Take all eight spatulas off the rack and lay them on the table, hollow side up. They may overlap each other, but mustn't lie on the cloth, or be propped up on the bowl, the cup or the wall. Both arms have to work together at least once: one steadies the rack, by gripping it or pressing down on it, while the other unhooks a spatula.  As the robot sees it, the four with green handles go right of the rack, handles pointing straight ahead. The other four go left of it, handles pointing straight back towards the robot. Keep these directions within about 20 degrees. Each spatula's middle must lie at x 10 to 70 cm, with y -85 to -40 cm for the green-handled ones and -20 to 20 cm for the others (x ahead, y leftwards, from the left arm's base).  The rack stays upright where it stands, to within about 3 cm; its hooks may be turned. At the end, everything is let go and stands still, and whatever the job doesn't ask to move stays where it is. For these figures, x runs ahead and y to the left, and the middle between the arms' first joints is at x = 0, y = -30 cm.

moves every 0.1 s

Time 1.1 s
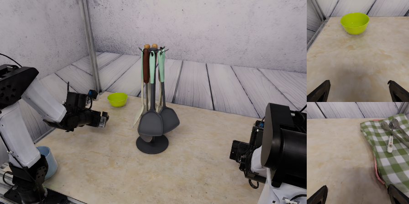C529 R591630393536549580592499460089 L438629449523547585596504472090

R493495501501499499460 L504497499496500495460
R486490503502499499460 L509494498492501490460
R473482505504498498460 L517485497484501481460
R464473506506497497475 L524473497480501473479
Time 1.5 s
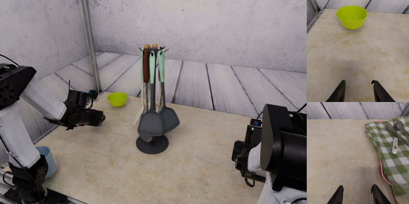C529 R585628395533547582593498463035 L441628449527553580596493472036

R457465506509497497485 L528467495474499467489
R454462505509498497500 L529472488467498465500
R452462504509499497500 L529479482461496465500
R452463503509500497500 L529480478458495466500
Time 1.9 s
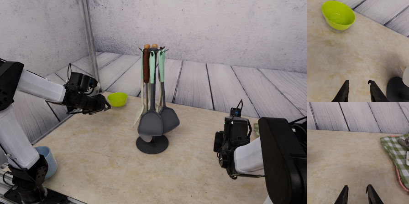C529 R570618397528539588596498471026 L448618449542559569590461478031

R454461503509500498500 L528477476456493467500
R456457504511501498500 L528476476454493469500
R456451505512501498500 L528477476452492471500
R456449505513501498500 L528480475450491473500
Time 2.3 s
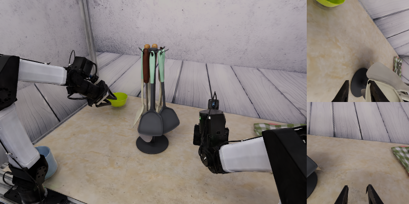C529 R551608399522531592597497478026 L457608447558565549573431504031

R456449504512501499500 L527480473448490475500
R456450503512501499500 L527477472448490477500
R456450502512501500500 L527474472447490479500
R455452501511501500500 L527472472447491481500
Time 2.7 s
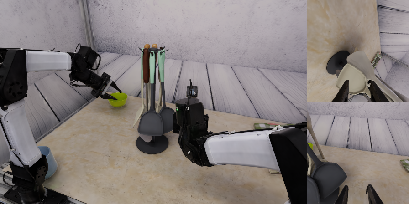C529 R531592400516518597599498484026 L465598443571566525550428547031

R455455502510501499500 L528472471446492482500
R454457502508501499500 L530471469445493484500
R454458501508502499500 L530470468444494485500
R454458500508502498500 L529469468443495486500
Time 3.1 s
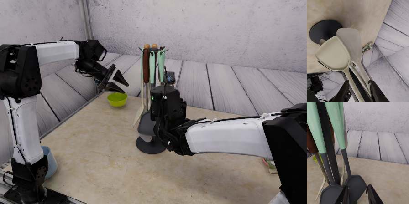C529 R515581401512510599599499488026 L473590440580560505536446576031

R460462499507502498500 L526469469444496488500
R466467499506502498500 L524470470446497490500
R476473499505503499500 L520474473454498492500
R481478499504503499500 L516479475461499493500
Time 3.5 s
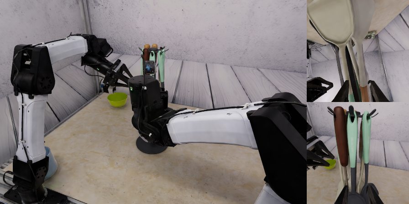C529 R500570401511503599599499489026 L481582436586547483528482594031

R490485499503503499500 L509485480472500495500
R496490499502502499500 L505490485480500497500
R500492499 L503493489487501498500
R500492499 L503494491490501498500
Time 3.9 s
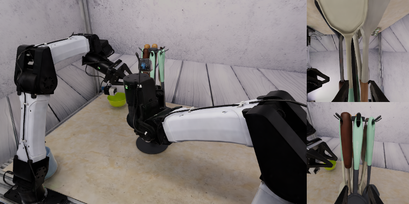C529 R499569401511503599599498489026 L482580434588543478527495596031

R499492499 L503495492492501498500
R499492499 L503496493492501498500
R499493499 L503497494494501499500
R499495499 L502498496496500499500
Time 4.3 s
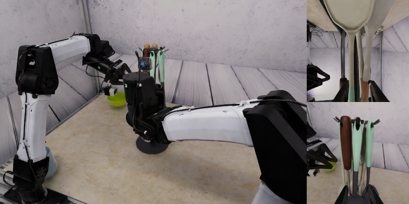C529 R499568401512502599599498488026 L483579432588540475527499596031

R499497499 L501498497
R499498500
hold
hold
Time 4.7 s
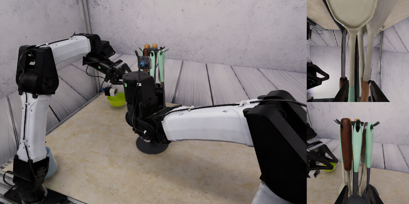C529 R499567400513501599599498487026 L483579432588539474527502596031

hold
hold
hold
L500498499
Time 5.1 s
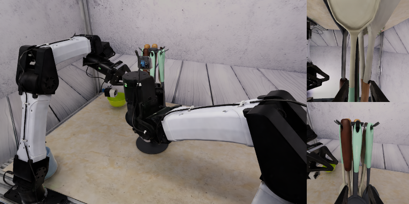C529 R499567400513501599599498487026 L483580432588539474527503596031

L500497499
L499497499
L499496499
L499497499
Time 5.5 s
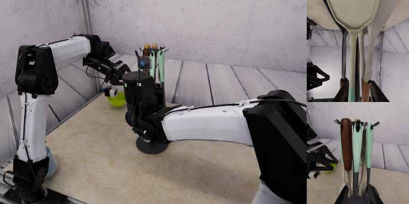C529 R499567400513501599599498487026 L483579431588539474527502596031

hold
hold
hold
hold
R501509508500500501500
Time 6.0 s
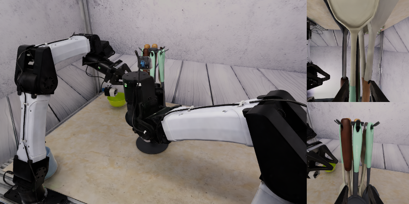C529 R499567401513501599599498487026 L483579431588539475527501596031

R501517517500500502500
R502526525500500503500
R504528527500500503500
R504523524501500504500
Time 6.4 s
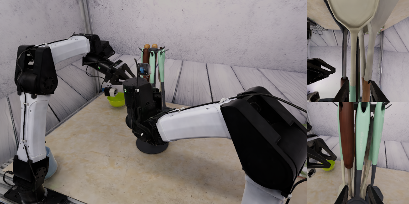C529 R498575407513502599599498487026 L483578431588539475527501596031

R504515520502499505500
R504510518502499505500
R504506517502499504500
R504503514502499504500
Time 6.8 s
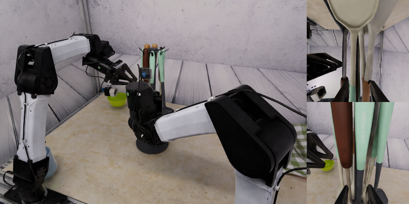C529 R499580413513502599599499487026 L483579431588539475527501596031

R503500513502499504500
R503498511502499503500
R504498512501499503500
R504499512
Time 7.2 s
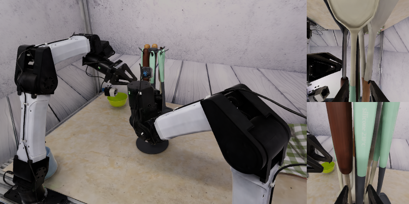C529 R499579416513501599599501487026 L483579431588539475527501596031

R505500512
R504502509
R503503506
R503503504
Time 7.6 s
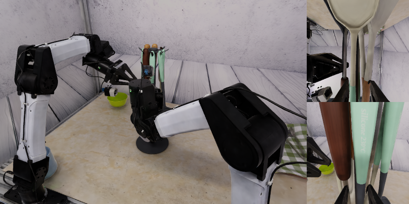C529 R499579417512501599599502488026 L483579431588539475527501596031

R503502503
R503502503
R504502503
R503503503
R503503502
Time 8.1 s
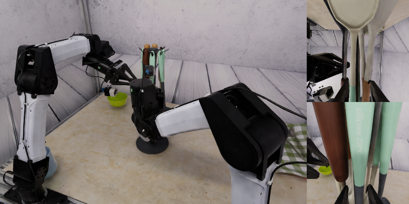C529 R500579418512501599599503488026 L483579431588539475527501596031

R501502501
hold
hold
hold
hold
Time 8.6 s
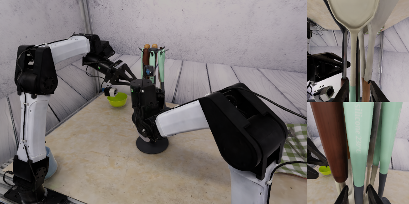C529 R500580418512501599599503488026 L483579431588539475527501596031

R500501500500501499482
R500501500500501499482
R500501500500500499492
hold
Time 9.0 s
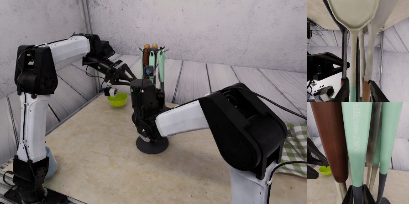C529 R500580418512501599599503488011 L483579431588539475527501596031

hold
hold
R496498497500496500500
R493496495500491500500
R492496494500485500500
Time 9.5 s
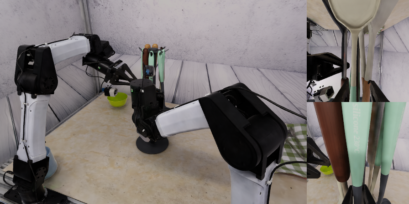C529 R499580419509501600600503491011 L483579431588539475527501596031

R493496493500480500500
R495496492500476499500
R496497491500473499500
R498497491501473500500
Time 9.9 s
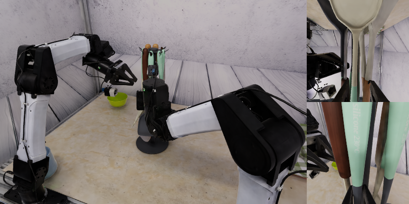C529 R499580418488502599599503512011 L483579431588539475527501596031

R498497490501472500500
R499497491501473500500
R500497491500474500500
R501497492500478500500
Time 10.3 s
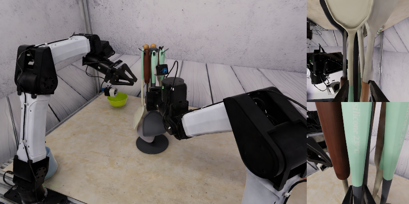C529 R501580419465503594594504535011 L483579431588539475527501596031

R501497491500482500500
R500497491500486501500
R502497492501491501500
R504497493501495501500
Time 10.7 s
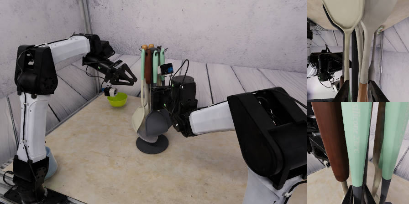C529 R501580419454503589589504546011 L483579431588539475527501596031

R506497495
R506497495
R506497495
R505497495
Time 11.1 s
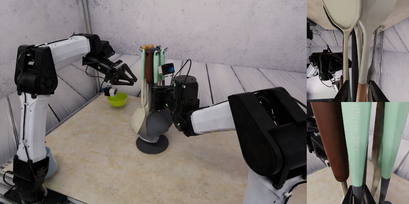C529 R502580419452503588588505548011 L483579431588539475527501596031

R505497495
R505497495
R505497495
R504497495
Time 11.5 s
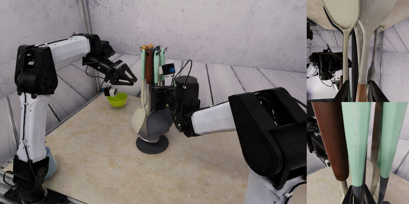C529 R502580418452502588588504548011 L483579431588539475527501596031

R503497496
R502497498
R501497499
R501497500
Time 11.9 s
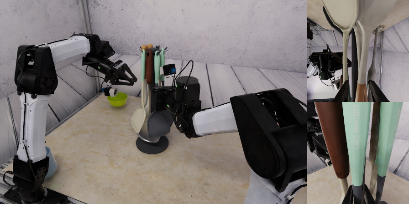C529 R503580418452502588588504548011 L483579431588539475527501596031

R500498500
R500498500
R500497500
R500498500
R500498500
R500498500
R500498500
R500498500
R500498500
R500498500
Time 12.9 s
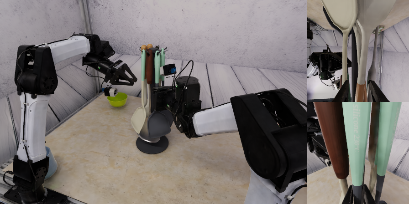C529 R503580418453502588588504547011 L483579431588539475527501596031

R500498500
R500498500
hold
R499498500
hold
L507502501503504499500
L513504502507507498500
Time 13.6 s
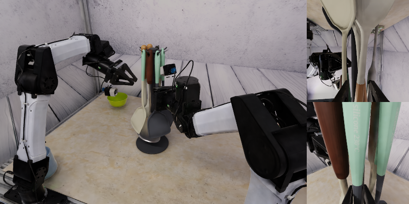C529 R503580418453502588588505547011 L484578432588539475528499596031

L519506501508508497500
L521509496506508498500
L519508495505506498500
L515505498505504498500
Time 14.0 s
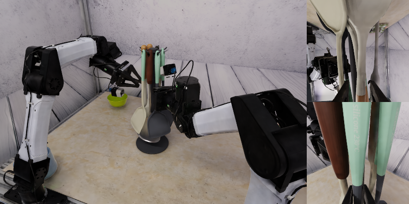C529 R503580418453502588588505547011 L489580431587539470535493593031

L512506500504502499500
L510507500
L510509498
L510508497
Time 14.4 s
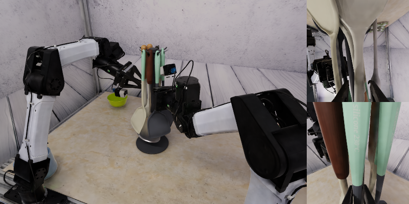C529 R503580418453502588588505547011 L492582431587539470536490593031

L511507496
L508503497
L505500498
L503497498
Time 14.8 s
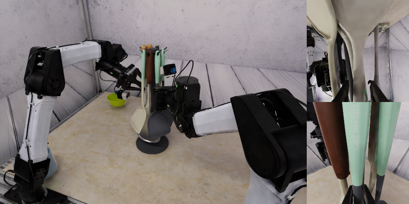C529 R503580418453502588588505547011 L494584431587540470536491593031

L502497498
L501497497
L501497497
L501498496
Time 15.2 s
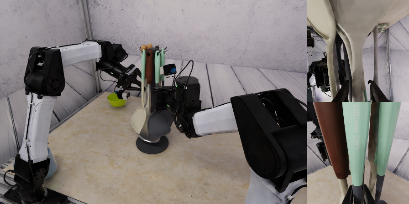C529 R503580418453502588588505547011 L494584431587540470536491593031

L500497497
L500496498
L499495499
L499495499
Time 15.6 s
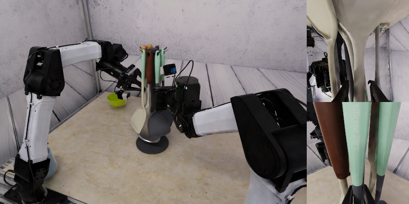C529 R503580418453502588588505547011 L494584430587540470536491593031

L500497500
hold
hold
hold
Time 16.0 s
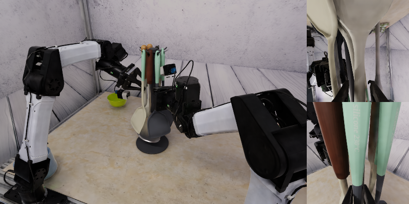C529 R503580418453502588588505547011 L494583430587540470536490593031

L500500501500500500480
L500500501500500500480
L500500501500500500489
hold
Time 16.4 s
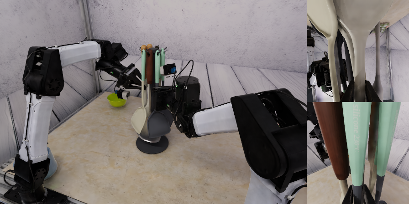C529 R503579418453502588588505547011 L494583430587540470536490593016

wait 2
L498497502500499501506
L496494502501497502500
L491493504503496506500
L486491506504495509500
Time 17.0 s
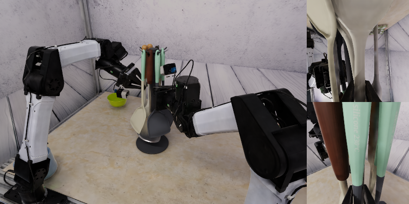C529 R503579418453502588588505547011 L494583431586544473535490593016

L479489508506493512500
L474490509507492514500
L469494510506490514500
L466493511507489514500
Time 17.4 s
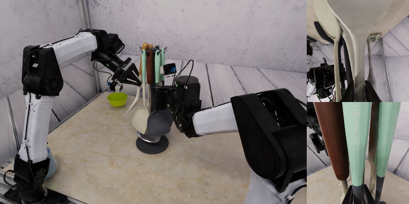C529 R503579418453502588588505547011 L488580433581556481530488594016

L467491512506489511500
L470488511506489508500
L479490507504492504500
L481492506502494502500
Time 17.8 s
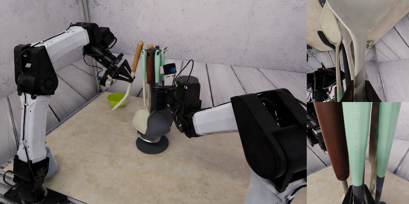C529 R503579418452502588588505547011 L481578437577563492523484596016

L483494505501496500500
L483495505500496500500
L485494504501497499500
L489494502
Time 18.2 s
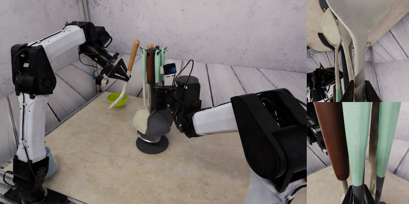C529 R503579418452502588588505547011 L477578439577564495519485597016

L490493501
L489492501502499498500
L488491502502498498500
L489491502503498498500
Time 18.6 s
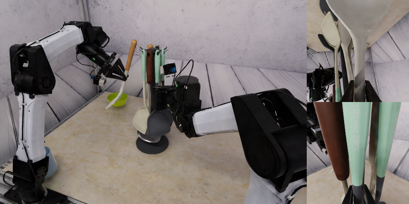C529 R503579418452502588588505547011 L474578440577564496517486597016

L493491499503499498500
L495492498503500498500
L497494498
L497496499
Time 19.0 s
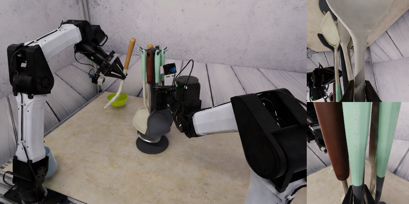C529 R503579418452502588588505547011 L473577440577564498516484597016

L497496499
L497497499
L497497499
L499497499
L500497500
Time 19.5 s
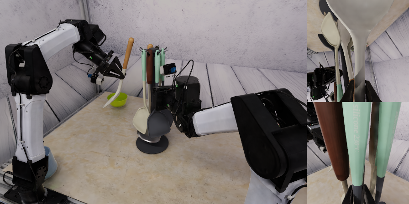C529 R503579418452502588588505547011 L472576440577563498516483597016

hold
hold
hold
hold
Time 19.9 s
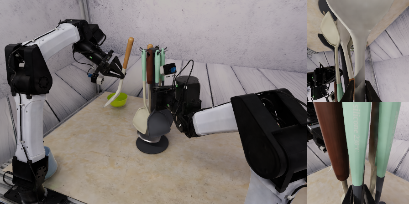C529 R503579418453502588588505547011 L472576440578563498516482597016

hold
hold
hold
L493506502505503502490
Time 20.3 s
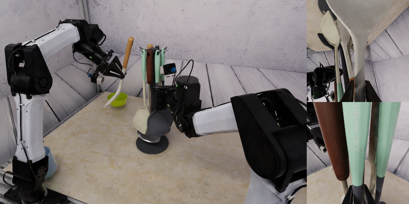C529 R503579418453502588588505547011 L472576440578563498517482597016

L485510505510505504490
L470520508520511508490
L459527511528515512490
R498500498499495500500 L449535512535521517490
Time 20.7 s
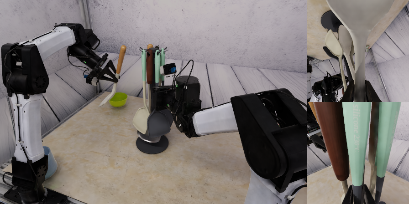C529 R503579418453502588588505547011 L463582441575566501526469591015

R495501496499490500500 L445540514539525520490
R494501495499484500500 L442544515540529523490
R493501494500480500500 L441547515540532525490
R494501495500477500500 L440548516538534527490
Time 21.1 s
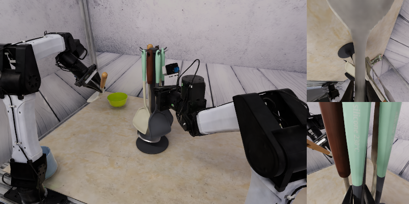C529 R503579417443501582582505557011 L446595444563577508553449568015

R494501495500474500500 L440547516537536528490
R495502498499473499500 L440546517535537530490
R495505499498472499500 L440546517534537531490
R496507500498472499500 L440545517532538533490
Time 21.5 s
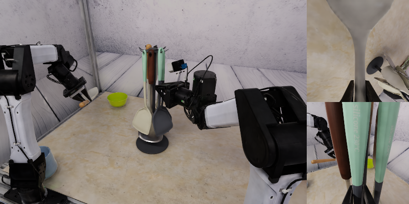C529 R505577417426500568568504573011 L428611446548587514581451531015

R496510499497472499500 L440543518531538534490
R496510499497472499500 L442541520530538535490
R496510499496473499500 L444540521528538536490
R496510500496473499500 L452537521525534533490
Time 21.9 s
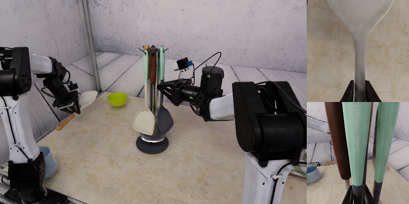C529 R506577418413499549549504587011 L413626447529593521596472490015

R496510500496474499500 L459535522522530531490
R497510501496476499500 L471533520517521523490
R498510502495479499500 L480532519513513517490
R498509504496485500500 L486528517510507511490
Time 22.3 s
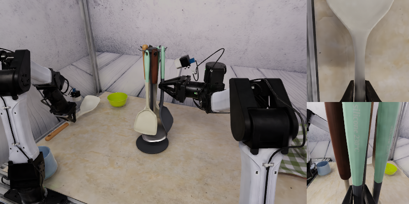C529 R507577420406499533533503594011 L407636448519594528594490468015

R499509505496490500500 L489528515506503508490
R499509504496493500500 L491525512504501506490
R498509503495495500500 L492521509502500506490
R498509503495496500500 L492515507501500505490
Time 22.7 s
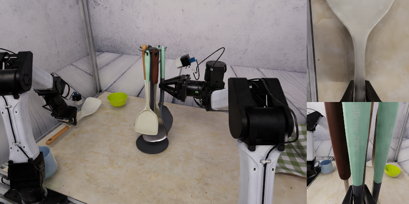C529 R507577421404499527527502596011 L406642450517593532593495464015

R498509503495497500500 L492511506500499505490
R499508504495498500500 L493511505500499504517
R499509504495498500500 L493511504499499504517
R499508504495499500500 L494511503499499504513
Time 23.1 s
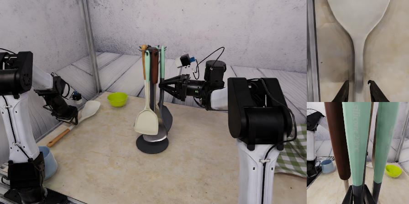C529 R507577421403499525525502597011 L406642452517592534593497464030

R499508502495499500500 L494512501498499504500
R499508501496500500500 L494510500498499504500
R499507501497500500500 L496507499498499503500
R500505501 L498490499
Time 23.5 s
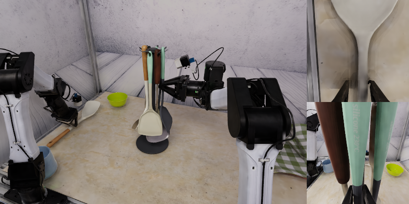C529 R507578421403500524524505597011 L404644452513593533594499465031

R500504501 L500476500
R500503500 L508459498496496495500
R499502500 L515446496493491489500
L530442488487483480500
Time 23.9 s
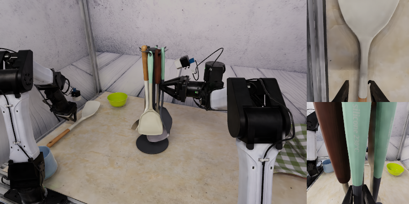C529 R507578421403500524524506597011 L404636454514594531595495470031

L544445478481477472500
L558451469475474467500
L566454465471472465500
L569453464468470465500
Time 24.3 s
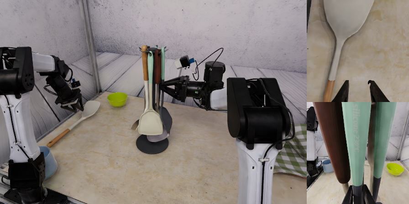C529 R507578422403500525525506597011 L418622451534592520594467496031

L569452464465470466500
L570451465463469468500
L570451465460470469500
L570452465457470471500
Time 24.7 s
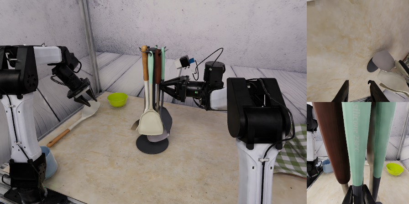C529 R507578422403500525525506597011 L437609445555583508578445532031

L569452466455471472500
L568452467452473475500
L567451468450474477500
L565449469448476479500
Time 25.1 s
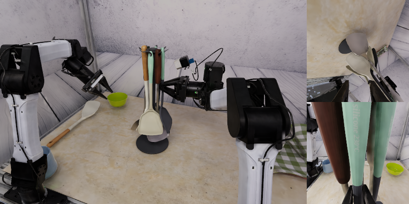C529 R507578422403500525525506597011 L455598440570571497556447564031

L564449469446478481500
L559450471447482483500
L555452472447485485500
L543460475454490488500
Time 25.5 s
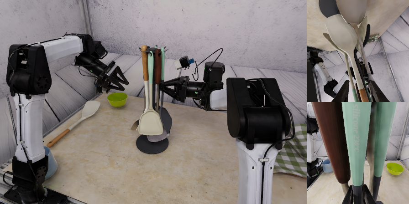C529 R507579422403500525525506597011 L476584434584552483534475591031

L534466479461493491500
L520476484472495494500
L511483487480497496500
L506488489486499497500
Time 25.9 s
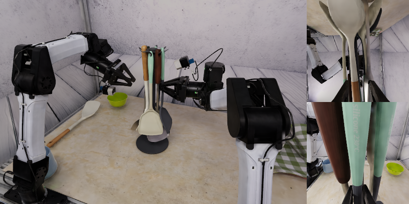C529 R507579422403500525525506597011 L481579432587544478527494596031

L504489490490500497500
L504490491492501497500
L504490491493501497500
L503492492494501498500
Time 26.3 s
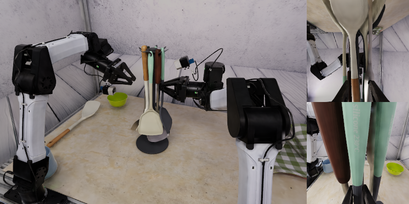C529 R507579422403500525525506597011 L482577431588541476527498596031

L502495493495501499500
L501498496
hold
hold
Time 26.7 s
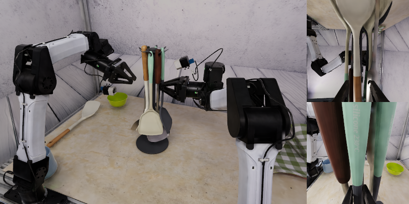C529 R507579422403500525525506597011 L483576429588540474528502596031

hold
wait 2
L511505496500503500500
L520509491500506500500
L521509492500506500500
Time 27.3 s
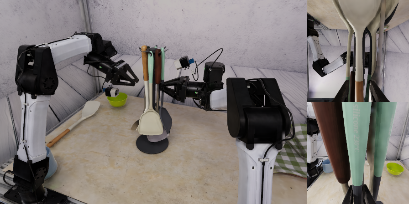C529 R507579422403500525525506597011 L485577428587540471530503595031

L520508494500505500500
L516505498501503499500
L515504498502502499500
L514504498
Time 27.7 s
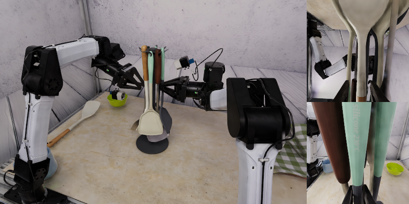C529 R507579422403500525525506597011 L491580425585540465536505593031

L512505499
L509506499
L508505499
L507503499502500499500
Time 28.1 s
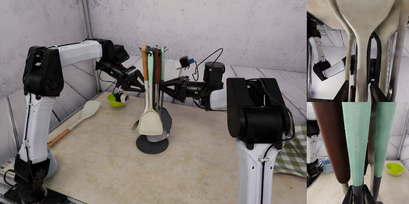C529 R507578422403500525525506597011 L495583424585539464537506593031

L507501498
L505500499503500499500
L503500499
hold
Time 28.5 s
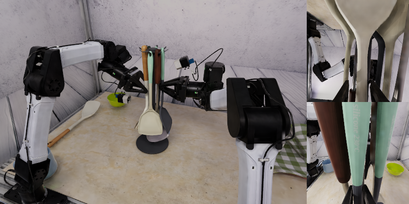C529 R507578421403500525525506597011 L497583423584539464537506593031

hold
hold
hold
L499498500
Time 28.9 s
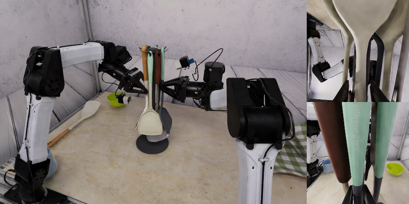C529 R507578421403500525525506597011 L497584423585539464537506593031

L499496499
L499495499
L499495499
L499497500
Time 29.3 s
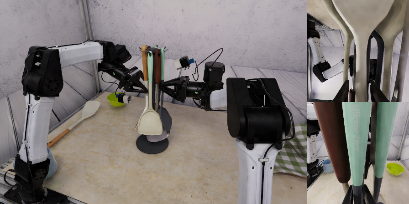C529 R507578421403500525525506597011 L497583423585539465537504593031

hold
hold
hold
hold
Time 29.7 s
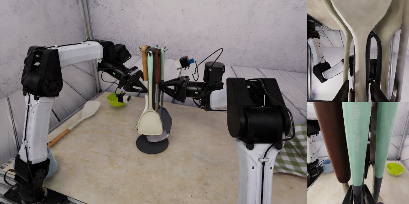C529 R507578421403500525525506597011 L497583423585540465537503593031

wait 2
R501499501499502500500
R501498501499503500500
R502497500499503500500
R503495500
R506493499500504500500
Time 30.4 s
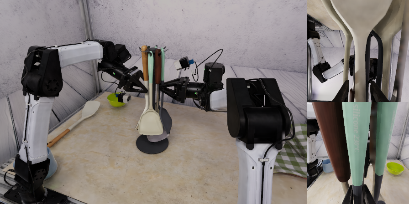C529 R507579422403500525525506597011 L497583423585540465537503593031

R510490498500505500500
R515489496500507500500 L500500501500500500480
R518487495500507500500 L500500501500500500480
R525487493501507500500 L500500500500500500489
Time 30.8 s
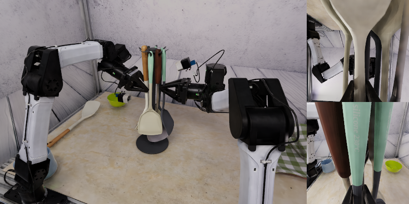C529 R509579421404501529529508595011 L497583423585540465537503593016

R531487492502507500500
R530488492502506499500 L500500500500500499495
R529489493502504499500
R520490495502502500500 L498498501500500501506
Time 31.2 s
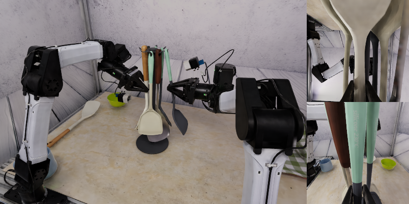C529 R515578419405501533533507594011 L497583423585540465537503593016

R514492495 L496495501500500503500
R511492496 L490493503502497507500
R509492496 L485494505503494511500
R508492496 L479498507503492515500
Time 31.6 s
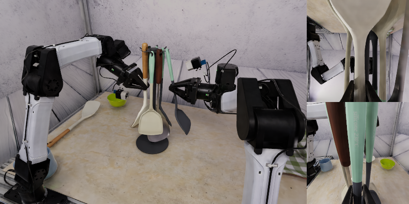C529 R517578419406501533533507594011 L495581423583546468535503594016

R508492496 L474496508505490517500
R507493497 L469492510506489516500
R505493498 L466491509506488516500
R502494499 L466488508506488513500
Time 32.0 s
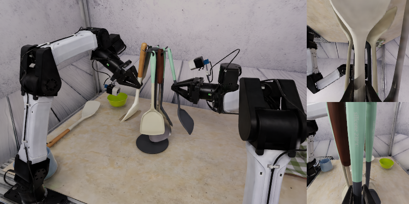C529 R519577419406500534534507594011 L488580426577560477526503596016

R500495499 L467486507506488510500
R499497499 L476488505505491506500
L479490505504492503500
R497499499 L482492504503493501500
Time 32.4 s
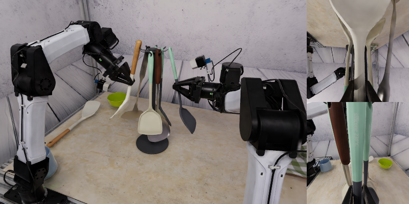C529 R520577419406500535535507594011 L481578428574566485518501598016

R495499499 L482494504502493501500
R496499499 L484494505502494500500
R498499500 L489495504502495500500
R498499500 L490496503502496499500
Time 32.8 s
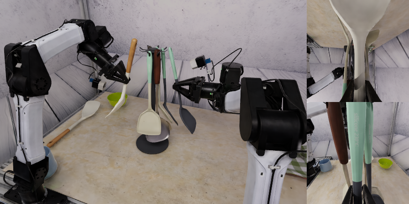C529 R520577419406500535535507594011 L477577428574567489514501599016

R498499500 L490496503502496499500
R498499500 L488494504502496499500
R498499500 L489493504503496499500
R498499500 L492494503503497499500
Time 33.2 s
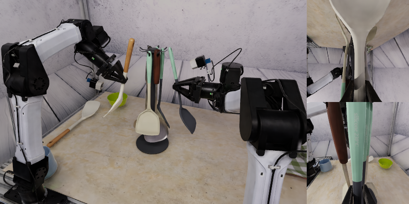C529 R520577419406500535535507594011 L475577429574567491511500599016

R498499500 L495495501502498499500
L496496500
L496497501
L496496501
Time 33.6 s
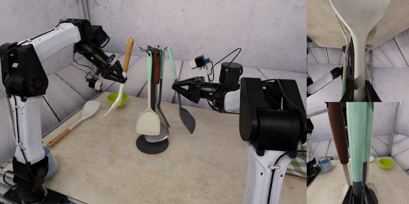C529 R519577418406500534534507594011 L474576429574567492511500599016

L497496501
L499497501
hold
hold
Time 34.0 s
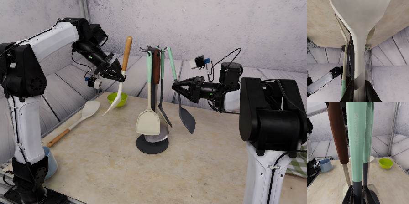C529 R519577418406500534534507594011 L474575430575566494510498600016

hold
hold
hold
hold
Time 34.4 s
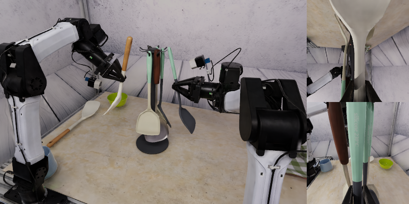C529 R519576419406500534534507594011 L474575430575566494510498600016

hold
hold
hold
hold
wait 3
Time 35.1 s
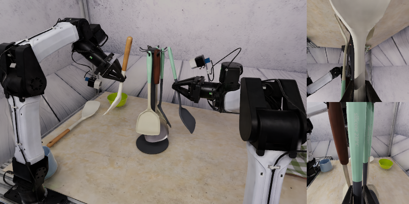C529 R519576419406500534534507594011 L474575430575566494510498600016

R508505496495504500490 L493505501506503501490
R515509493490508500490 L486510503512507503490
R529519484481516499490 L475518506524513506490
R540530478473522499491 L466522509534519508490
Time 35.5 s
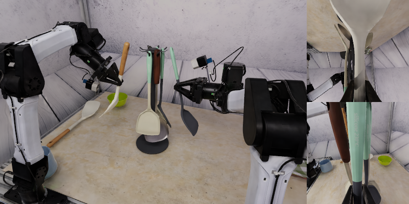C529 R523577415409504541541514590011 L469581430572569495515491598015

R551543473467529498491 L460528510541525511490
R554553471463531497491 L458532513545530514490
R555562467460532496491 L458536515545533517490
R555567464459533494491 L459539516545536519490
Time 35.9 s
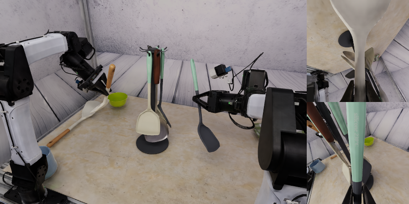C529 R539585407427523564568535565011 L456592432563578504541463583015

R555571459459533492491 L459540517544538521490
R554572454459533491491 L458540518544539523490
R554572451459532489491 L458539520543540525490
R555572448459531488491 L457539521542540526490
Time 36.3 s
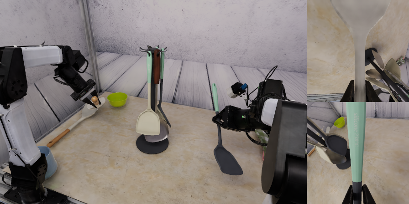C529 R557601396455554571588541524011 L443608433550586511573451549015

R555572446458529486491 L458538523540540528490
R554571443458528484491 L458537524539540530490
R551569442458526482491 L460535526538540532490
R549568441458524481491 L461533527537540533490
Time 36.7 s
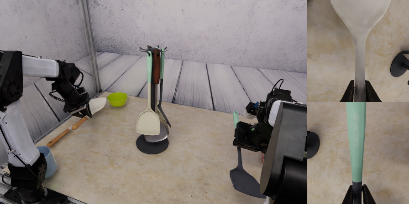C529 R573616383486582556596525487011 L431623434534592521593465505015

R542566448462520483491 L466531527534536532490
R535566454465517486491 L470529528532533530490
R522563465474512491491 L479527527526524523490
R513558474482509495491 L486525527521517516490
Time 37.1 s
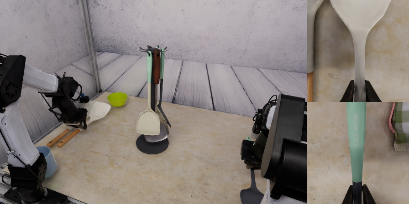C529 R583632373506595531595504470011 L423637434520593531595489472015

R507548483490506498491 L492520526516510510490
R505540490495505499491 L495520524512506507490
R503530494497504500491 L496516519509503505490
R502525495497503501491 L497511516507502504490
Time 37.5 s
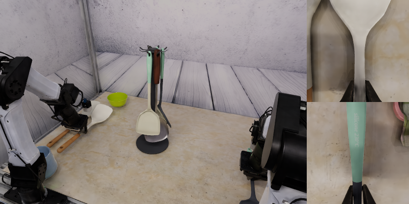C529 R584640371509596527595501468011 L422644437518591537594495466015

R501520494497503501491 L497504515506502503490
R499518492496503502491 L497501514506501503490
R498517489496503502517 L497501511505501503517
R497517488495503503517 L497501510504501503517
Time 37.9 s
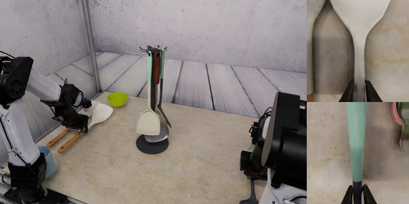C529 R585641372510595529595500467019 L422644439518590540594497466024

R497517488495503503514 L497501508503501503513
R497517488495503503500 L497503505502501503500
R497515489495502503500 L497503504
R498510492496501502500 L498503502
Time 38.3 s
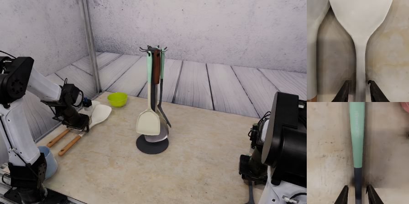C529 R584644370508596525594501466026 L422644441516589542594499465031

R499493497 L499489500
R500479498 L499475500
R495462502503500498500 L506459498495496494492
R491446508507499494500 L512445498492492488492
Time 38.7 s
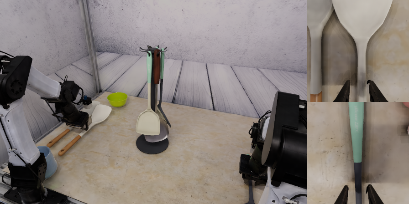C529 R583641369509597524594500465026 L422639442516590540594498466026

R474439517516497488500 L524445493484486479495
R457442525521495484500 L534454483475481471500
R445449527525495484500 L543463474467478467500
R444455528527497485500 L548470469462476466500
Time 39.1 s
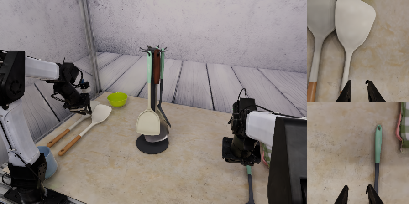C529 R567624376518587545597493476026 L429622444531589533595473485023

R447456530529500486500 L551472467458475467500
R449452533532501487500 L555469467457475467500
R449449534534502488500 L556464469456474469500
R449446534536503490500 L555461470455474470500
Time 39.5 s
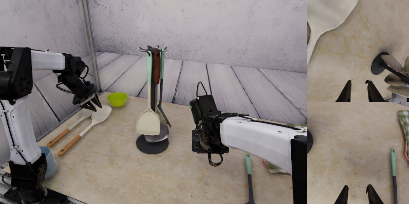C529 R545614384523570568597486482026 L443613441552584514582446519023

R447444533537504492500 L555460471453474473500
R446444533536505493500 L555459471451475475500
R444442533536507495500 L554458472449476478500
R442434534538508497500 L553456472448477479500
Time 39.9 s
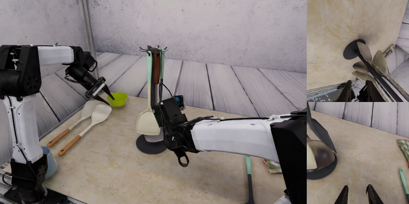C529 R527606391525550583597481482026 L457604438567574500563443553023

R441430533539509500500 L552455472446479482500
R441430530538510502500 L551455473444481483500
R445434526534511503500 L548456475444484486500
R450438522531512505500 L544459475445486488500
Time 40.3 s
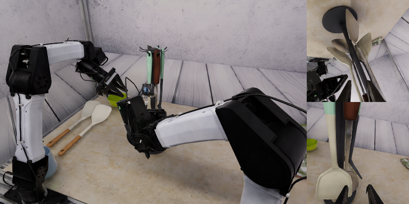C529 R503592402529518594595487473026 L474592435581556484540467585023

R463446516525511506500 L534464477452489490500
R473455511520510506500 L527469479459492492500
R487466504513507505500 L516477483470495495500
R495475500508505504500 L510483487479498496500
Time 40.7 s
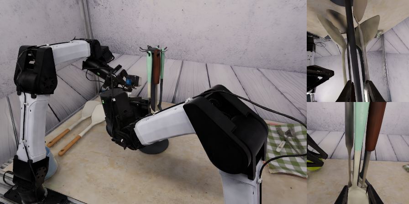C529 R494584406535504593593495465026 L481586433586545476532490594023

R499482498505503502500 L506488487485499497500
R498485498504502502500 L504490488488500498500
R497486499503501502500 L504491488489500498500
R496487499503501502500 L504491488490501498500
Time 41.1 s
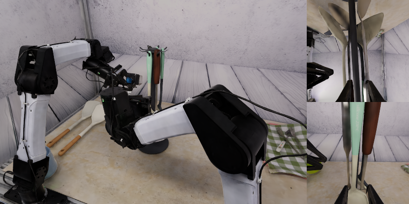C529 R495581406537502593593497463026 L482585432587542474530496595023

R496489499 L504492490492501498500
R497494499 L502494494495500499500
L500498497497500500500
hold
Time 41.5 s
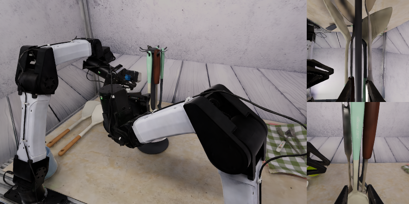C529 R494579406538501593593499462026 L483583429587540471531501595023

hold
hold
hold
hold
R503501512501499502500
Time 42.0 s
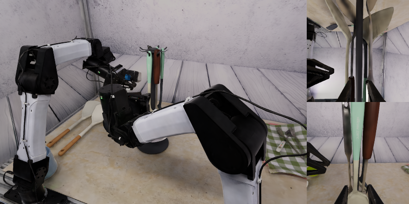C529 R494579406538501593593499462026 L482583429587540471531502595023

R506501520501499503500
R506501521501499504500
R509501522501499504500
R507501519501499503500
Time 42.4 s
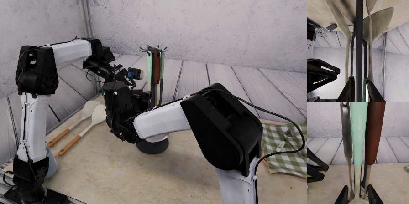C529 R495579410538501592592501462026 L482583429587540471531502595023

R506502518501498503500
R505502516501498503500
R505501514501498503500
R504499513501499503500
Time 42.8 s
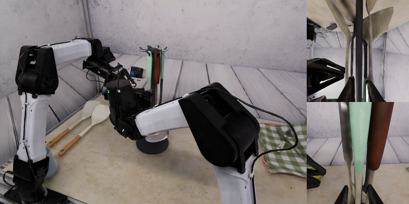C529 R496580415538501593593502462026 L482583429587540471531501595023

R505499512
R505500512
R506502512
R505502510
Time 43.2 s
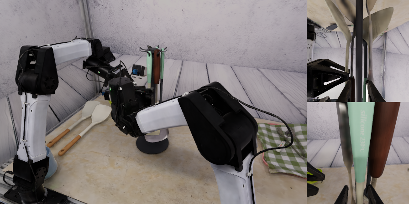C529 R497579418538501593593503462026 L482583429587540471531501595023

R504502507
R503502504
R502502504
R503502504
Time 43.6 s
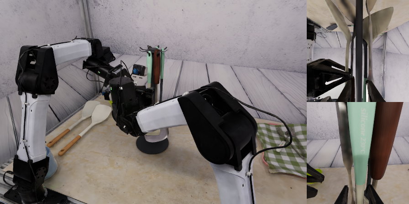C529 R497579418538501593593503462026 L482583429587540471531501595023

R503502503
R503502503
R502502502
R501502501
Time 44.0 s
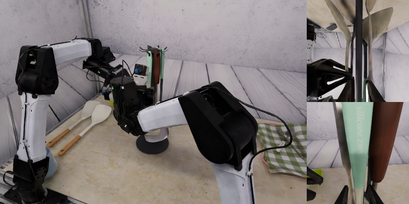C529 R498579419537501593593505463026 L482583429587540471531501595023

hold
hold
hold
R500501500500500499482
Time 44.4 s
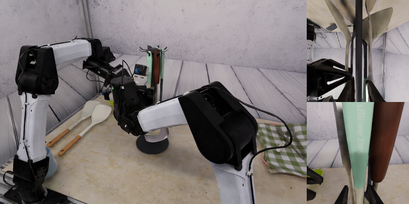C529 R498579419537501593593505463022 L482583429587540471531501595023

R500501500500500499482
R500501500500500499491
hold
hold
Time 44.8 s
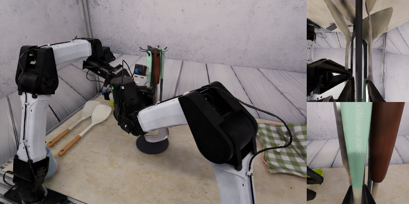C529 R498579419537501593593505463011 L482583429587540471531501595023

hold
R497498498500496500500
R493496496500491500500
R492496495500485500500
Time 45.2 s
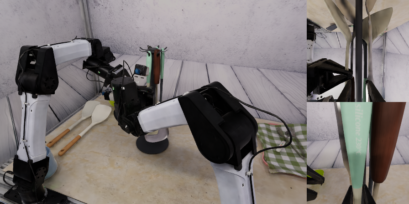C529 R498579419534500594594506466011 L482583429587540471531501595023

R492495494500479499500
R493495494500475499500
R492496493500471499500
R492496492500470499500
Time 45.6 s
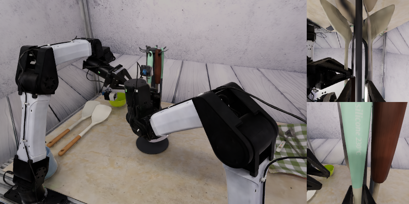C529 R498579419514501599599505486011 L482583429587540471531501595023

R492496492500469499500
R492496492499469499500
R492497492499469499500
R494497492499470499500
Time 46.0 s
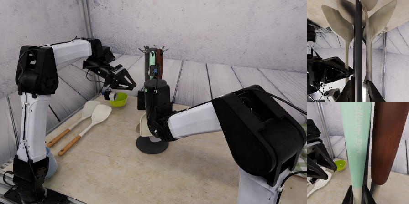C529 R499579418490501600599505509011 L482583429587540471531501595023

R496497491500471500500
R497497492500475500500
R498497492500479500500
R498498492499484501500
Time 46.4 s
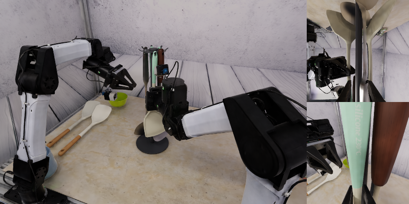C529 R501579419466502594594505534011 L482583429587540471531501595023

R500498493499490501500
R502498494499494501500
R505497495499497501500
R505498495
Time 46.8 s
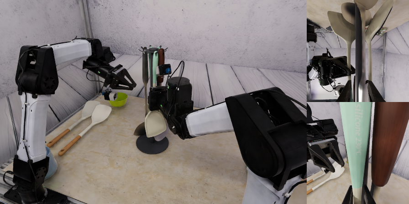C529 R501579419460502592592505540011 L482583429587540471531501595023

R505498495
R504497495
R504497495
R504497495
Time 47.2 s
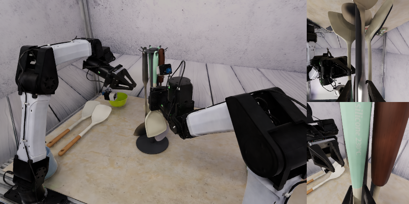C529 R501579419460502591591505540011 L482583429587540471531501595023

R504497495
R504497495
R502497496
R501497498
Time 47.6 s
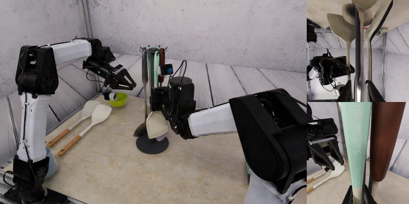C529 R502579417460503592591506540011 L482583429587540471531501595023

R500498499
R500497500
R500498500
R500498500
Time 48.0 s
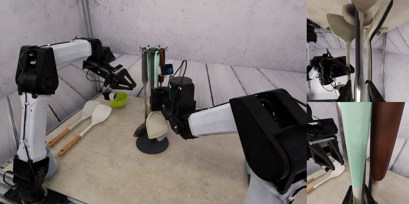C529 R502579417460503592591506540011 L482583429587540471531501595023

R500498500
R500498500
R500498500
R500498500
R500498500
R500498500
R500498500
R500498500
R500498500
R500498500
hold
R500498500
hold
L513504498500502500500
L523508496500504500500
L524508496500504500500
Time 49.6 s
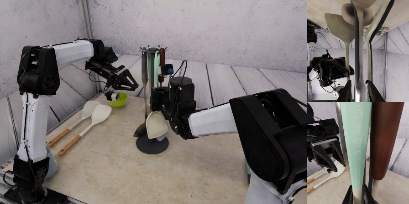C529 R502579417460503592591506540011 L486584429586540469533500594023

L524509496500504500500
L519507498
L518506498500501500500
L517506497500501500500
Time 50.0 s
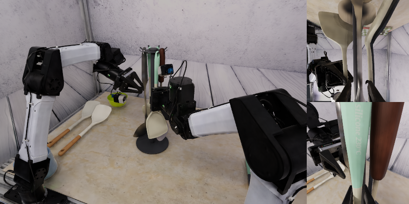C529 R502579417460503592591506540011 L492586428586540467536500593023

L511507497
L509509498
L508510497
L509511496
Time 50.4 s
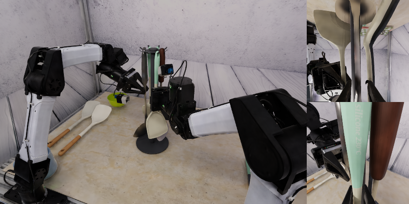C529 R502579417460503592592506540011 L495587427586539467537499593023

L510510494
L510508494
L508506495
L505502496
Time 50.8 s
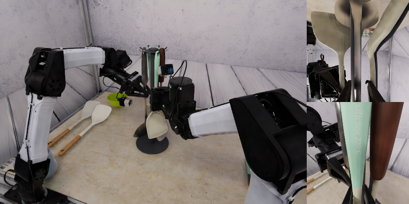C529 R502579417460503592592506540011 L497589426585540466537501593023

L502500497
L501500497
L500500497
L500500496
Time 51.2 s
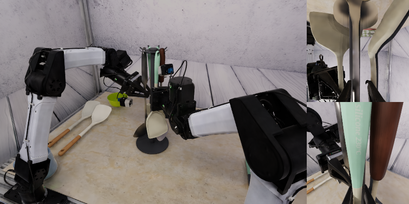C529 R502579417460502592592506540011 L498590427585540466536501593023

L500499496
L500497497
L500495498
L499494498
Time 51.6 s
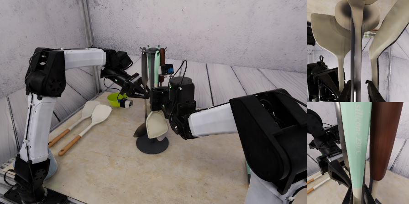C529 R502579417460502592592506540011 L498591426585540466536503593023

L499494499
L499496499
hold
hold
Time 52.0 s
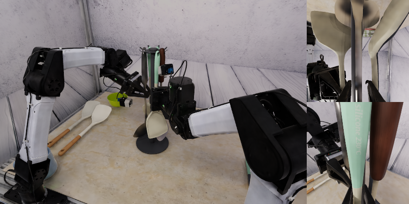C529 R502579417460502592592506540011 L498589426585540466536501593023

hold
R499498500
R499497500
R500495500
R500494500
R500492499
R500492499
R502493496
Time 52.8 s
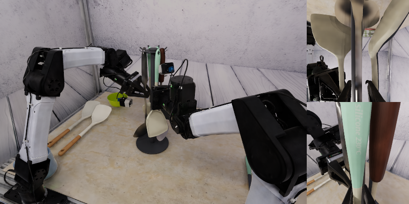C529 R502577417460501592592506540011 L498589426585540466536501593023

R503494493
R504496489 L500500500500501500484
R505499486 L500500500500501500484
R508499480 L501500501500500500492
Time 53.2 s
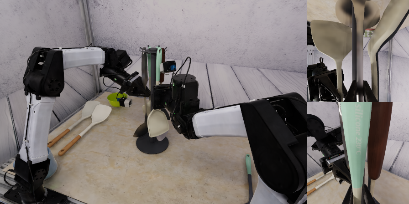C529 R504575413460501592592506540011 L497589426585540466537501593009

R509501476
R509506478 L501500502
R507511482497499498500
R504515491495499498500 L501498501
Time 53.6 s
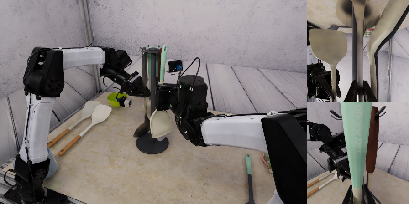C529 R507571406460497592591506540011 L497589425585540466537501593009

R501517497495500497500 L501496501
R500516500495500498500 L500494502
R500515501495500498500 L499493501
R500515500495499498500 L497494502
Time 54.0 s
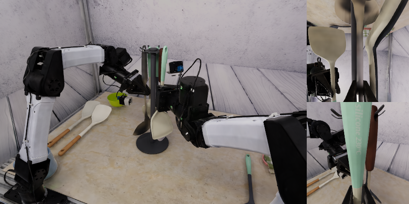C529 R507572406460497592592506540011 L497588426585541467537500593009

R499515500495499498500 L495496502
R499513500496499498500 L492497504
R500510501497500498500 L490495504
R500506501 L486495507
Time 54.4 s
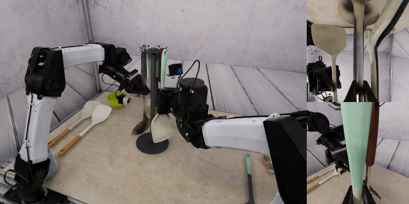C529 R507575406460501592592507540011 L496587426584542466537502593009

R500503501 L484494508
L487494506499501497500
L489496503498501497500
L491498501497501497500
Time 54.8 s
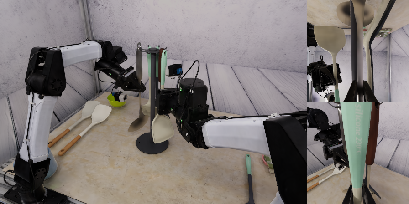C529 R507575406460502592592506539011 L492586428584543467537499593009

L491499501497501497500
L491498502497501497500
L491497503497499497500
L491497503497498497500
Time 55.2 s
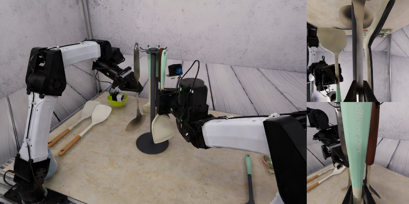C529 R507575406460502592592506539011 L489586429584543467537499593009

L493498502496498497500
L495498500496498497500
L497498498497499497500
L498497497497499497500
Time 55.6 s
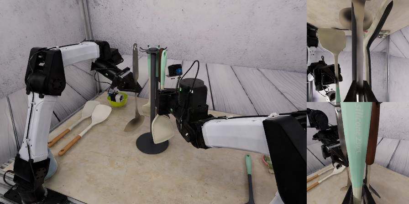C529 R507575406460502592592506539011 L488587430584543468536500593009

L498494498498499496500
L498494498498499496500
L498492498498500496500
L499490498499500497500
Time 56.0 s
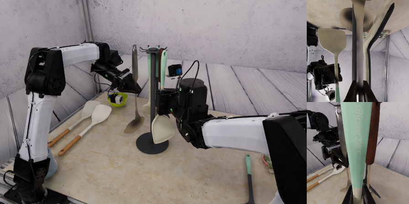C529 R507576406460502592592506539011 L488588430585541467535502594009

L499491498
L500492498
L499494498
L499495499
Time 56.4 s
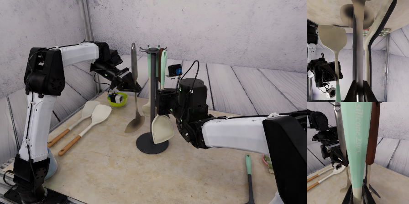C529 R507576406460502592592506539011 L488586430586540467535502594009

L500497500
hold
hold
hold
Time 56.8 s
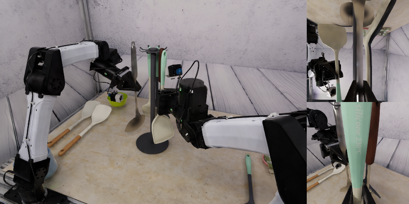C529 R507576406460502592592506539011 L488585430586540467535501594009

hold
hold
R507503497496501503490 L496499501507500500492
R515506494491502505490 L491497501513501501492
R528515491483504507491 L483494501525503502492
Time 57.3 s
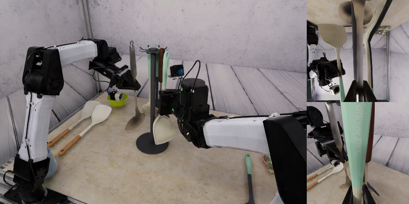C529 R509577406461504592592507538010 L487584430586540468536498593009

R537521486477506509491 L477495502534504504492
R545530485470509510491 L472502502542506507492
R548540486464510509491 L469508504546508509492
R549547488460511508491 L467519506548511512492
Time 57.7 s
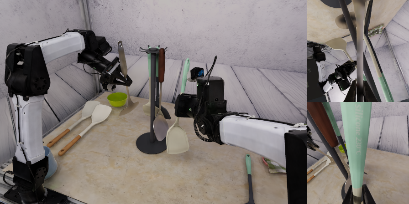C529 R526584404472527592595523522010 L478578427583552481542463583009

R548548489458512507491 L465527509549513515492
R546549488458512505491 L463539510548516519492
R545555487456511504491 L462546512548518521492
R546561485455511502491 L461553513547520524492
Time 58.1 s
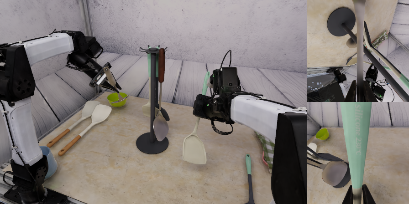C529 R544596406484558580595530497010 L468587425573568494559441556009

R546561482455510501491 L460557514546522526492
R545558480455509500491 L459560516545523529492
R544555479456507499491 L458561518544524531492
R544554477455505498491 L458561521543525533492
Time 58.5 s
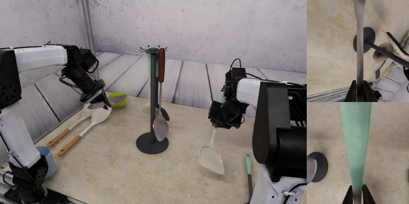C529 R561612407493585552594524474010 L456604421555583504581445519009

R544554475455503497491 L458561522542525535492
R539552472456501496491 L459559524541526536492
R534550469457500496491 L460558525540525537492
R521544468464498498491 L468552527537523533492
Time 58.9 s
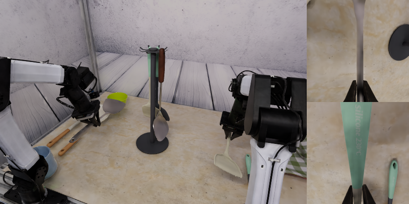C529 R575629407498598519593509464010 L444624419531593518594471484009

R512538469472498499491 L474546528533519530492
R503533469480498500491 L483539530527512521492
R499530475486498500491 L490534530522507514492
R498526479489498501491 L495528529518503509492
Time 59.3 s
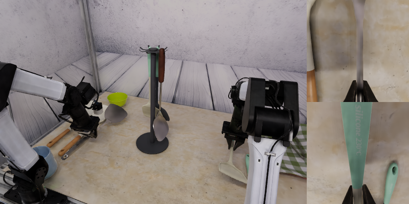C529 R578638404500600506593502465010 L439637421520594529594491466009

R497527481490499501491 L497527525514501507492
R497523482491499501491 L497521521511500506492
R497518482492499501491 L497515518510499505492
R497512482492499501491 L497509517509499504492
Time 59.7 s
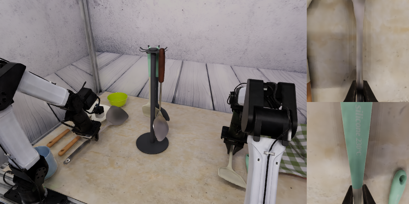C529 R578643404500600505594502465010 L440642423519593533593493464009

R497509482492499501491 L497508515508499505492
R497508481491499501517 L496508512507498505516
R496508480491500501517 L495508511506498505516
R496508479490500502514 L495508509505498505513
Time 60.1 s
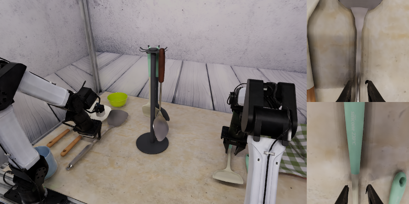C529 R578644405500600506594502465026 L440642425520591536593494464023

R496508479490500502500 L493510506504498506500
R496507482491500501500 L493510503502498506500
R497506484493500501500 L494509502501499505500
R498492489495500501500 L496491502501499503500
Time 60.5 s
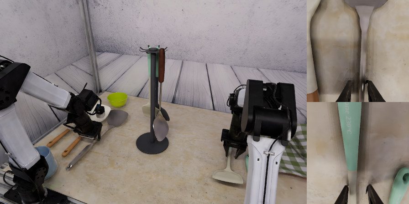C529 R578645401499600499594500465026 L439644426516591538594499465023

R498477494 L498475502
R494459502505498504500 L504459500496496495500
R490445509514497508500 L510445501492492489500
R479438515525494515500 L517445498483485480500
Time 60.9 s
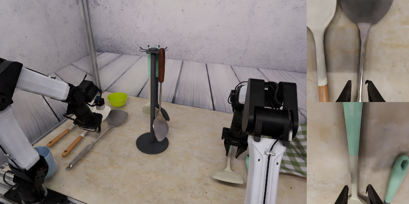C529 R576639399495600499594504466026 L441633429518591539595495468023

R469433520535491520500 L521455490474481474500
R459437524541487523500 L524463483466477470500
R453443529544484524500 L528468480461476469500
R450445534546481524500 L532466479459475469500
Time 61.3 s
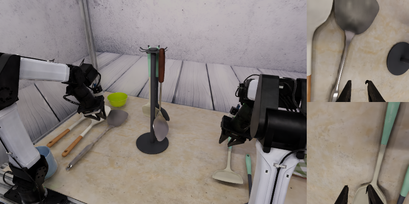C529 R565626400473593526592533480026 L448620431536590524593465492023

R449442536549479523500 L534461480458473469500
R449437536551477521500 L535457481457473471500
R448432536552475519500 L535456482456472472500
R448428534554474517500 L534455483454473474500
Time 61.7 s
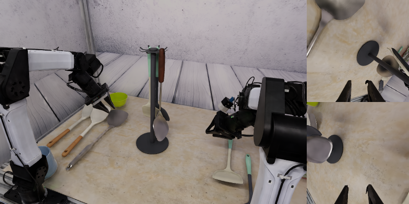C529 R553617406449570549584554510026 L459608431556583507578445529023

R445426531554472515500 L534453483452473475500
R444425525555470512500 L534451485450474477500
R445422521556469510500 L534450485449475479500
R447421516556469508500 L534449486447477481500
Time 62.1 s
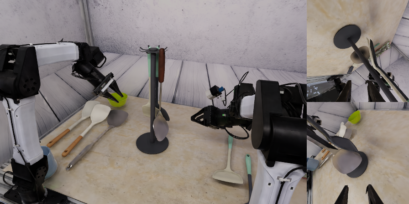C529 R538606413428539557569552551026 L469596432572569494554450567023

R448422512556469506500 L534449486446479482500
R452428508553470504500 L533450485446482484500
R455439504548472502500 L530452485447485485500
R464449500540477501500 L523459485454489488500
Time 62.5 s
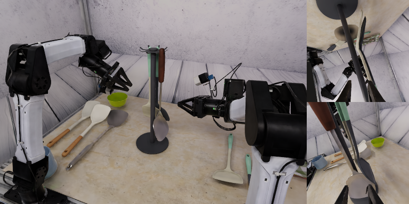C529 R525593417413513548550526583026 L479584432583553483534475591023

R471452498535482500500 L518465486460492490500
R482457497527488500500 L510475487470495493500
R488465496520492500500 L506482488479497495500
R492473496514494500500 L502486489485499496500
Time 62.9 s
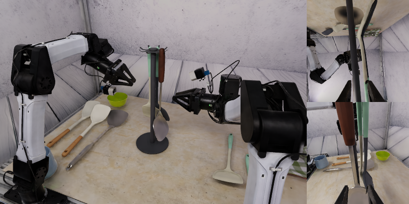C529 R521586417409504542542509590026 L482579432587545479528492596023

R493478497510495500500 L501488490488500497500
R493481497508496500500 L501489491490500497500
R494482498507496500500 L501489491491500497500
R494484498507497500500 L501492493492500497500
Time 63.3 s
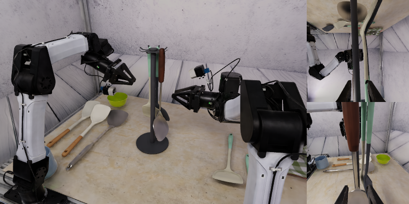C529 R520583417408502539539505592026 L482578430588542476527498596023

R496489498505498500500 L501494494495501498500
R498495499 L500496497497501499500
R500498499 L500498499
hold
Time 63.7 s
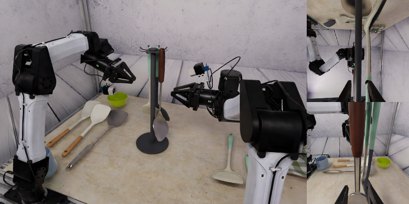C529 R519581416407500538538502593026 L482576429588540474527502596023

L500502500
hold
hold
R489500505
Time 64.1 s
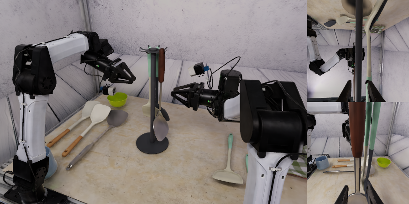C529 R519581416407500538538502593026 L482576429588540474528502596023

R481500508
R480500509
R482503511
R487506513497503500500
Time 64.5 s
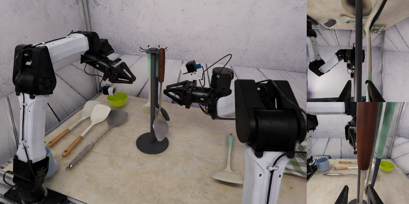C529 R512580417406500535535500594026 L483576429588540474528501596023

R488507513496504500500
R489506512496503500500
R491507510497503500500
R493507510497503500500
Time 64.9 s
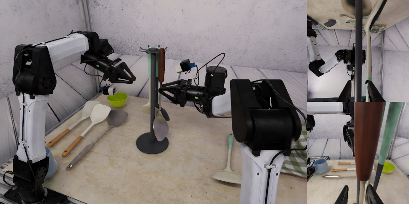C529 R508580419407500536536500593026 L483576429588540474528501596023

R494508510497503500500
R493507510497502500500
R493506509497502500500
R495507508497502500500
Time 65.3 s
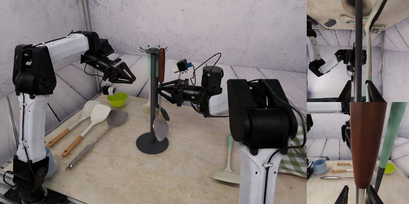C529 R505580420407500536536500593026 L483576429588540474528501596023

R498507506497502500500
R500507506497502500500
R501507505497502500500
R500507505497502500500
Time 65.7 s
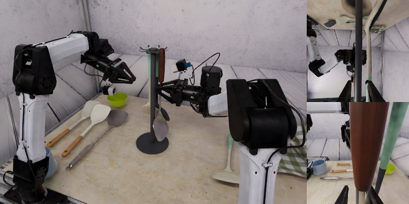C529 R505580420407500536536500593026 L483576429588540474528501596023

R500507505497502500500
R500506504497502500500
R500504503
hold
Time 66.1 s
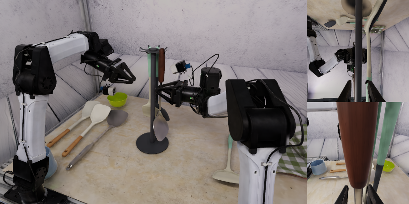C529 R505582422408501538538503592026 L482576429588540474528501596023

hold
hold
hold
R500499499501499500481
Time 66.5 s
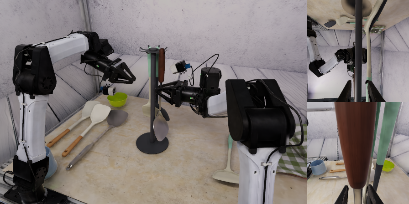C529 R505582422408501539539503592021 L482576429588540474528501596023

R500499499501499500481
R500500499500499500491
hold
hold
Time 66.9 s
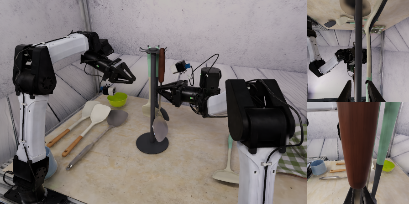C529 R505582422408501538538503592008 L482576429588540474528501596023

hold
R504497501501505500500
R508495503501510500500
R509495504501516500500
R509495503501522500500
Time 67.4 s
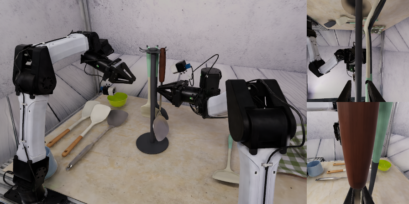C529 R506582423410501545545502589008 L482576429588540474528501596023

R508495500501527500500
R509495499501530500500
R509495498501532500500
R509496498501532500500
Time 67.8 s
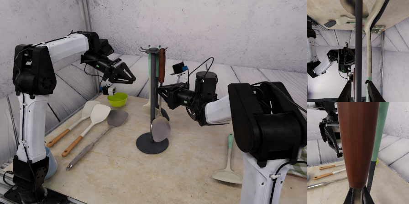C529 R506582422425502566566502575008 L482576429588540474528501596023

R509496498501532500500
R510496497501532500500
R511497496501532500500
R512497494501532500500
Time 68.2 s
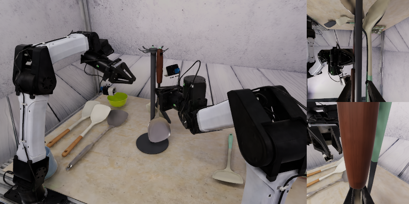C529 R504582421445503584584501555008 L482576429588540474528501596023

R512497494501532500500
R512497493501532500500
R512497493501532500500
R512497492501532500500
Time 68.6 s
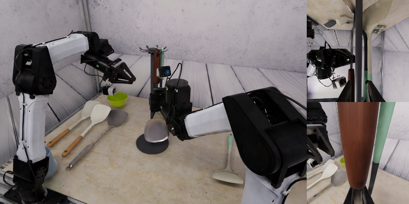C529 R503582420470503595596500530008 L482576429588540474528502596023

R512497492501531500500
R512498493500531500500
R511498496500531499500
R510498497500532500500
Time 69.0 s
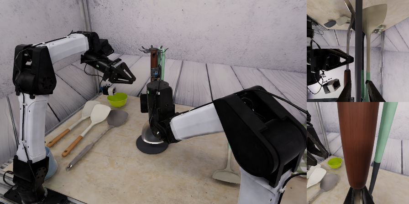C529 R502582418496503600600499504008 L482576429588540474528502596023

R508498497501531500500
R506498496501530500500
R504498496501526500500
R503498496501522500500
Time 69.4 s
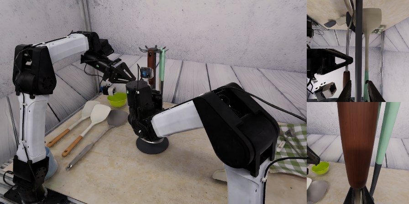C529 R500581419521502598598498479008 L482576429588540474528502596023

R500497497501515500500
R498497498501510500500
R498497497500506500500
R499497497500503500500
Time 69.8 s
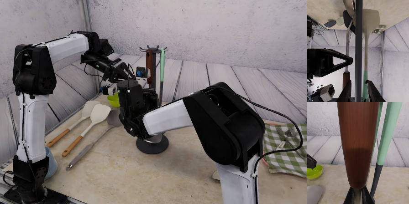C529 R499581419531502595595498469008 L482576429588540474528502596023

R500497496500501500517
R500497497501501500517
R500497497501501500510
R501497498
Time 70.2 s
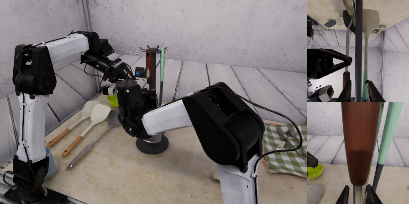C529 R499581418531502595595498469024 L482576429588540474528502596023

R502497498
R502497499
R497497486
R492497474
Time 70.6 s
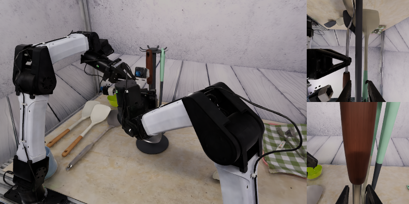C529 R498582417532502595595498468024 L482576429588540474528502596023

R492497462500492500500
R498495456499484501500
R515488467500472503500
R522484482500462505500
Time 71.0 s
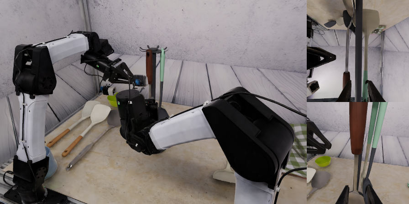C529 R498582405515504599599496485024 L482576429588540474528502596023

R525488496500454504500
R522493503500449503500
R511499505499443500500
R502501503499439500500
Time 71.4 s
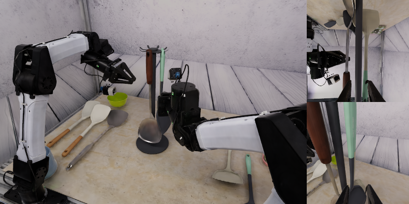C529 R515579409479504598598502521024 L482576429588540474528502596023

R496502502500435499500
R496502502501433500500
R494500504502434501500
R494496503504435502500
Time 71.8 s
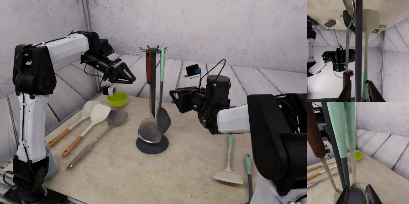C529 R519581416441506581581505558024 L482576429588540474528502596023

R492493495506444501500
R490493487506454501500
R489494479505469500500
R491495480504480500500
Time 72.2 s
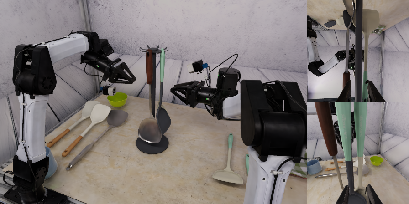C529 R519580419412501547547504588024 L482576429588540474528502596023

R496498485502489500500
R499500491501493500500
R501501495500496500500
R502501497500497500500
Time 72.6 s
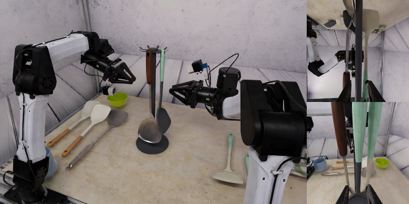C529 R517579416409500541541502591024 L482576429588540474528502596023

R502502498
R502502500
R502501501
hold
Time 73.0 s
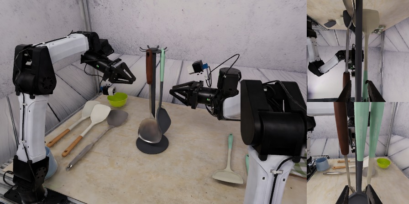C529 R518579416408500539539502592024 L482576429588540474528502596023

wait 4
R492500507499499500500
R484500511498497500500
R483501511497497500500
R479504507496497501500
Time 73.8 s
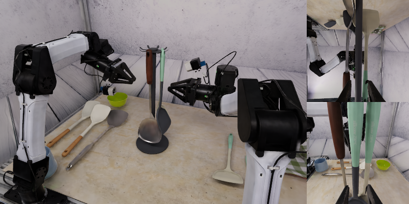C529 R515578419407500537537501593024 L482576429588540474528502596023

R480505505496497501500
R482504506497498500500
R485502506
R486501505
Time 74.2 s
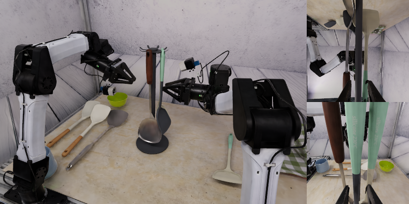C529 R511579420406500535535502594024 L482576429588540474528502596023

R487502504
R487504504497501501500
R486505504497501501500
R487504504
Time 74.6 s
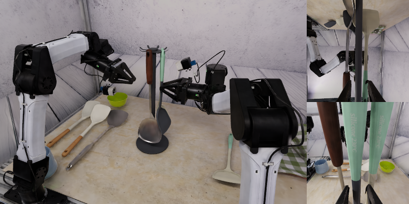C529 R508579421406500535535503594024 L482576429588540474528502596023

R489502503
R492500502
R494499501
R495499501
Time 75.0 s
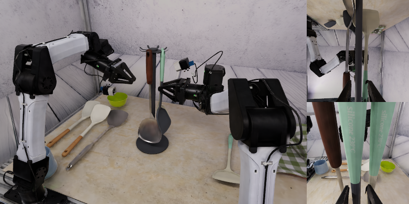C529 R507580422406501535535503593024 L482576429588540474528502596023

R495500500
R495500500
R495500500
R497500500
hold
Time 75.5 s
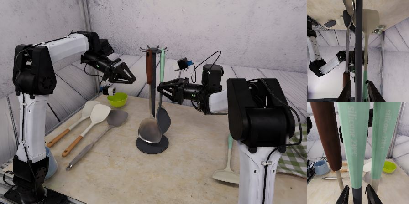C529 R506579422406500535535504593024 L482576429588540474528502596023

hold
hold
R500500500500500499484
R500500500500500499484
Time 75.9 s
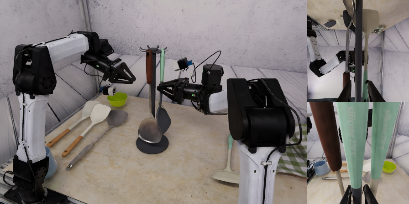C529 R506579422406501535535504593013 L482576429588540474528502596023

R500500500500500499493
hold
hold
hold
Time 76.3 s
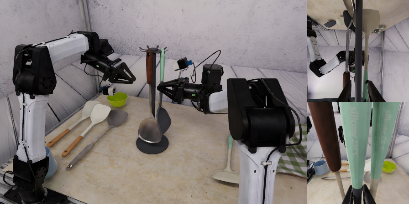C529 R506579422407501535535504593011 L482576429588540474528502596023

R504499501500504500500
R507496502500508500500
R508496503500515500500
R508496501500520501500
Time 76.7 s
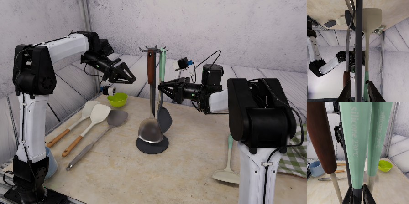C529 R507579423408501540540504592011 L482576429588540474528502596023

R507496499500525501500
R507496498501527501500
R507496498500528501500
R508496497500528501500
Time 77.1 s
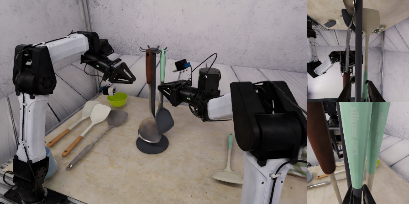C529 R507579422420502560560503580011 L482576429588540474528502596023

R508497497500529501500
R507497496500529501500
R507497496501529501500
R508497495501529501500
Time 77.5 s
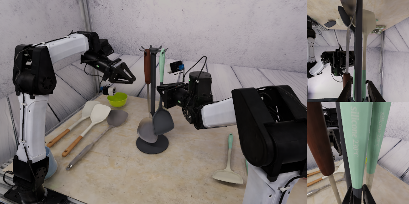C529 R506579421441503580581502559011 L482576429588540474528502596023

R509497495501529501500
R509498494501529501500
R509498494501528501500
R509498493501528502500
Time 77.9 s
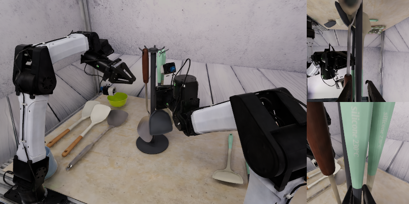C529 R505579420463504593593501537011 L482576429588540474528502596023

R509498493501528502500
R509498493501528502500
R509498493501528501500
R509498495501529501500
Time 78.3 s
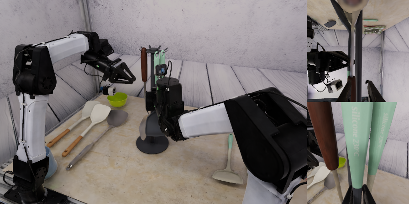C529 R504579418486503599599499514011 L482576429588540474528502596023

R507498498501528502500
R506498499501527502500
R504498499501523502500
R504498499501519502500
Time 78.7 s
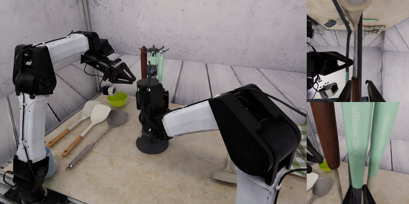C529 R502579418509503600600498491011 L482576429588540474528502596023

R504498499501515502500
R502498499502510502500
R499498500502506503500
R497497500502503503500
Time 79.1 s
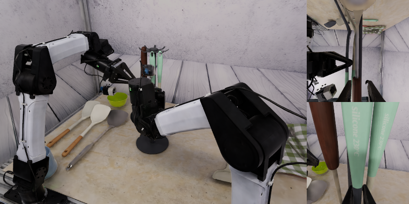C529 R502579418518503598598497482011 L482576429588540474528502596023

R497497500502502503500
R498497500502501503500
R498497500502500503500
R498497500502500503500
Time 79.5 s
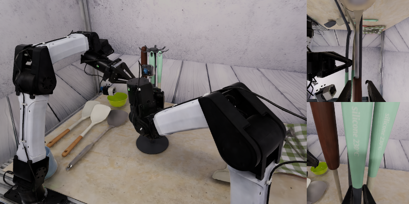C529 R501579418520503598598498480011 L482576429588540474528502596023

R498497500502500503500
R498497500502500503500
R499497500502500503500
R499498500
R499498500
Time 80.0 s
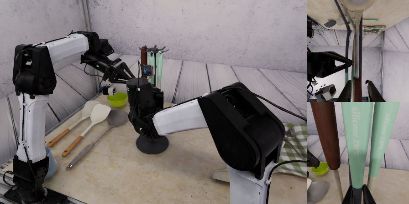C529 R501579418520502598598499480011 L482576429588540474528502596023

R500498500
R500498500
R501498500
R501498500
R501498500
R501498500
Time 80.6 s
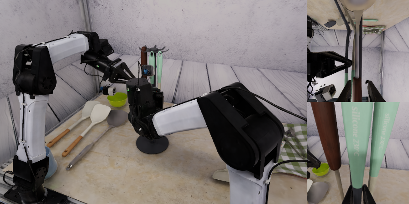C529 R501579418520502598598500480011 L482576429588540474528502596023

R501498500
hold
hold
L512504495500503499500
L521508491501506499500
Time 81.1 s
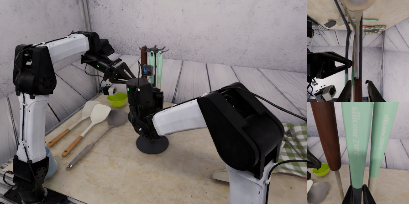C529 R501579418520502598598501480011 L484577428588540473529501596023

L521509491500506500500
L521509493500505500500
L517508497499503500500
L516507497
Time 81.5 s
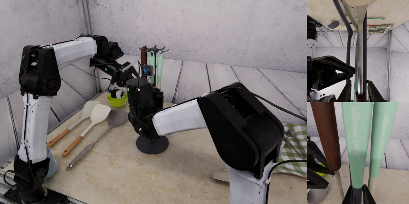C529 R501579418520502598598501480011 L491580425586540467536500593023

L514507496500502500500
L509505499
L507503500
L507503501
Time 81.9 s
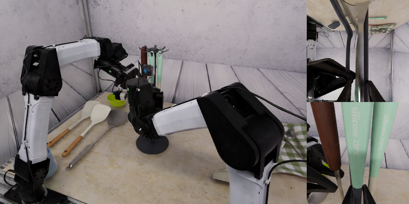C529 R501579418520502598598501480011 L494581424585540466538499593023

L508505499
L509504498
L508504498
L506501499
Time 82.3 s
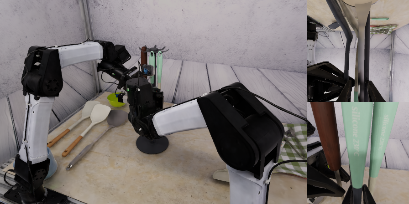C529 R501579418520502598598501480011 L497584423585539464538501592023

L503498500
L501495501
L500494501
L499494500
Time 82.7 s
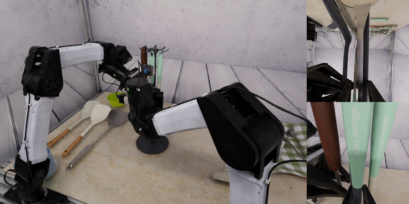C529 R501579418520502598598501480011 L498584423585540465538502593023

L499495500
L499494499
L499494499
L499494498
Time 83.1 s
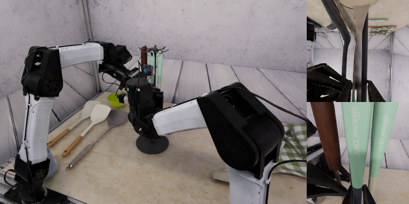C529 R501579418520502598598501480011 L498584424585540466537502593023

L499495498
L499496499
hold
hold
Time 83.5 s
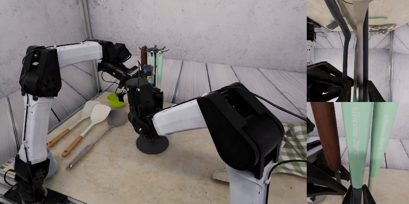C529 R501579418520502598598501480011 L497583423585540466537500593023

hold
R500498499
R500497500
R500495500
R500493500
R500492499
R500492497
R500492493
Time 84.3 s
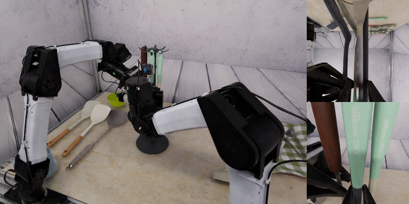C529 R501578418520502598598501480011 L497583423585540466537500593023

R500491489
R499490484 L500501500499500500483
R497492480 L501501500500500500483
R496497475 L501501500500500500493
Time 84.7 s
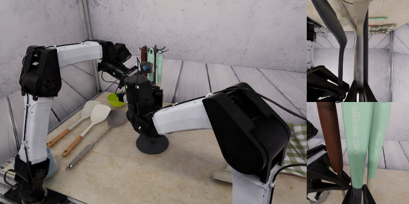C529 R500575414520501598598501480011 L497583423585540466537500593008

R497499471
R498502472
R500504475
R501505484 L498498500500500502500
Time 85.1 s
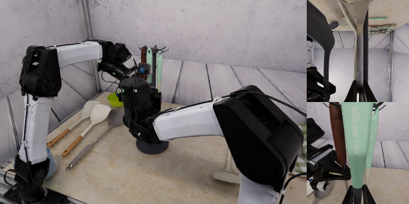C529 R499574407519500598598502481011 L497583423585540466537500593008

R502506490 L497495501500500503500
R502506494 L492493502501499507500
R501506495 L488492503501497509500
R500506495 L482493504502495511500
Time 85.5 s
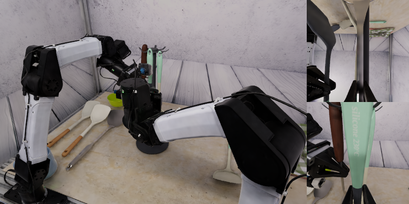C529 R499574406520500598598502480011 L496581423583546468536501593008

R500506495 L477495504502492513500
R500505496 L473493505502491513500
R500503498 L469488506504489513500
L469481505505489509500
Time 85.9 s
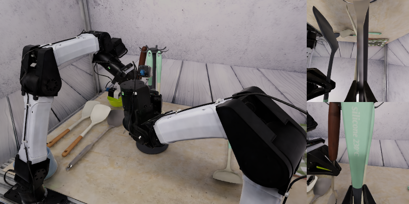C529 R499575405520501598598500480011 L490583424578556472530505595008

L469479503506488507500
L478481501505491504500
L481485500503494502500
L483490501501495500500
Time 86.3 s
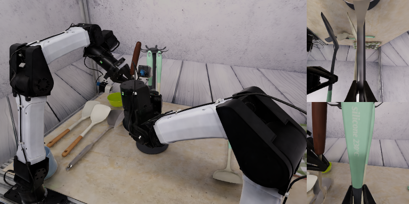C529 R499575405520501598598500480011 L483578425576562482521502598008

L483493502500496500500
L483492501501496499500
L487489499502498499500
L488488497503498499500
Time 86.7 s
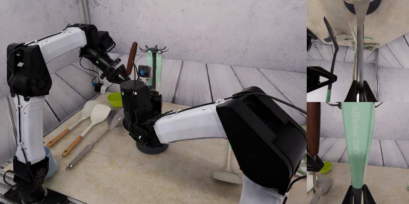C529 R499575405520501598598500480011 L479579426576563483518505598008

L488488498504498498500
L487487499504497498500
L487487499504497498500
L491489499504498498500
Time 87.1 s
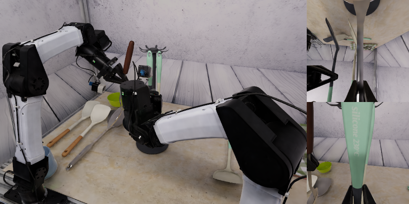C529 R499575405520501598598500480011 L477578426576563486516504599008

L494491499503499498500
L496492499
L496491499
L496492499
L496492499
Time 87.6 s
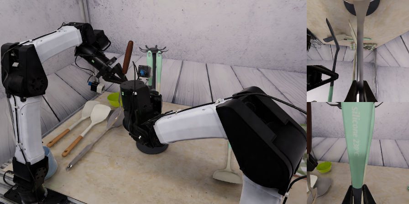C529 R499575405520501598598500480011 L476578426576563486515503599008

L496492499
L498493498
L500496499
hold
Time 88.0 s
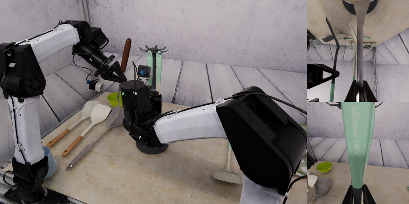C529 R499575405520501598598500480011 L475576426577563488515501599008

hold
hold
R505504491497498502490 L497504498506504500493
R510508483494497505490 L493508497512507501493
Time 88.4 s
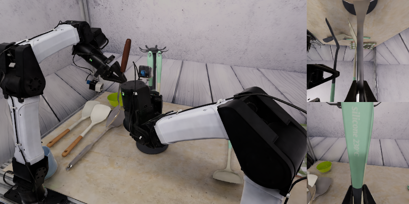C529 R500576404519503598598501481011 L475577425577563487517500599008

R523519474487496508490 L487516495522513503493
R531529469481495511490 L484521496532518504493
R540546472471495511491 L483529496540523508493
R547561476462497510491 L484535498545527510493
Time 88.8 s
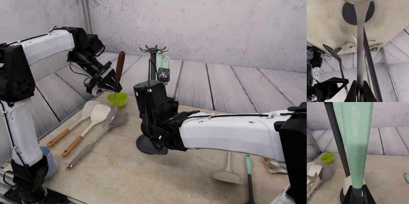C529 R508577395513515598598509485011 L471582421573567489531482594007

R549572482456499508491 L487540500546530514493
R547578481451500506491 L489543502547532516493
R541574481450500507491 L493544502546534518493
R538564481452501508491 L493545503545534520493
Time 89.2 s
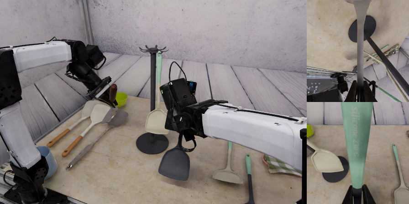C529 R529597391514558580597509477011 L466598414559580495564457564007

R535561481453502509491 L493544505545534522493
R533563480452501509491 L493544508544534523493
R532562478452501509491 L493543510543534524493
R531558477453500510491 L493542513543534525493
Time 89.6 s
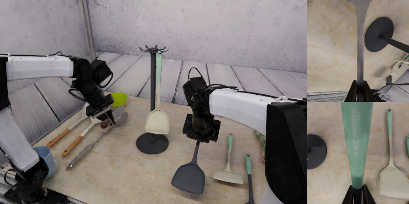C529 R542614388512588547594505466011 L463614408540591504589460521007

R527555477455499511491 L494540515543533526493
R525552477456498512491 L495538517543532527493
R516549478464497511491 L496535520540528525493
R510545479471496509491 L498532523538524522493
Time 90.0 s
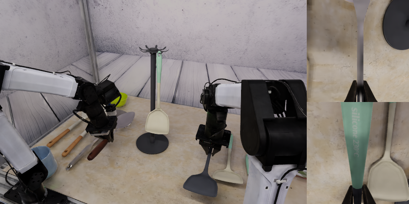C529 R552630386505599512592500462011 L460630404521596519596483479007

R502541481480496507491 L500529527531516515494
R499538486486496505491 L503528528525509509493
R499533489491497503491 L506524528519503504493
R499532489492498502491 L507522525515501501493
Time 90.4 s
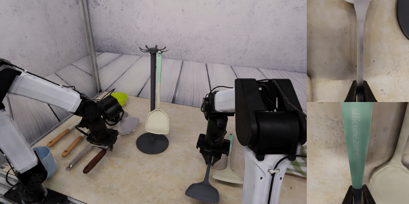C529 R552638384501600503593500464011 L458641405514594530594497465007

R500527490493498502491 L508514522513500500493
R500522491493499502491 L508507521512500499493
R501517491493499502491 L507503518510499500493
R501514490493499501491 L505501516509499501493
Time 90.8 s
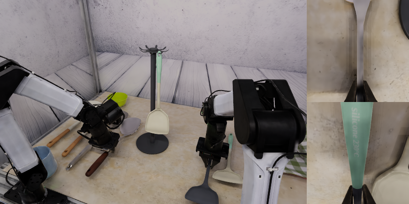C529 R552642385501600504593501464011 L460644407516593533593497464007

R501513488492499501517 L503500515508498501517
R501513486492499501517 L502500514508498501517
R501513486491499501514 L502500513508499502514
R501513486491499501500 L500502511506499503500
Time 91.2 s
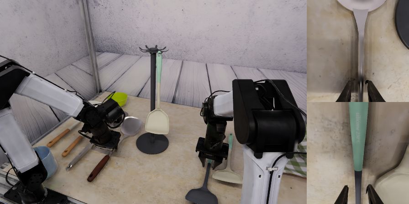C529 R551643385500600503594501465026 L461643409517591537593497465023

R501511488492499501500 L498503507504499503500
R501507490495499501500 L498503504502499503500
R501493493497500501500 L499487502
R501482496 L499474500
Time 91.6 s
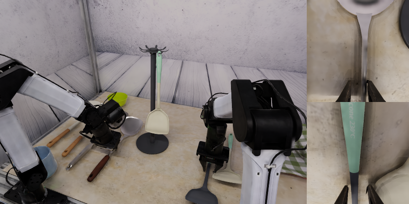C529 R552645382499600497594499465026 L460643411514591539594501465023

R499467500502500501500 L503457502495496495530
R497453505506499501500 L506444503490492488530
R491447512517497504500 L509443503480485481516
R486446516526496507500 L508450500471480476500
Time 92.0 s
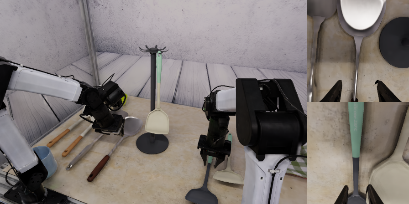C529 R551635382497600503594503466026 L464626416522590537596487474053

R479450519532493509500 L510456496464478473500
R475456523535491511500 L514460492460477472500
R471459529537489511500 L517461491457477472500
R468458534540487510500 L519459490456476471500
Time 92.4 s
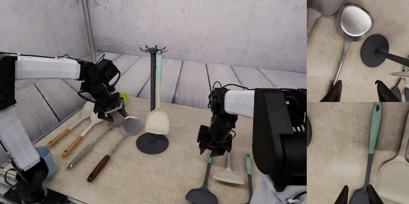C529 R546624384487595529595521476026 L468612421541589519591458505053

R465455537542485509500 L520455491455476472500
R464450538544484508500 L521452492454475472500
R464446540545483507500 L523450493452476474500
R464443539546483506500 L523450493451476475500
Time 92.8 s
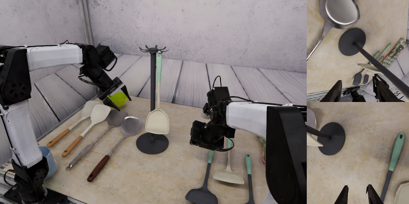C529 R538618389475582552595532495026 L473600425558581504574445539053

R464440538546483505500 L523450493449477477500
R463437536547483504500 L523450492447478479500
R463434534548483502500 L525450492444480481500
R463430532550483501500 L526450492443482482500
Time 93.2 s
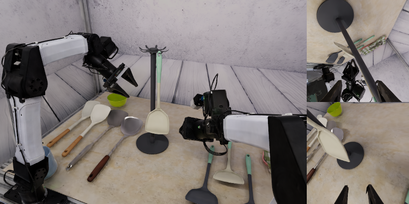C529 R527609398461557573592532524026 L482586429576564488548458577053

R464428528550484500500 L528456488443486485500
R464426526551485499500 L529461486445490488500
R467432522547487498500 L534473480456497491500
R470438517543489498500 L539482475466502494500
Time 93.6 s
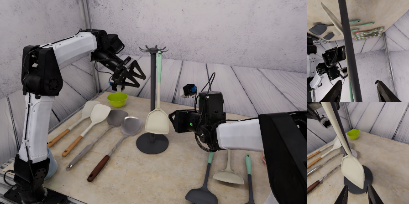C529 R519599404452531582588519544026 L490578431584550476536484592053

R477445512537492499500 L539489470476506496500
R481449507532494500500 L536490474483507496500
R487458503524496501500 L521490484488504496500
R491466500518497501500 L509489492490502496500
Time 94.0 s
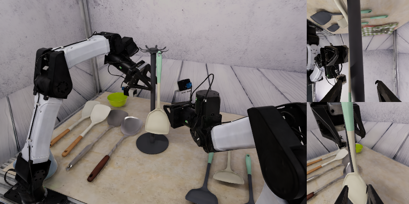C529 R514591408447512584585505553026 L503579423582545464542496591053

R493472499513498502500 L501489496491501497500
R494478498510498502500 L500489496492501497500
R494481498509499502500 L499491494491501497500
R494482498508498502500 L498492493491501497500
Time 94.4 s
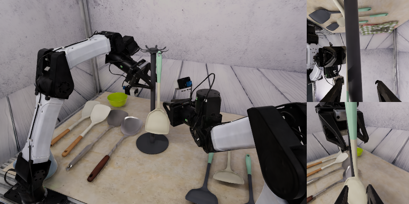C529 R513588408446507584584503554026 L504577424582544463542496591053

R495484498507499502500 L498493494492501498500
R498488499505499501500 L499495495494500498500
R499492499503500501500 L500497498496500499500
R500496500
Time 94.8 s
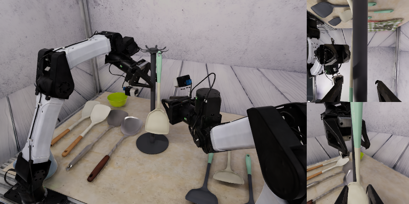C529 R513585407445502584584501555026 L504576422583540460543501590053

R500498500
hold
hold
hold
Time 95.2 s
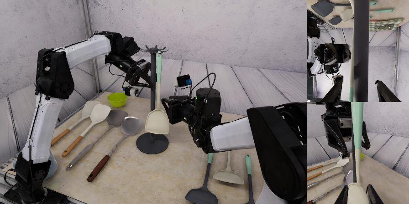C529 R512584407445502584584501555026 L504576422583539460543501590053

R504500504500509500500 L499501501501500500478
R508500509500518500500 L499501501501500500478
R507500511500524500500 L499501501501500500488
R509500511500527500500
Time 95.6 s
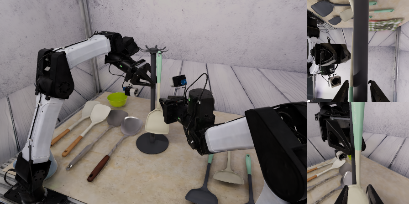C529 R510584408455502589589500545026 L504576422583539460543501590031

R509500511500528500500
R509500512500528500500 L500501500
R507499513500528500500
R505495513501527501500 L500501501
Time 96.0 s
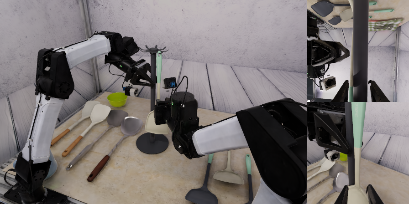C529 R508586409475503597597499525026 L503576422583539460543501590031

R502493514501523501500
R500494515501519501500
R501495519501512501500
R500497521500507501500
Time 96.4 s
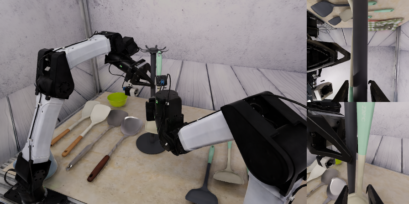C529 R505585413488502599599498512026 L504576422583539460543501590031

R502497522500504501500
R503496523500503501500
R504497517500503501500
R506499512
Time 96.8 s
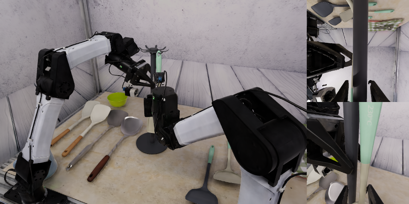C529 R504585417490501599599498510026 L504576422583540460543501590031

R505500508
R504500507
R504500507
R505500507
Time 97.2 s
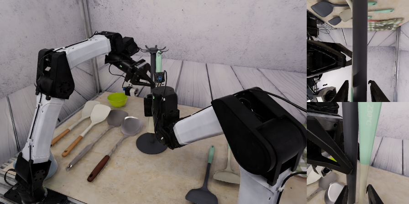C529 R504585418490501600600498510026 L504576422583540460543501590031

R504500506
R503500503
hold
hold
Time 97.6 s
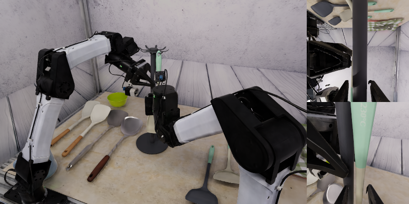C529 R505585419491502600600499509026 L504576422583540460543501590031

hold
hold
hold
hold
R500499500500500500482 L501500500500500500482
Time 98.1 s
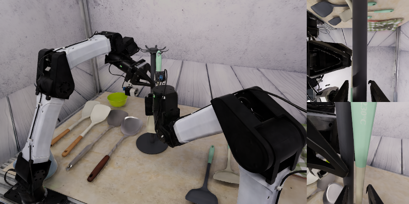C529 R505585419491502600600499509022 L504576422583540460543501590027

R500499500500500500482 L501500500500500500482
R500499500500500500491 L501500500500500500490
L501500500500500500495
L501500500500500500495
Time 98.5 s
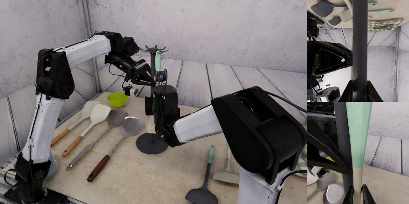C529 R505585419491502600600499509010 L503576422583540460543501590019

L501500500500500500495
R495499499500493500500 L500500500500500500505
R490497498500486500500
R491495497500482500500
R491494494500480499500
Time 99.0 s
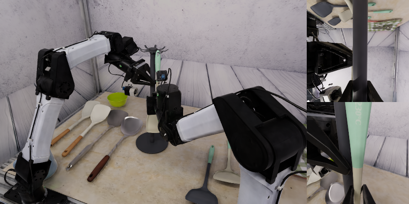C529 R505585421483503599599499517010 L503576423583540461542501591019

R493492489500480499500
R495491486500480500500
R497490482501482500500
R500488481502483500500
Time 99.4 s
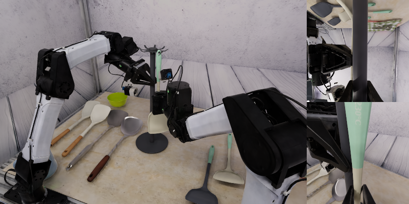C529 R506584419468506595595500532010 L503576423583540461542501591019

R503489479503486500500
R505489478503488500500
R507490477504491500500
R507490478504494500500
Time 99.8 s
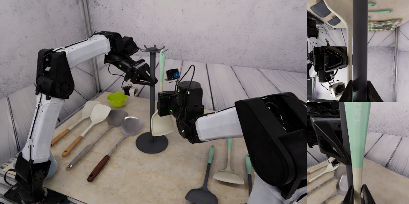C529 R508583415460506591591501540010 L503576423583540461542501591019

R506491480504496500500
R506493483503498500500
R504493486503498500500
R505493487503499500500
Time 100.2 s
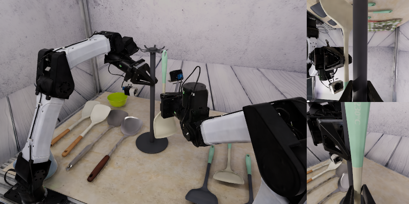C529 R510583412458506591591502541010 L503576423583540461542501591019

R506493487504499500500
R507493486504500500500
R506492486504500500500
R504490488504499500500
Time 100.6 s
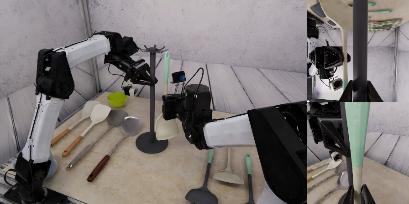C529 R512583410459506591591502541010 L503576423583540461542501591019

R503490491504499500500
R502493493504499500500
R501494493503499500500
R500495493503499500500
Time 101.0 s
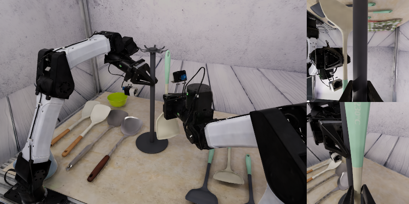C529 R512582410459505591591502541010 L503576423583540461542501591019

R500494493503499500500
R500494494503499500500
R500493496504499500500
R500494498503500500500
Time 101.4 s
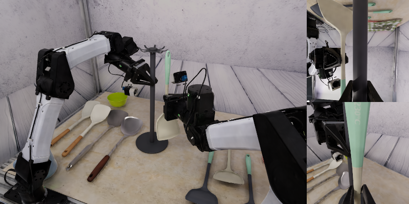C529 R512582408458504591591501542010 L503576423583540461542501591019

R500496499
R500496500
R500497500
hold
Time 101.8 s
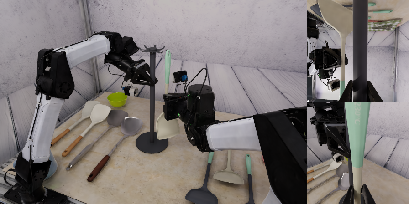C529 R512581408458503591591500542010 L503576423583540461542501591019

hold
hold
hold
R507504497494501503490
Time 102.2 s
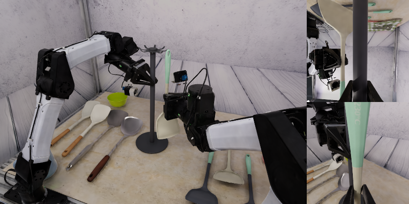C529 R512581408458502591591500542010 L503576423583540461542501591019

R514507494488502506490
R523518492476505510491
R530530491466507513491
R531545495456510513491 L500500500500500500517
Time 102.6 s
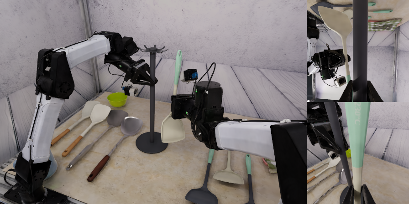C529 R520582406463515592593514535010 L503576423583540461542501591021

R530552498450512513491 L500500500500500500517
R528559499447513510491 L500499500500499500511
R527567498444514508491 L501498500
R526578496441514504491 L490492505500496500500
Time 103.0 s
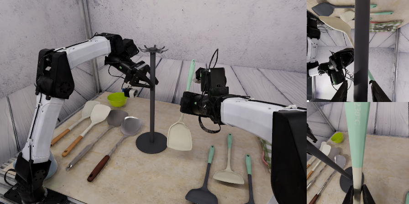C529 R529589409472543585594530516010 L503578423583540460543503590034

R526581491439515502491 L479484511501494499500
R526579487440515498491 L465476518502490499500
R527575484441515496491 L452468523503486499500
R527574480442513492491 L453465519503487498500
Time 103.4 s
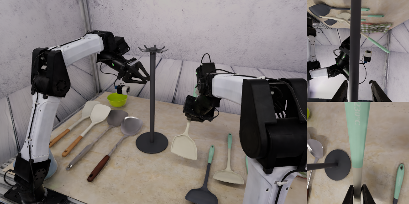C529 R537610414483584552594529484010 L494575430586540469533503594034

R528573476441512490491 L460467511504490498500
R525570471446509490491 L477476502503495499500
R522566466450507490491 L489483498502498499500
R516559462461505493491 L495487495
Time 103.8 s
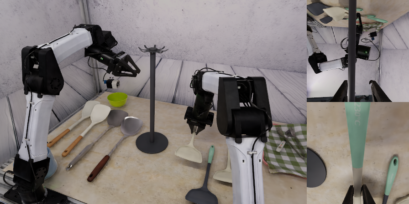C529 R543630416494599515595510469010 L486570433588540475526503597035

R510551464472504495491 L496488496
R507541468480503497491 L496488496
R505536473485503497491 L497488496503500499500
R504532477487502498491 L497489497503500499500
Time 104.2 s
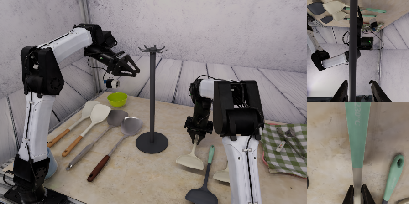C529 R544638413496600505594505468010 L486570432588540475526503596035

R504530479488502498491 L498490497503500499500
R503524480488502498491 L498493498
R503520481489502498491 L499497499
R503518480488502499517
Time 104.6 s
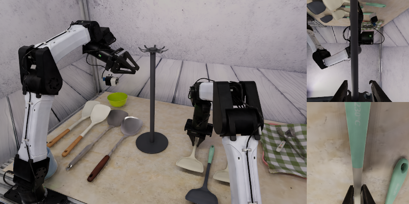C529 R544641413497600505594504468011 L486567431589539476526500596035

R503518478488502499517 L501502501
R503518478487502499514 L501503501
R503518478487502499500 L501503501
R503516479488502499500 L500502502
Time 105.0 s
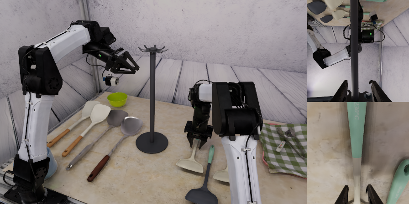C529 R544644412497600501594503467026 L485567431589539476527500596035

R503510483491502499500 L500503501
R502491488494501499500 L500503501
R502476492497501499500 L501502501
R501458497 L500502501
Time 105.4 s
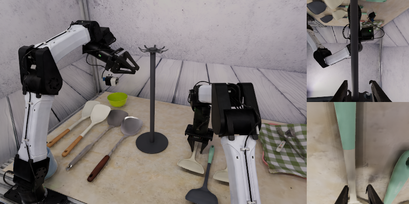C529 R545644408498600493594499465026 L485567431589539476527500596035

R500443501 L500503501
R500441502 L500503501
R500447498 L500502500
R500464493 L500502500
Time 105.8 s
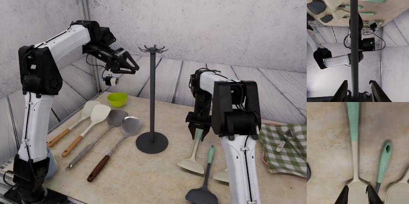C529 R545630410498600495594500465026 L485567431589539476527500596035

R500477492 L500502500
R500485494 L500502501
R500486499 L500502501
R500486501
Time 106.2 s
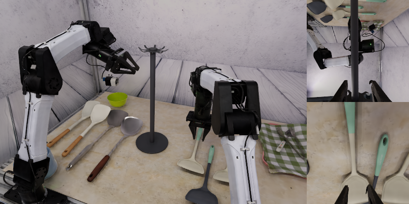C529 R545628407499600492594498465026 L485567431589540476527500596035

R500487503503499500500
R500489503503499500500
R500490502503499500500
R500494501
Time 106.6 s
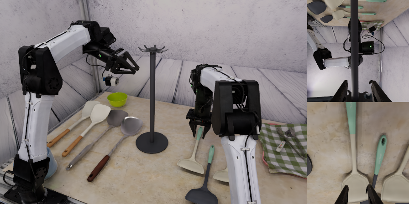C529 R545626408499600494594499465026 L485567431589540476527500596035

R500496500
hold
R499502500
R499503500
R499503500
R500503500
R500503500
R500503500
R500503500
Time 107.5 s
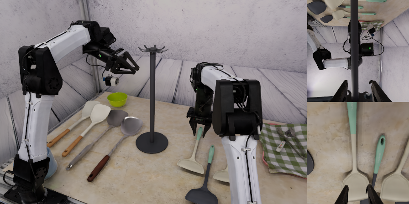C529 R545625408499600495594500465026 L486567431589540476527500596035

R500502500
R500502500
R500502500
hold
hold
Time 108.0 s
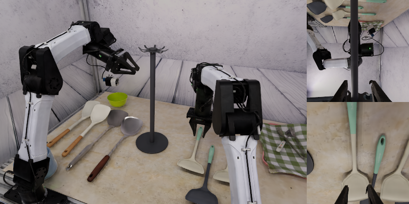C529 R545625408499600495594499465026 L486567431588540475526500596035

hold
hold
hold
hold
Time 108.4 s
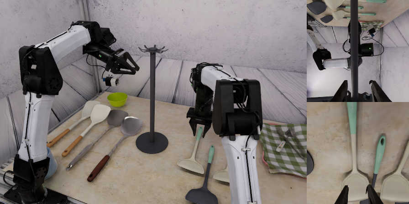C529 R545625408499600495594500465026 L486567431588540475526500596035

hold
hold
hold
hold
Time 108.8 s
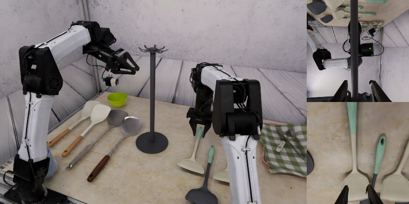C529 R545625408499600495594500465026 L486567431588540476526500596035

done
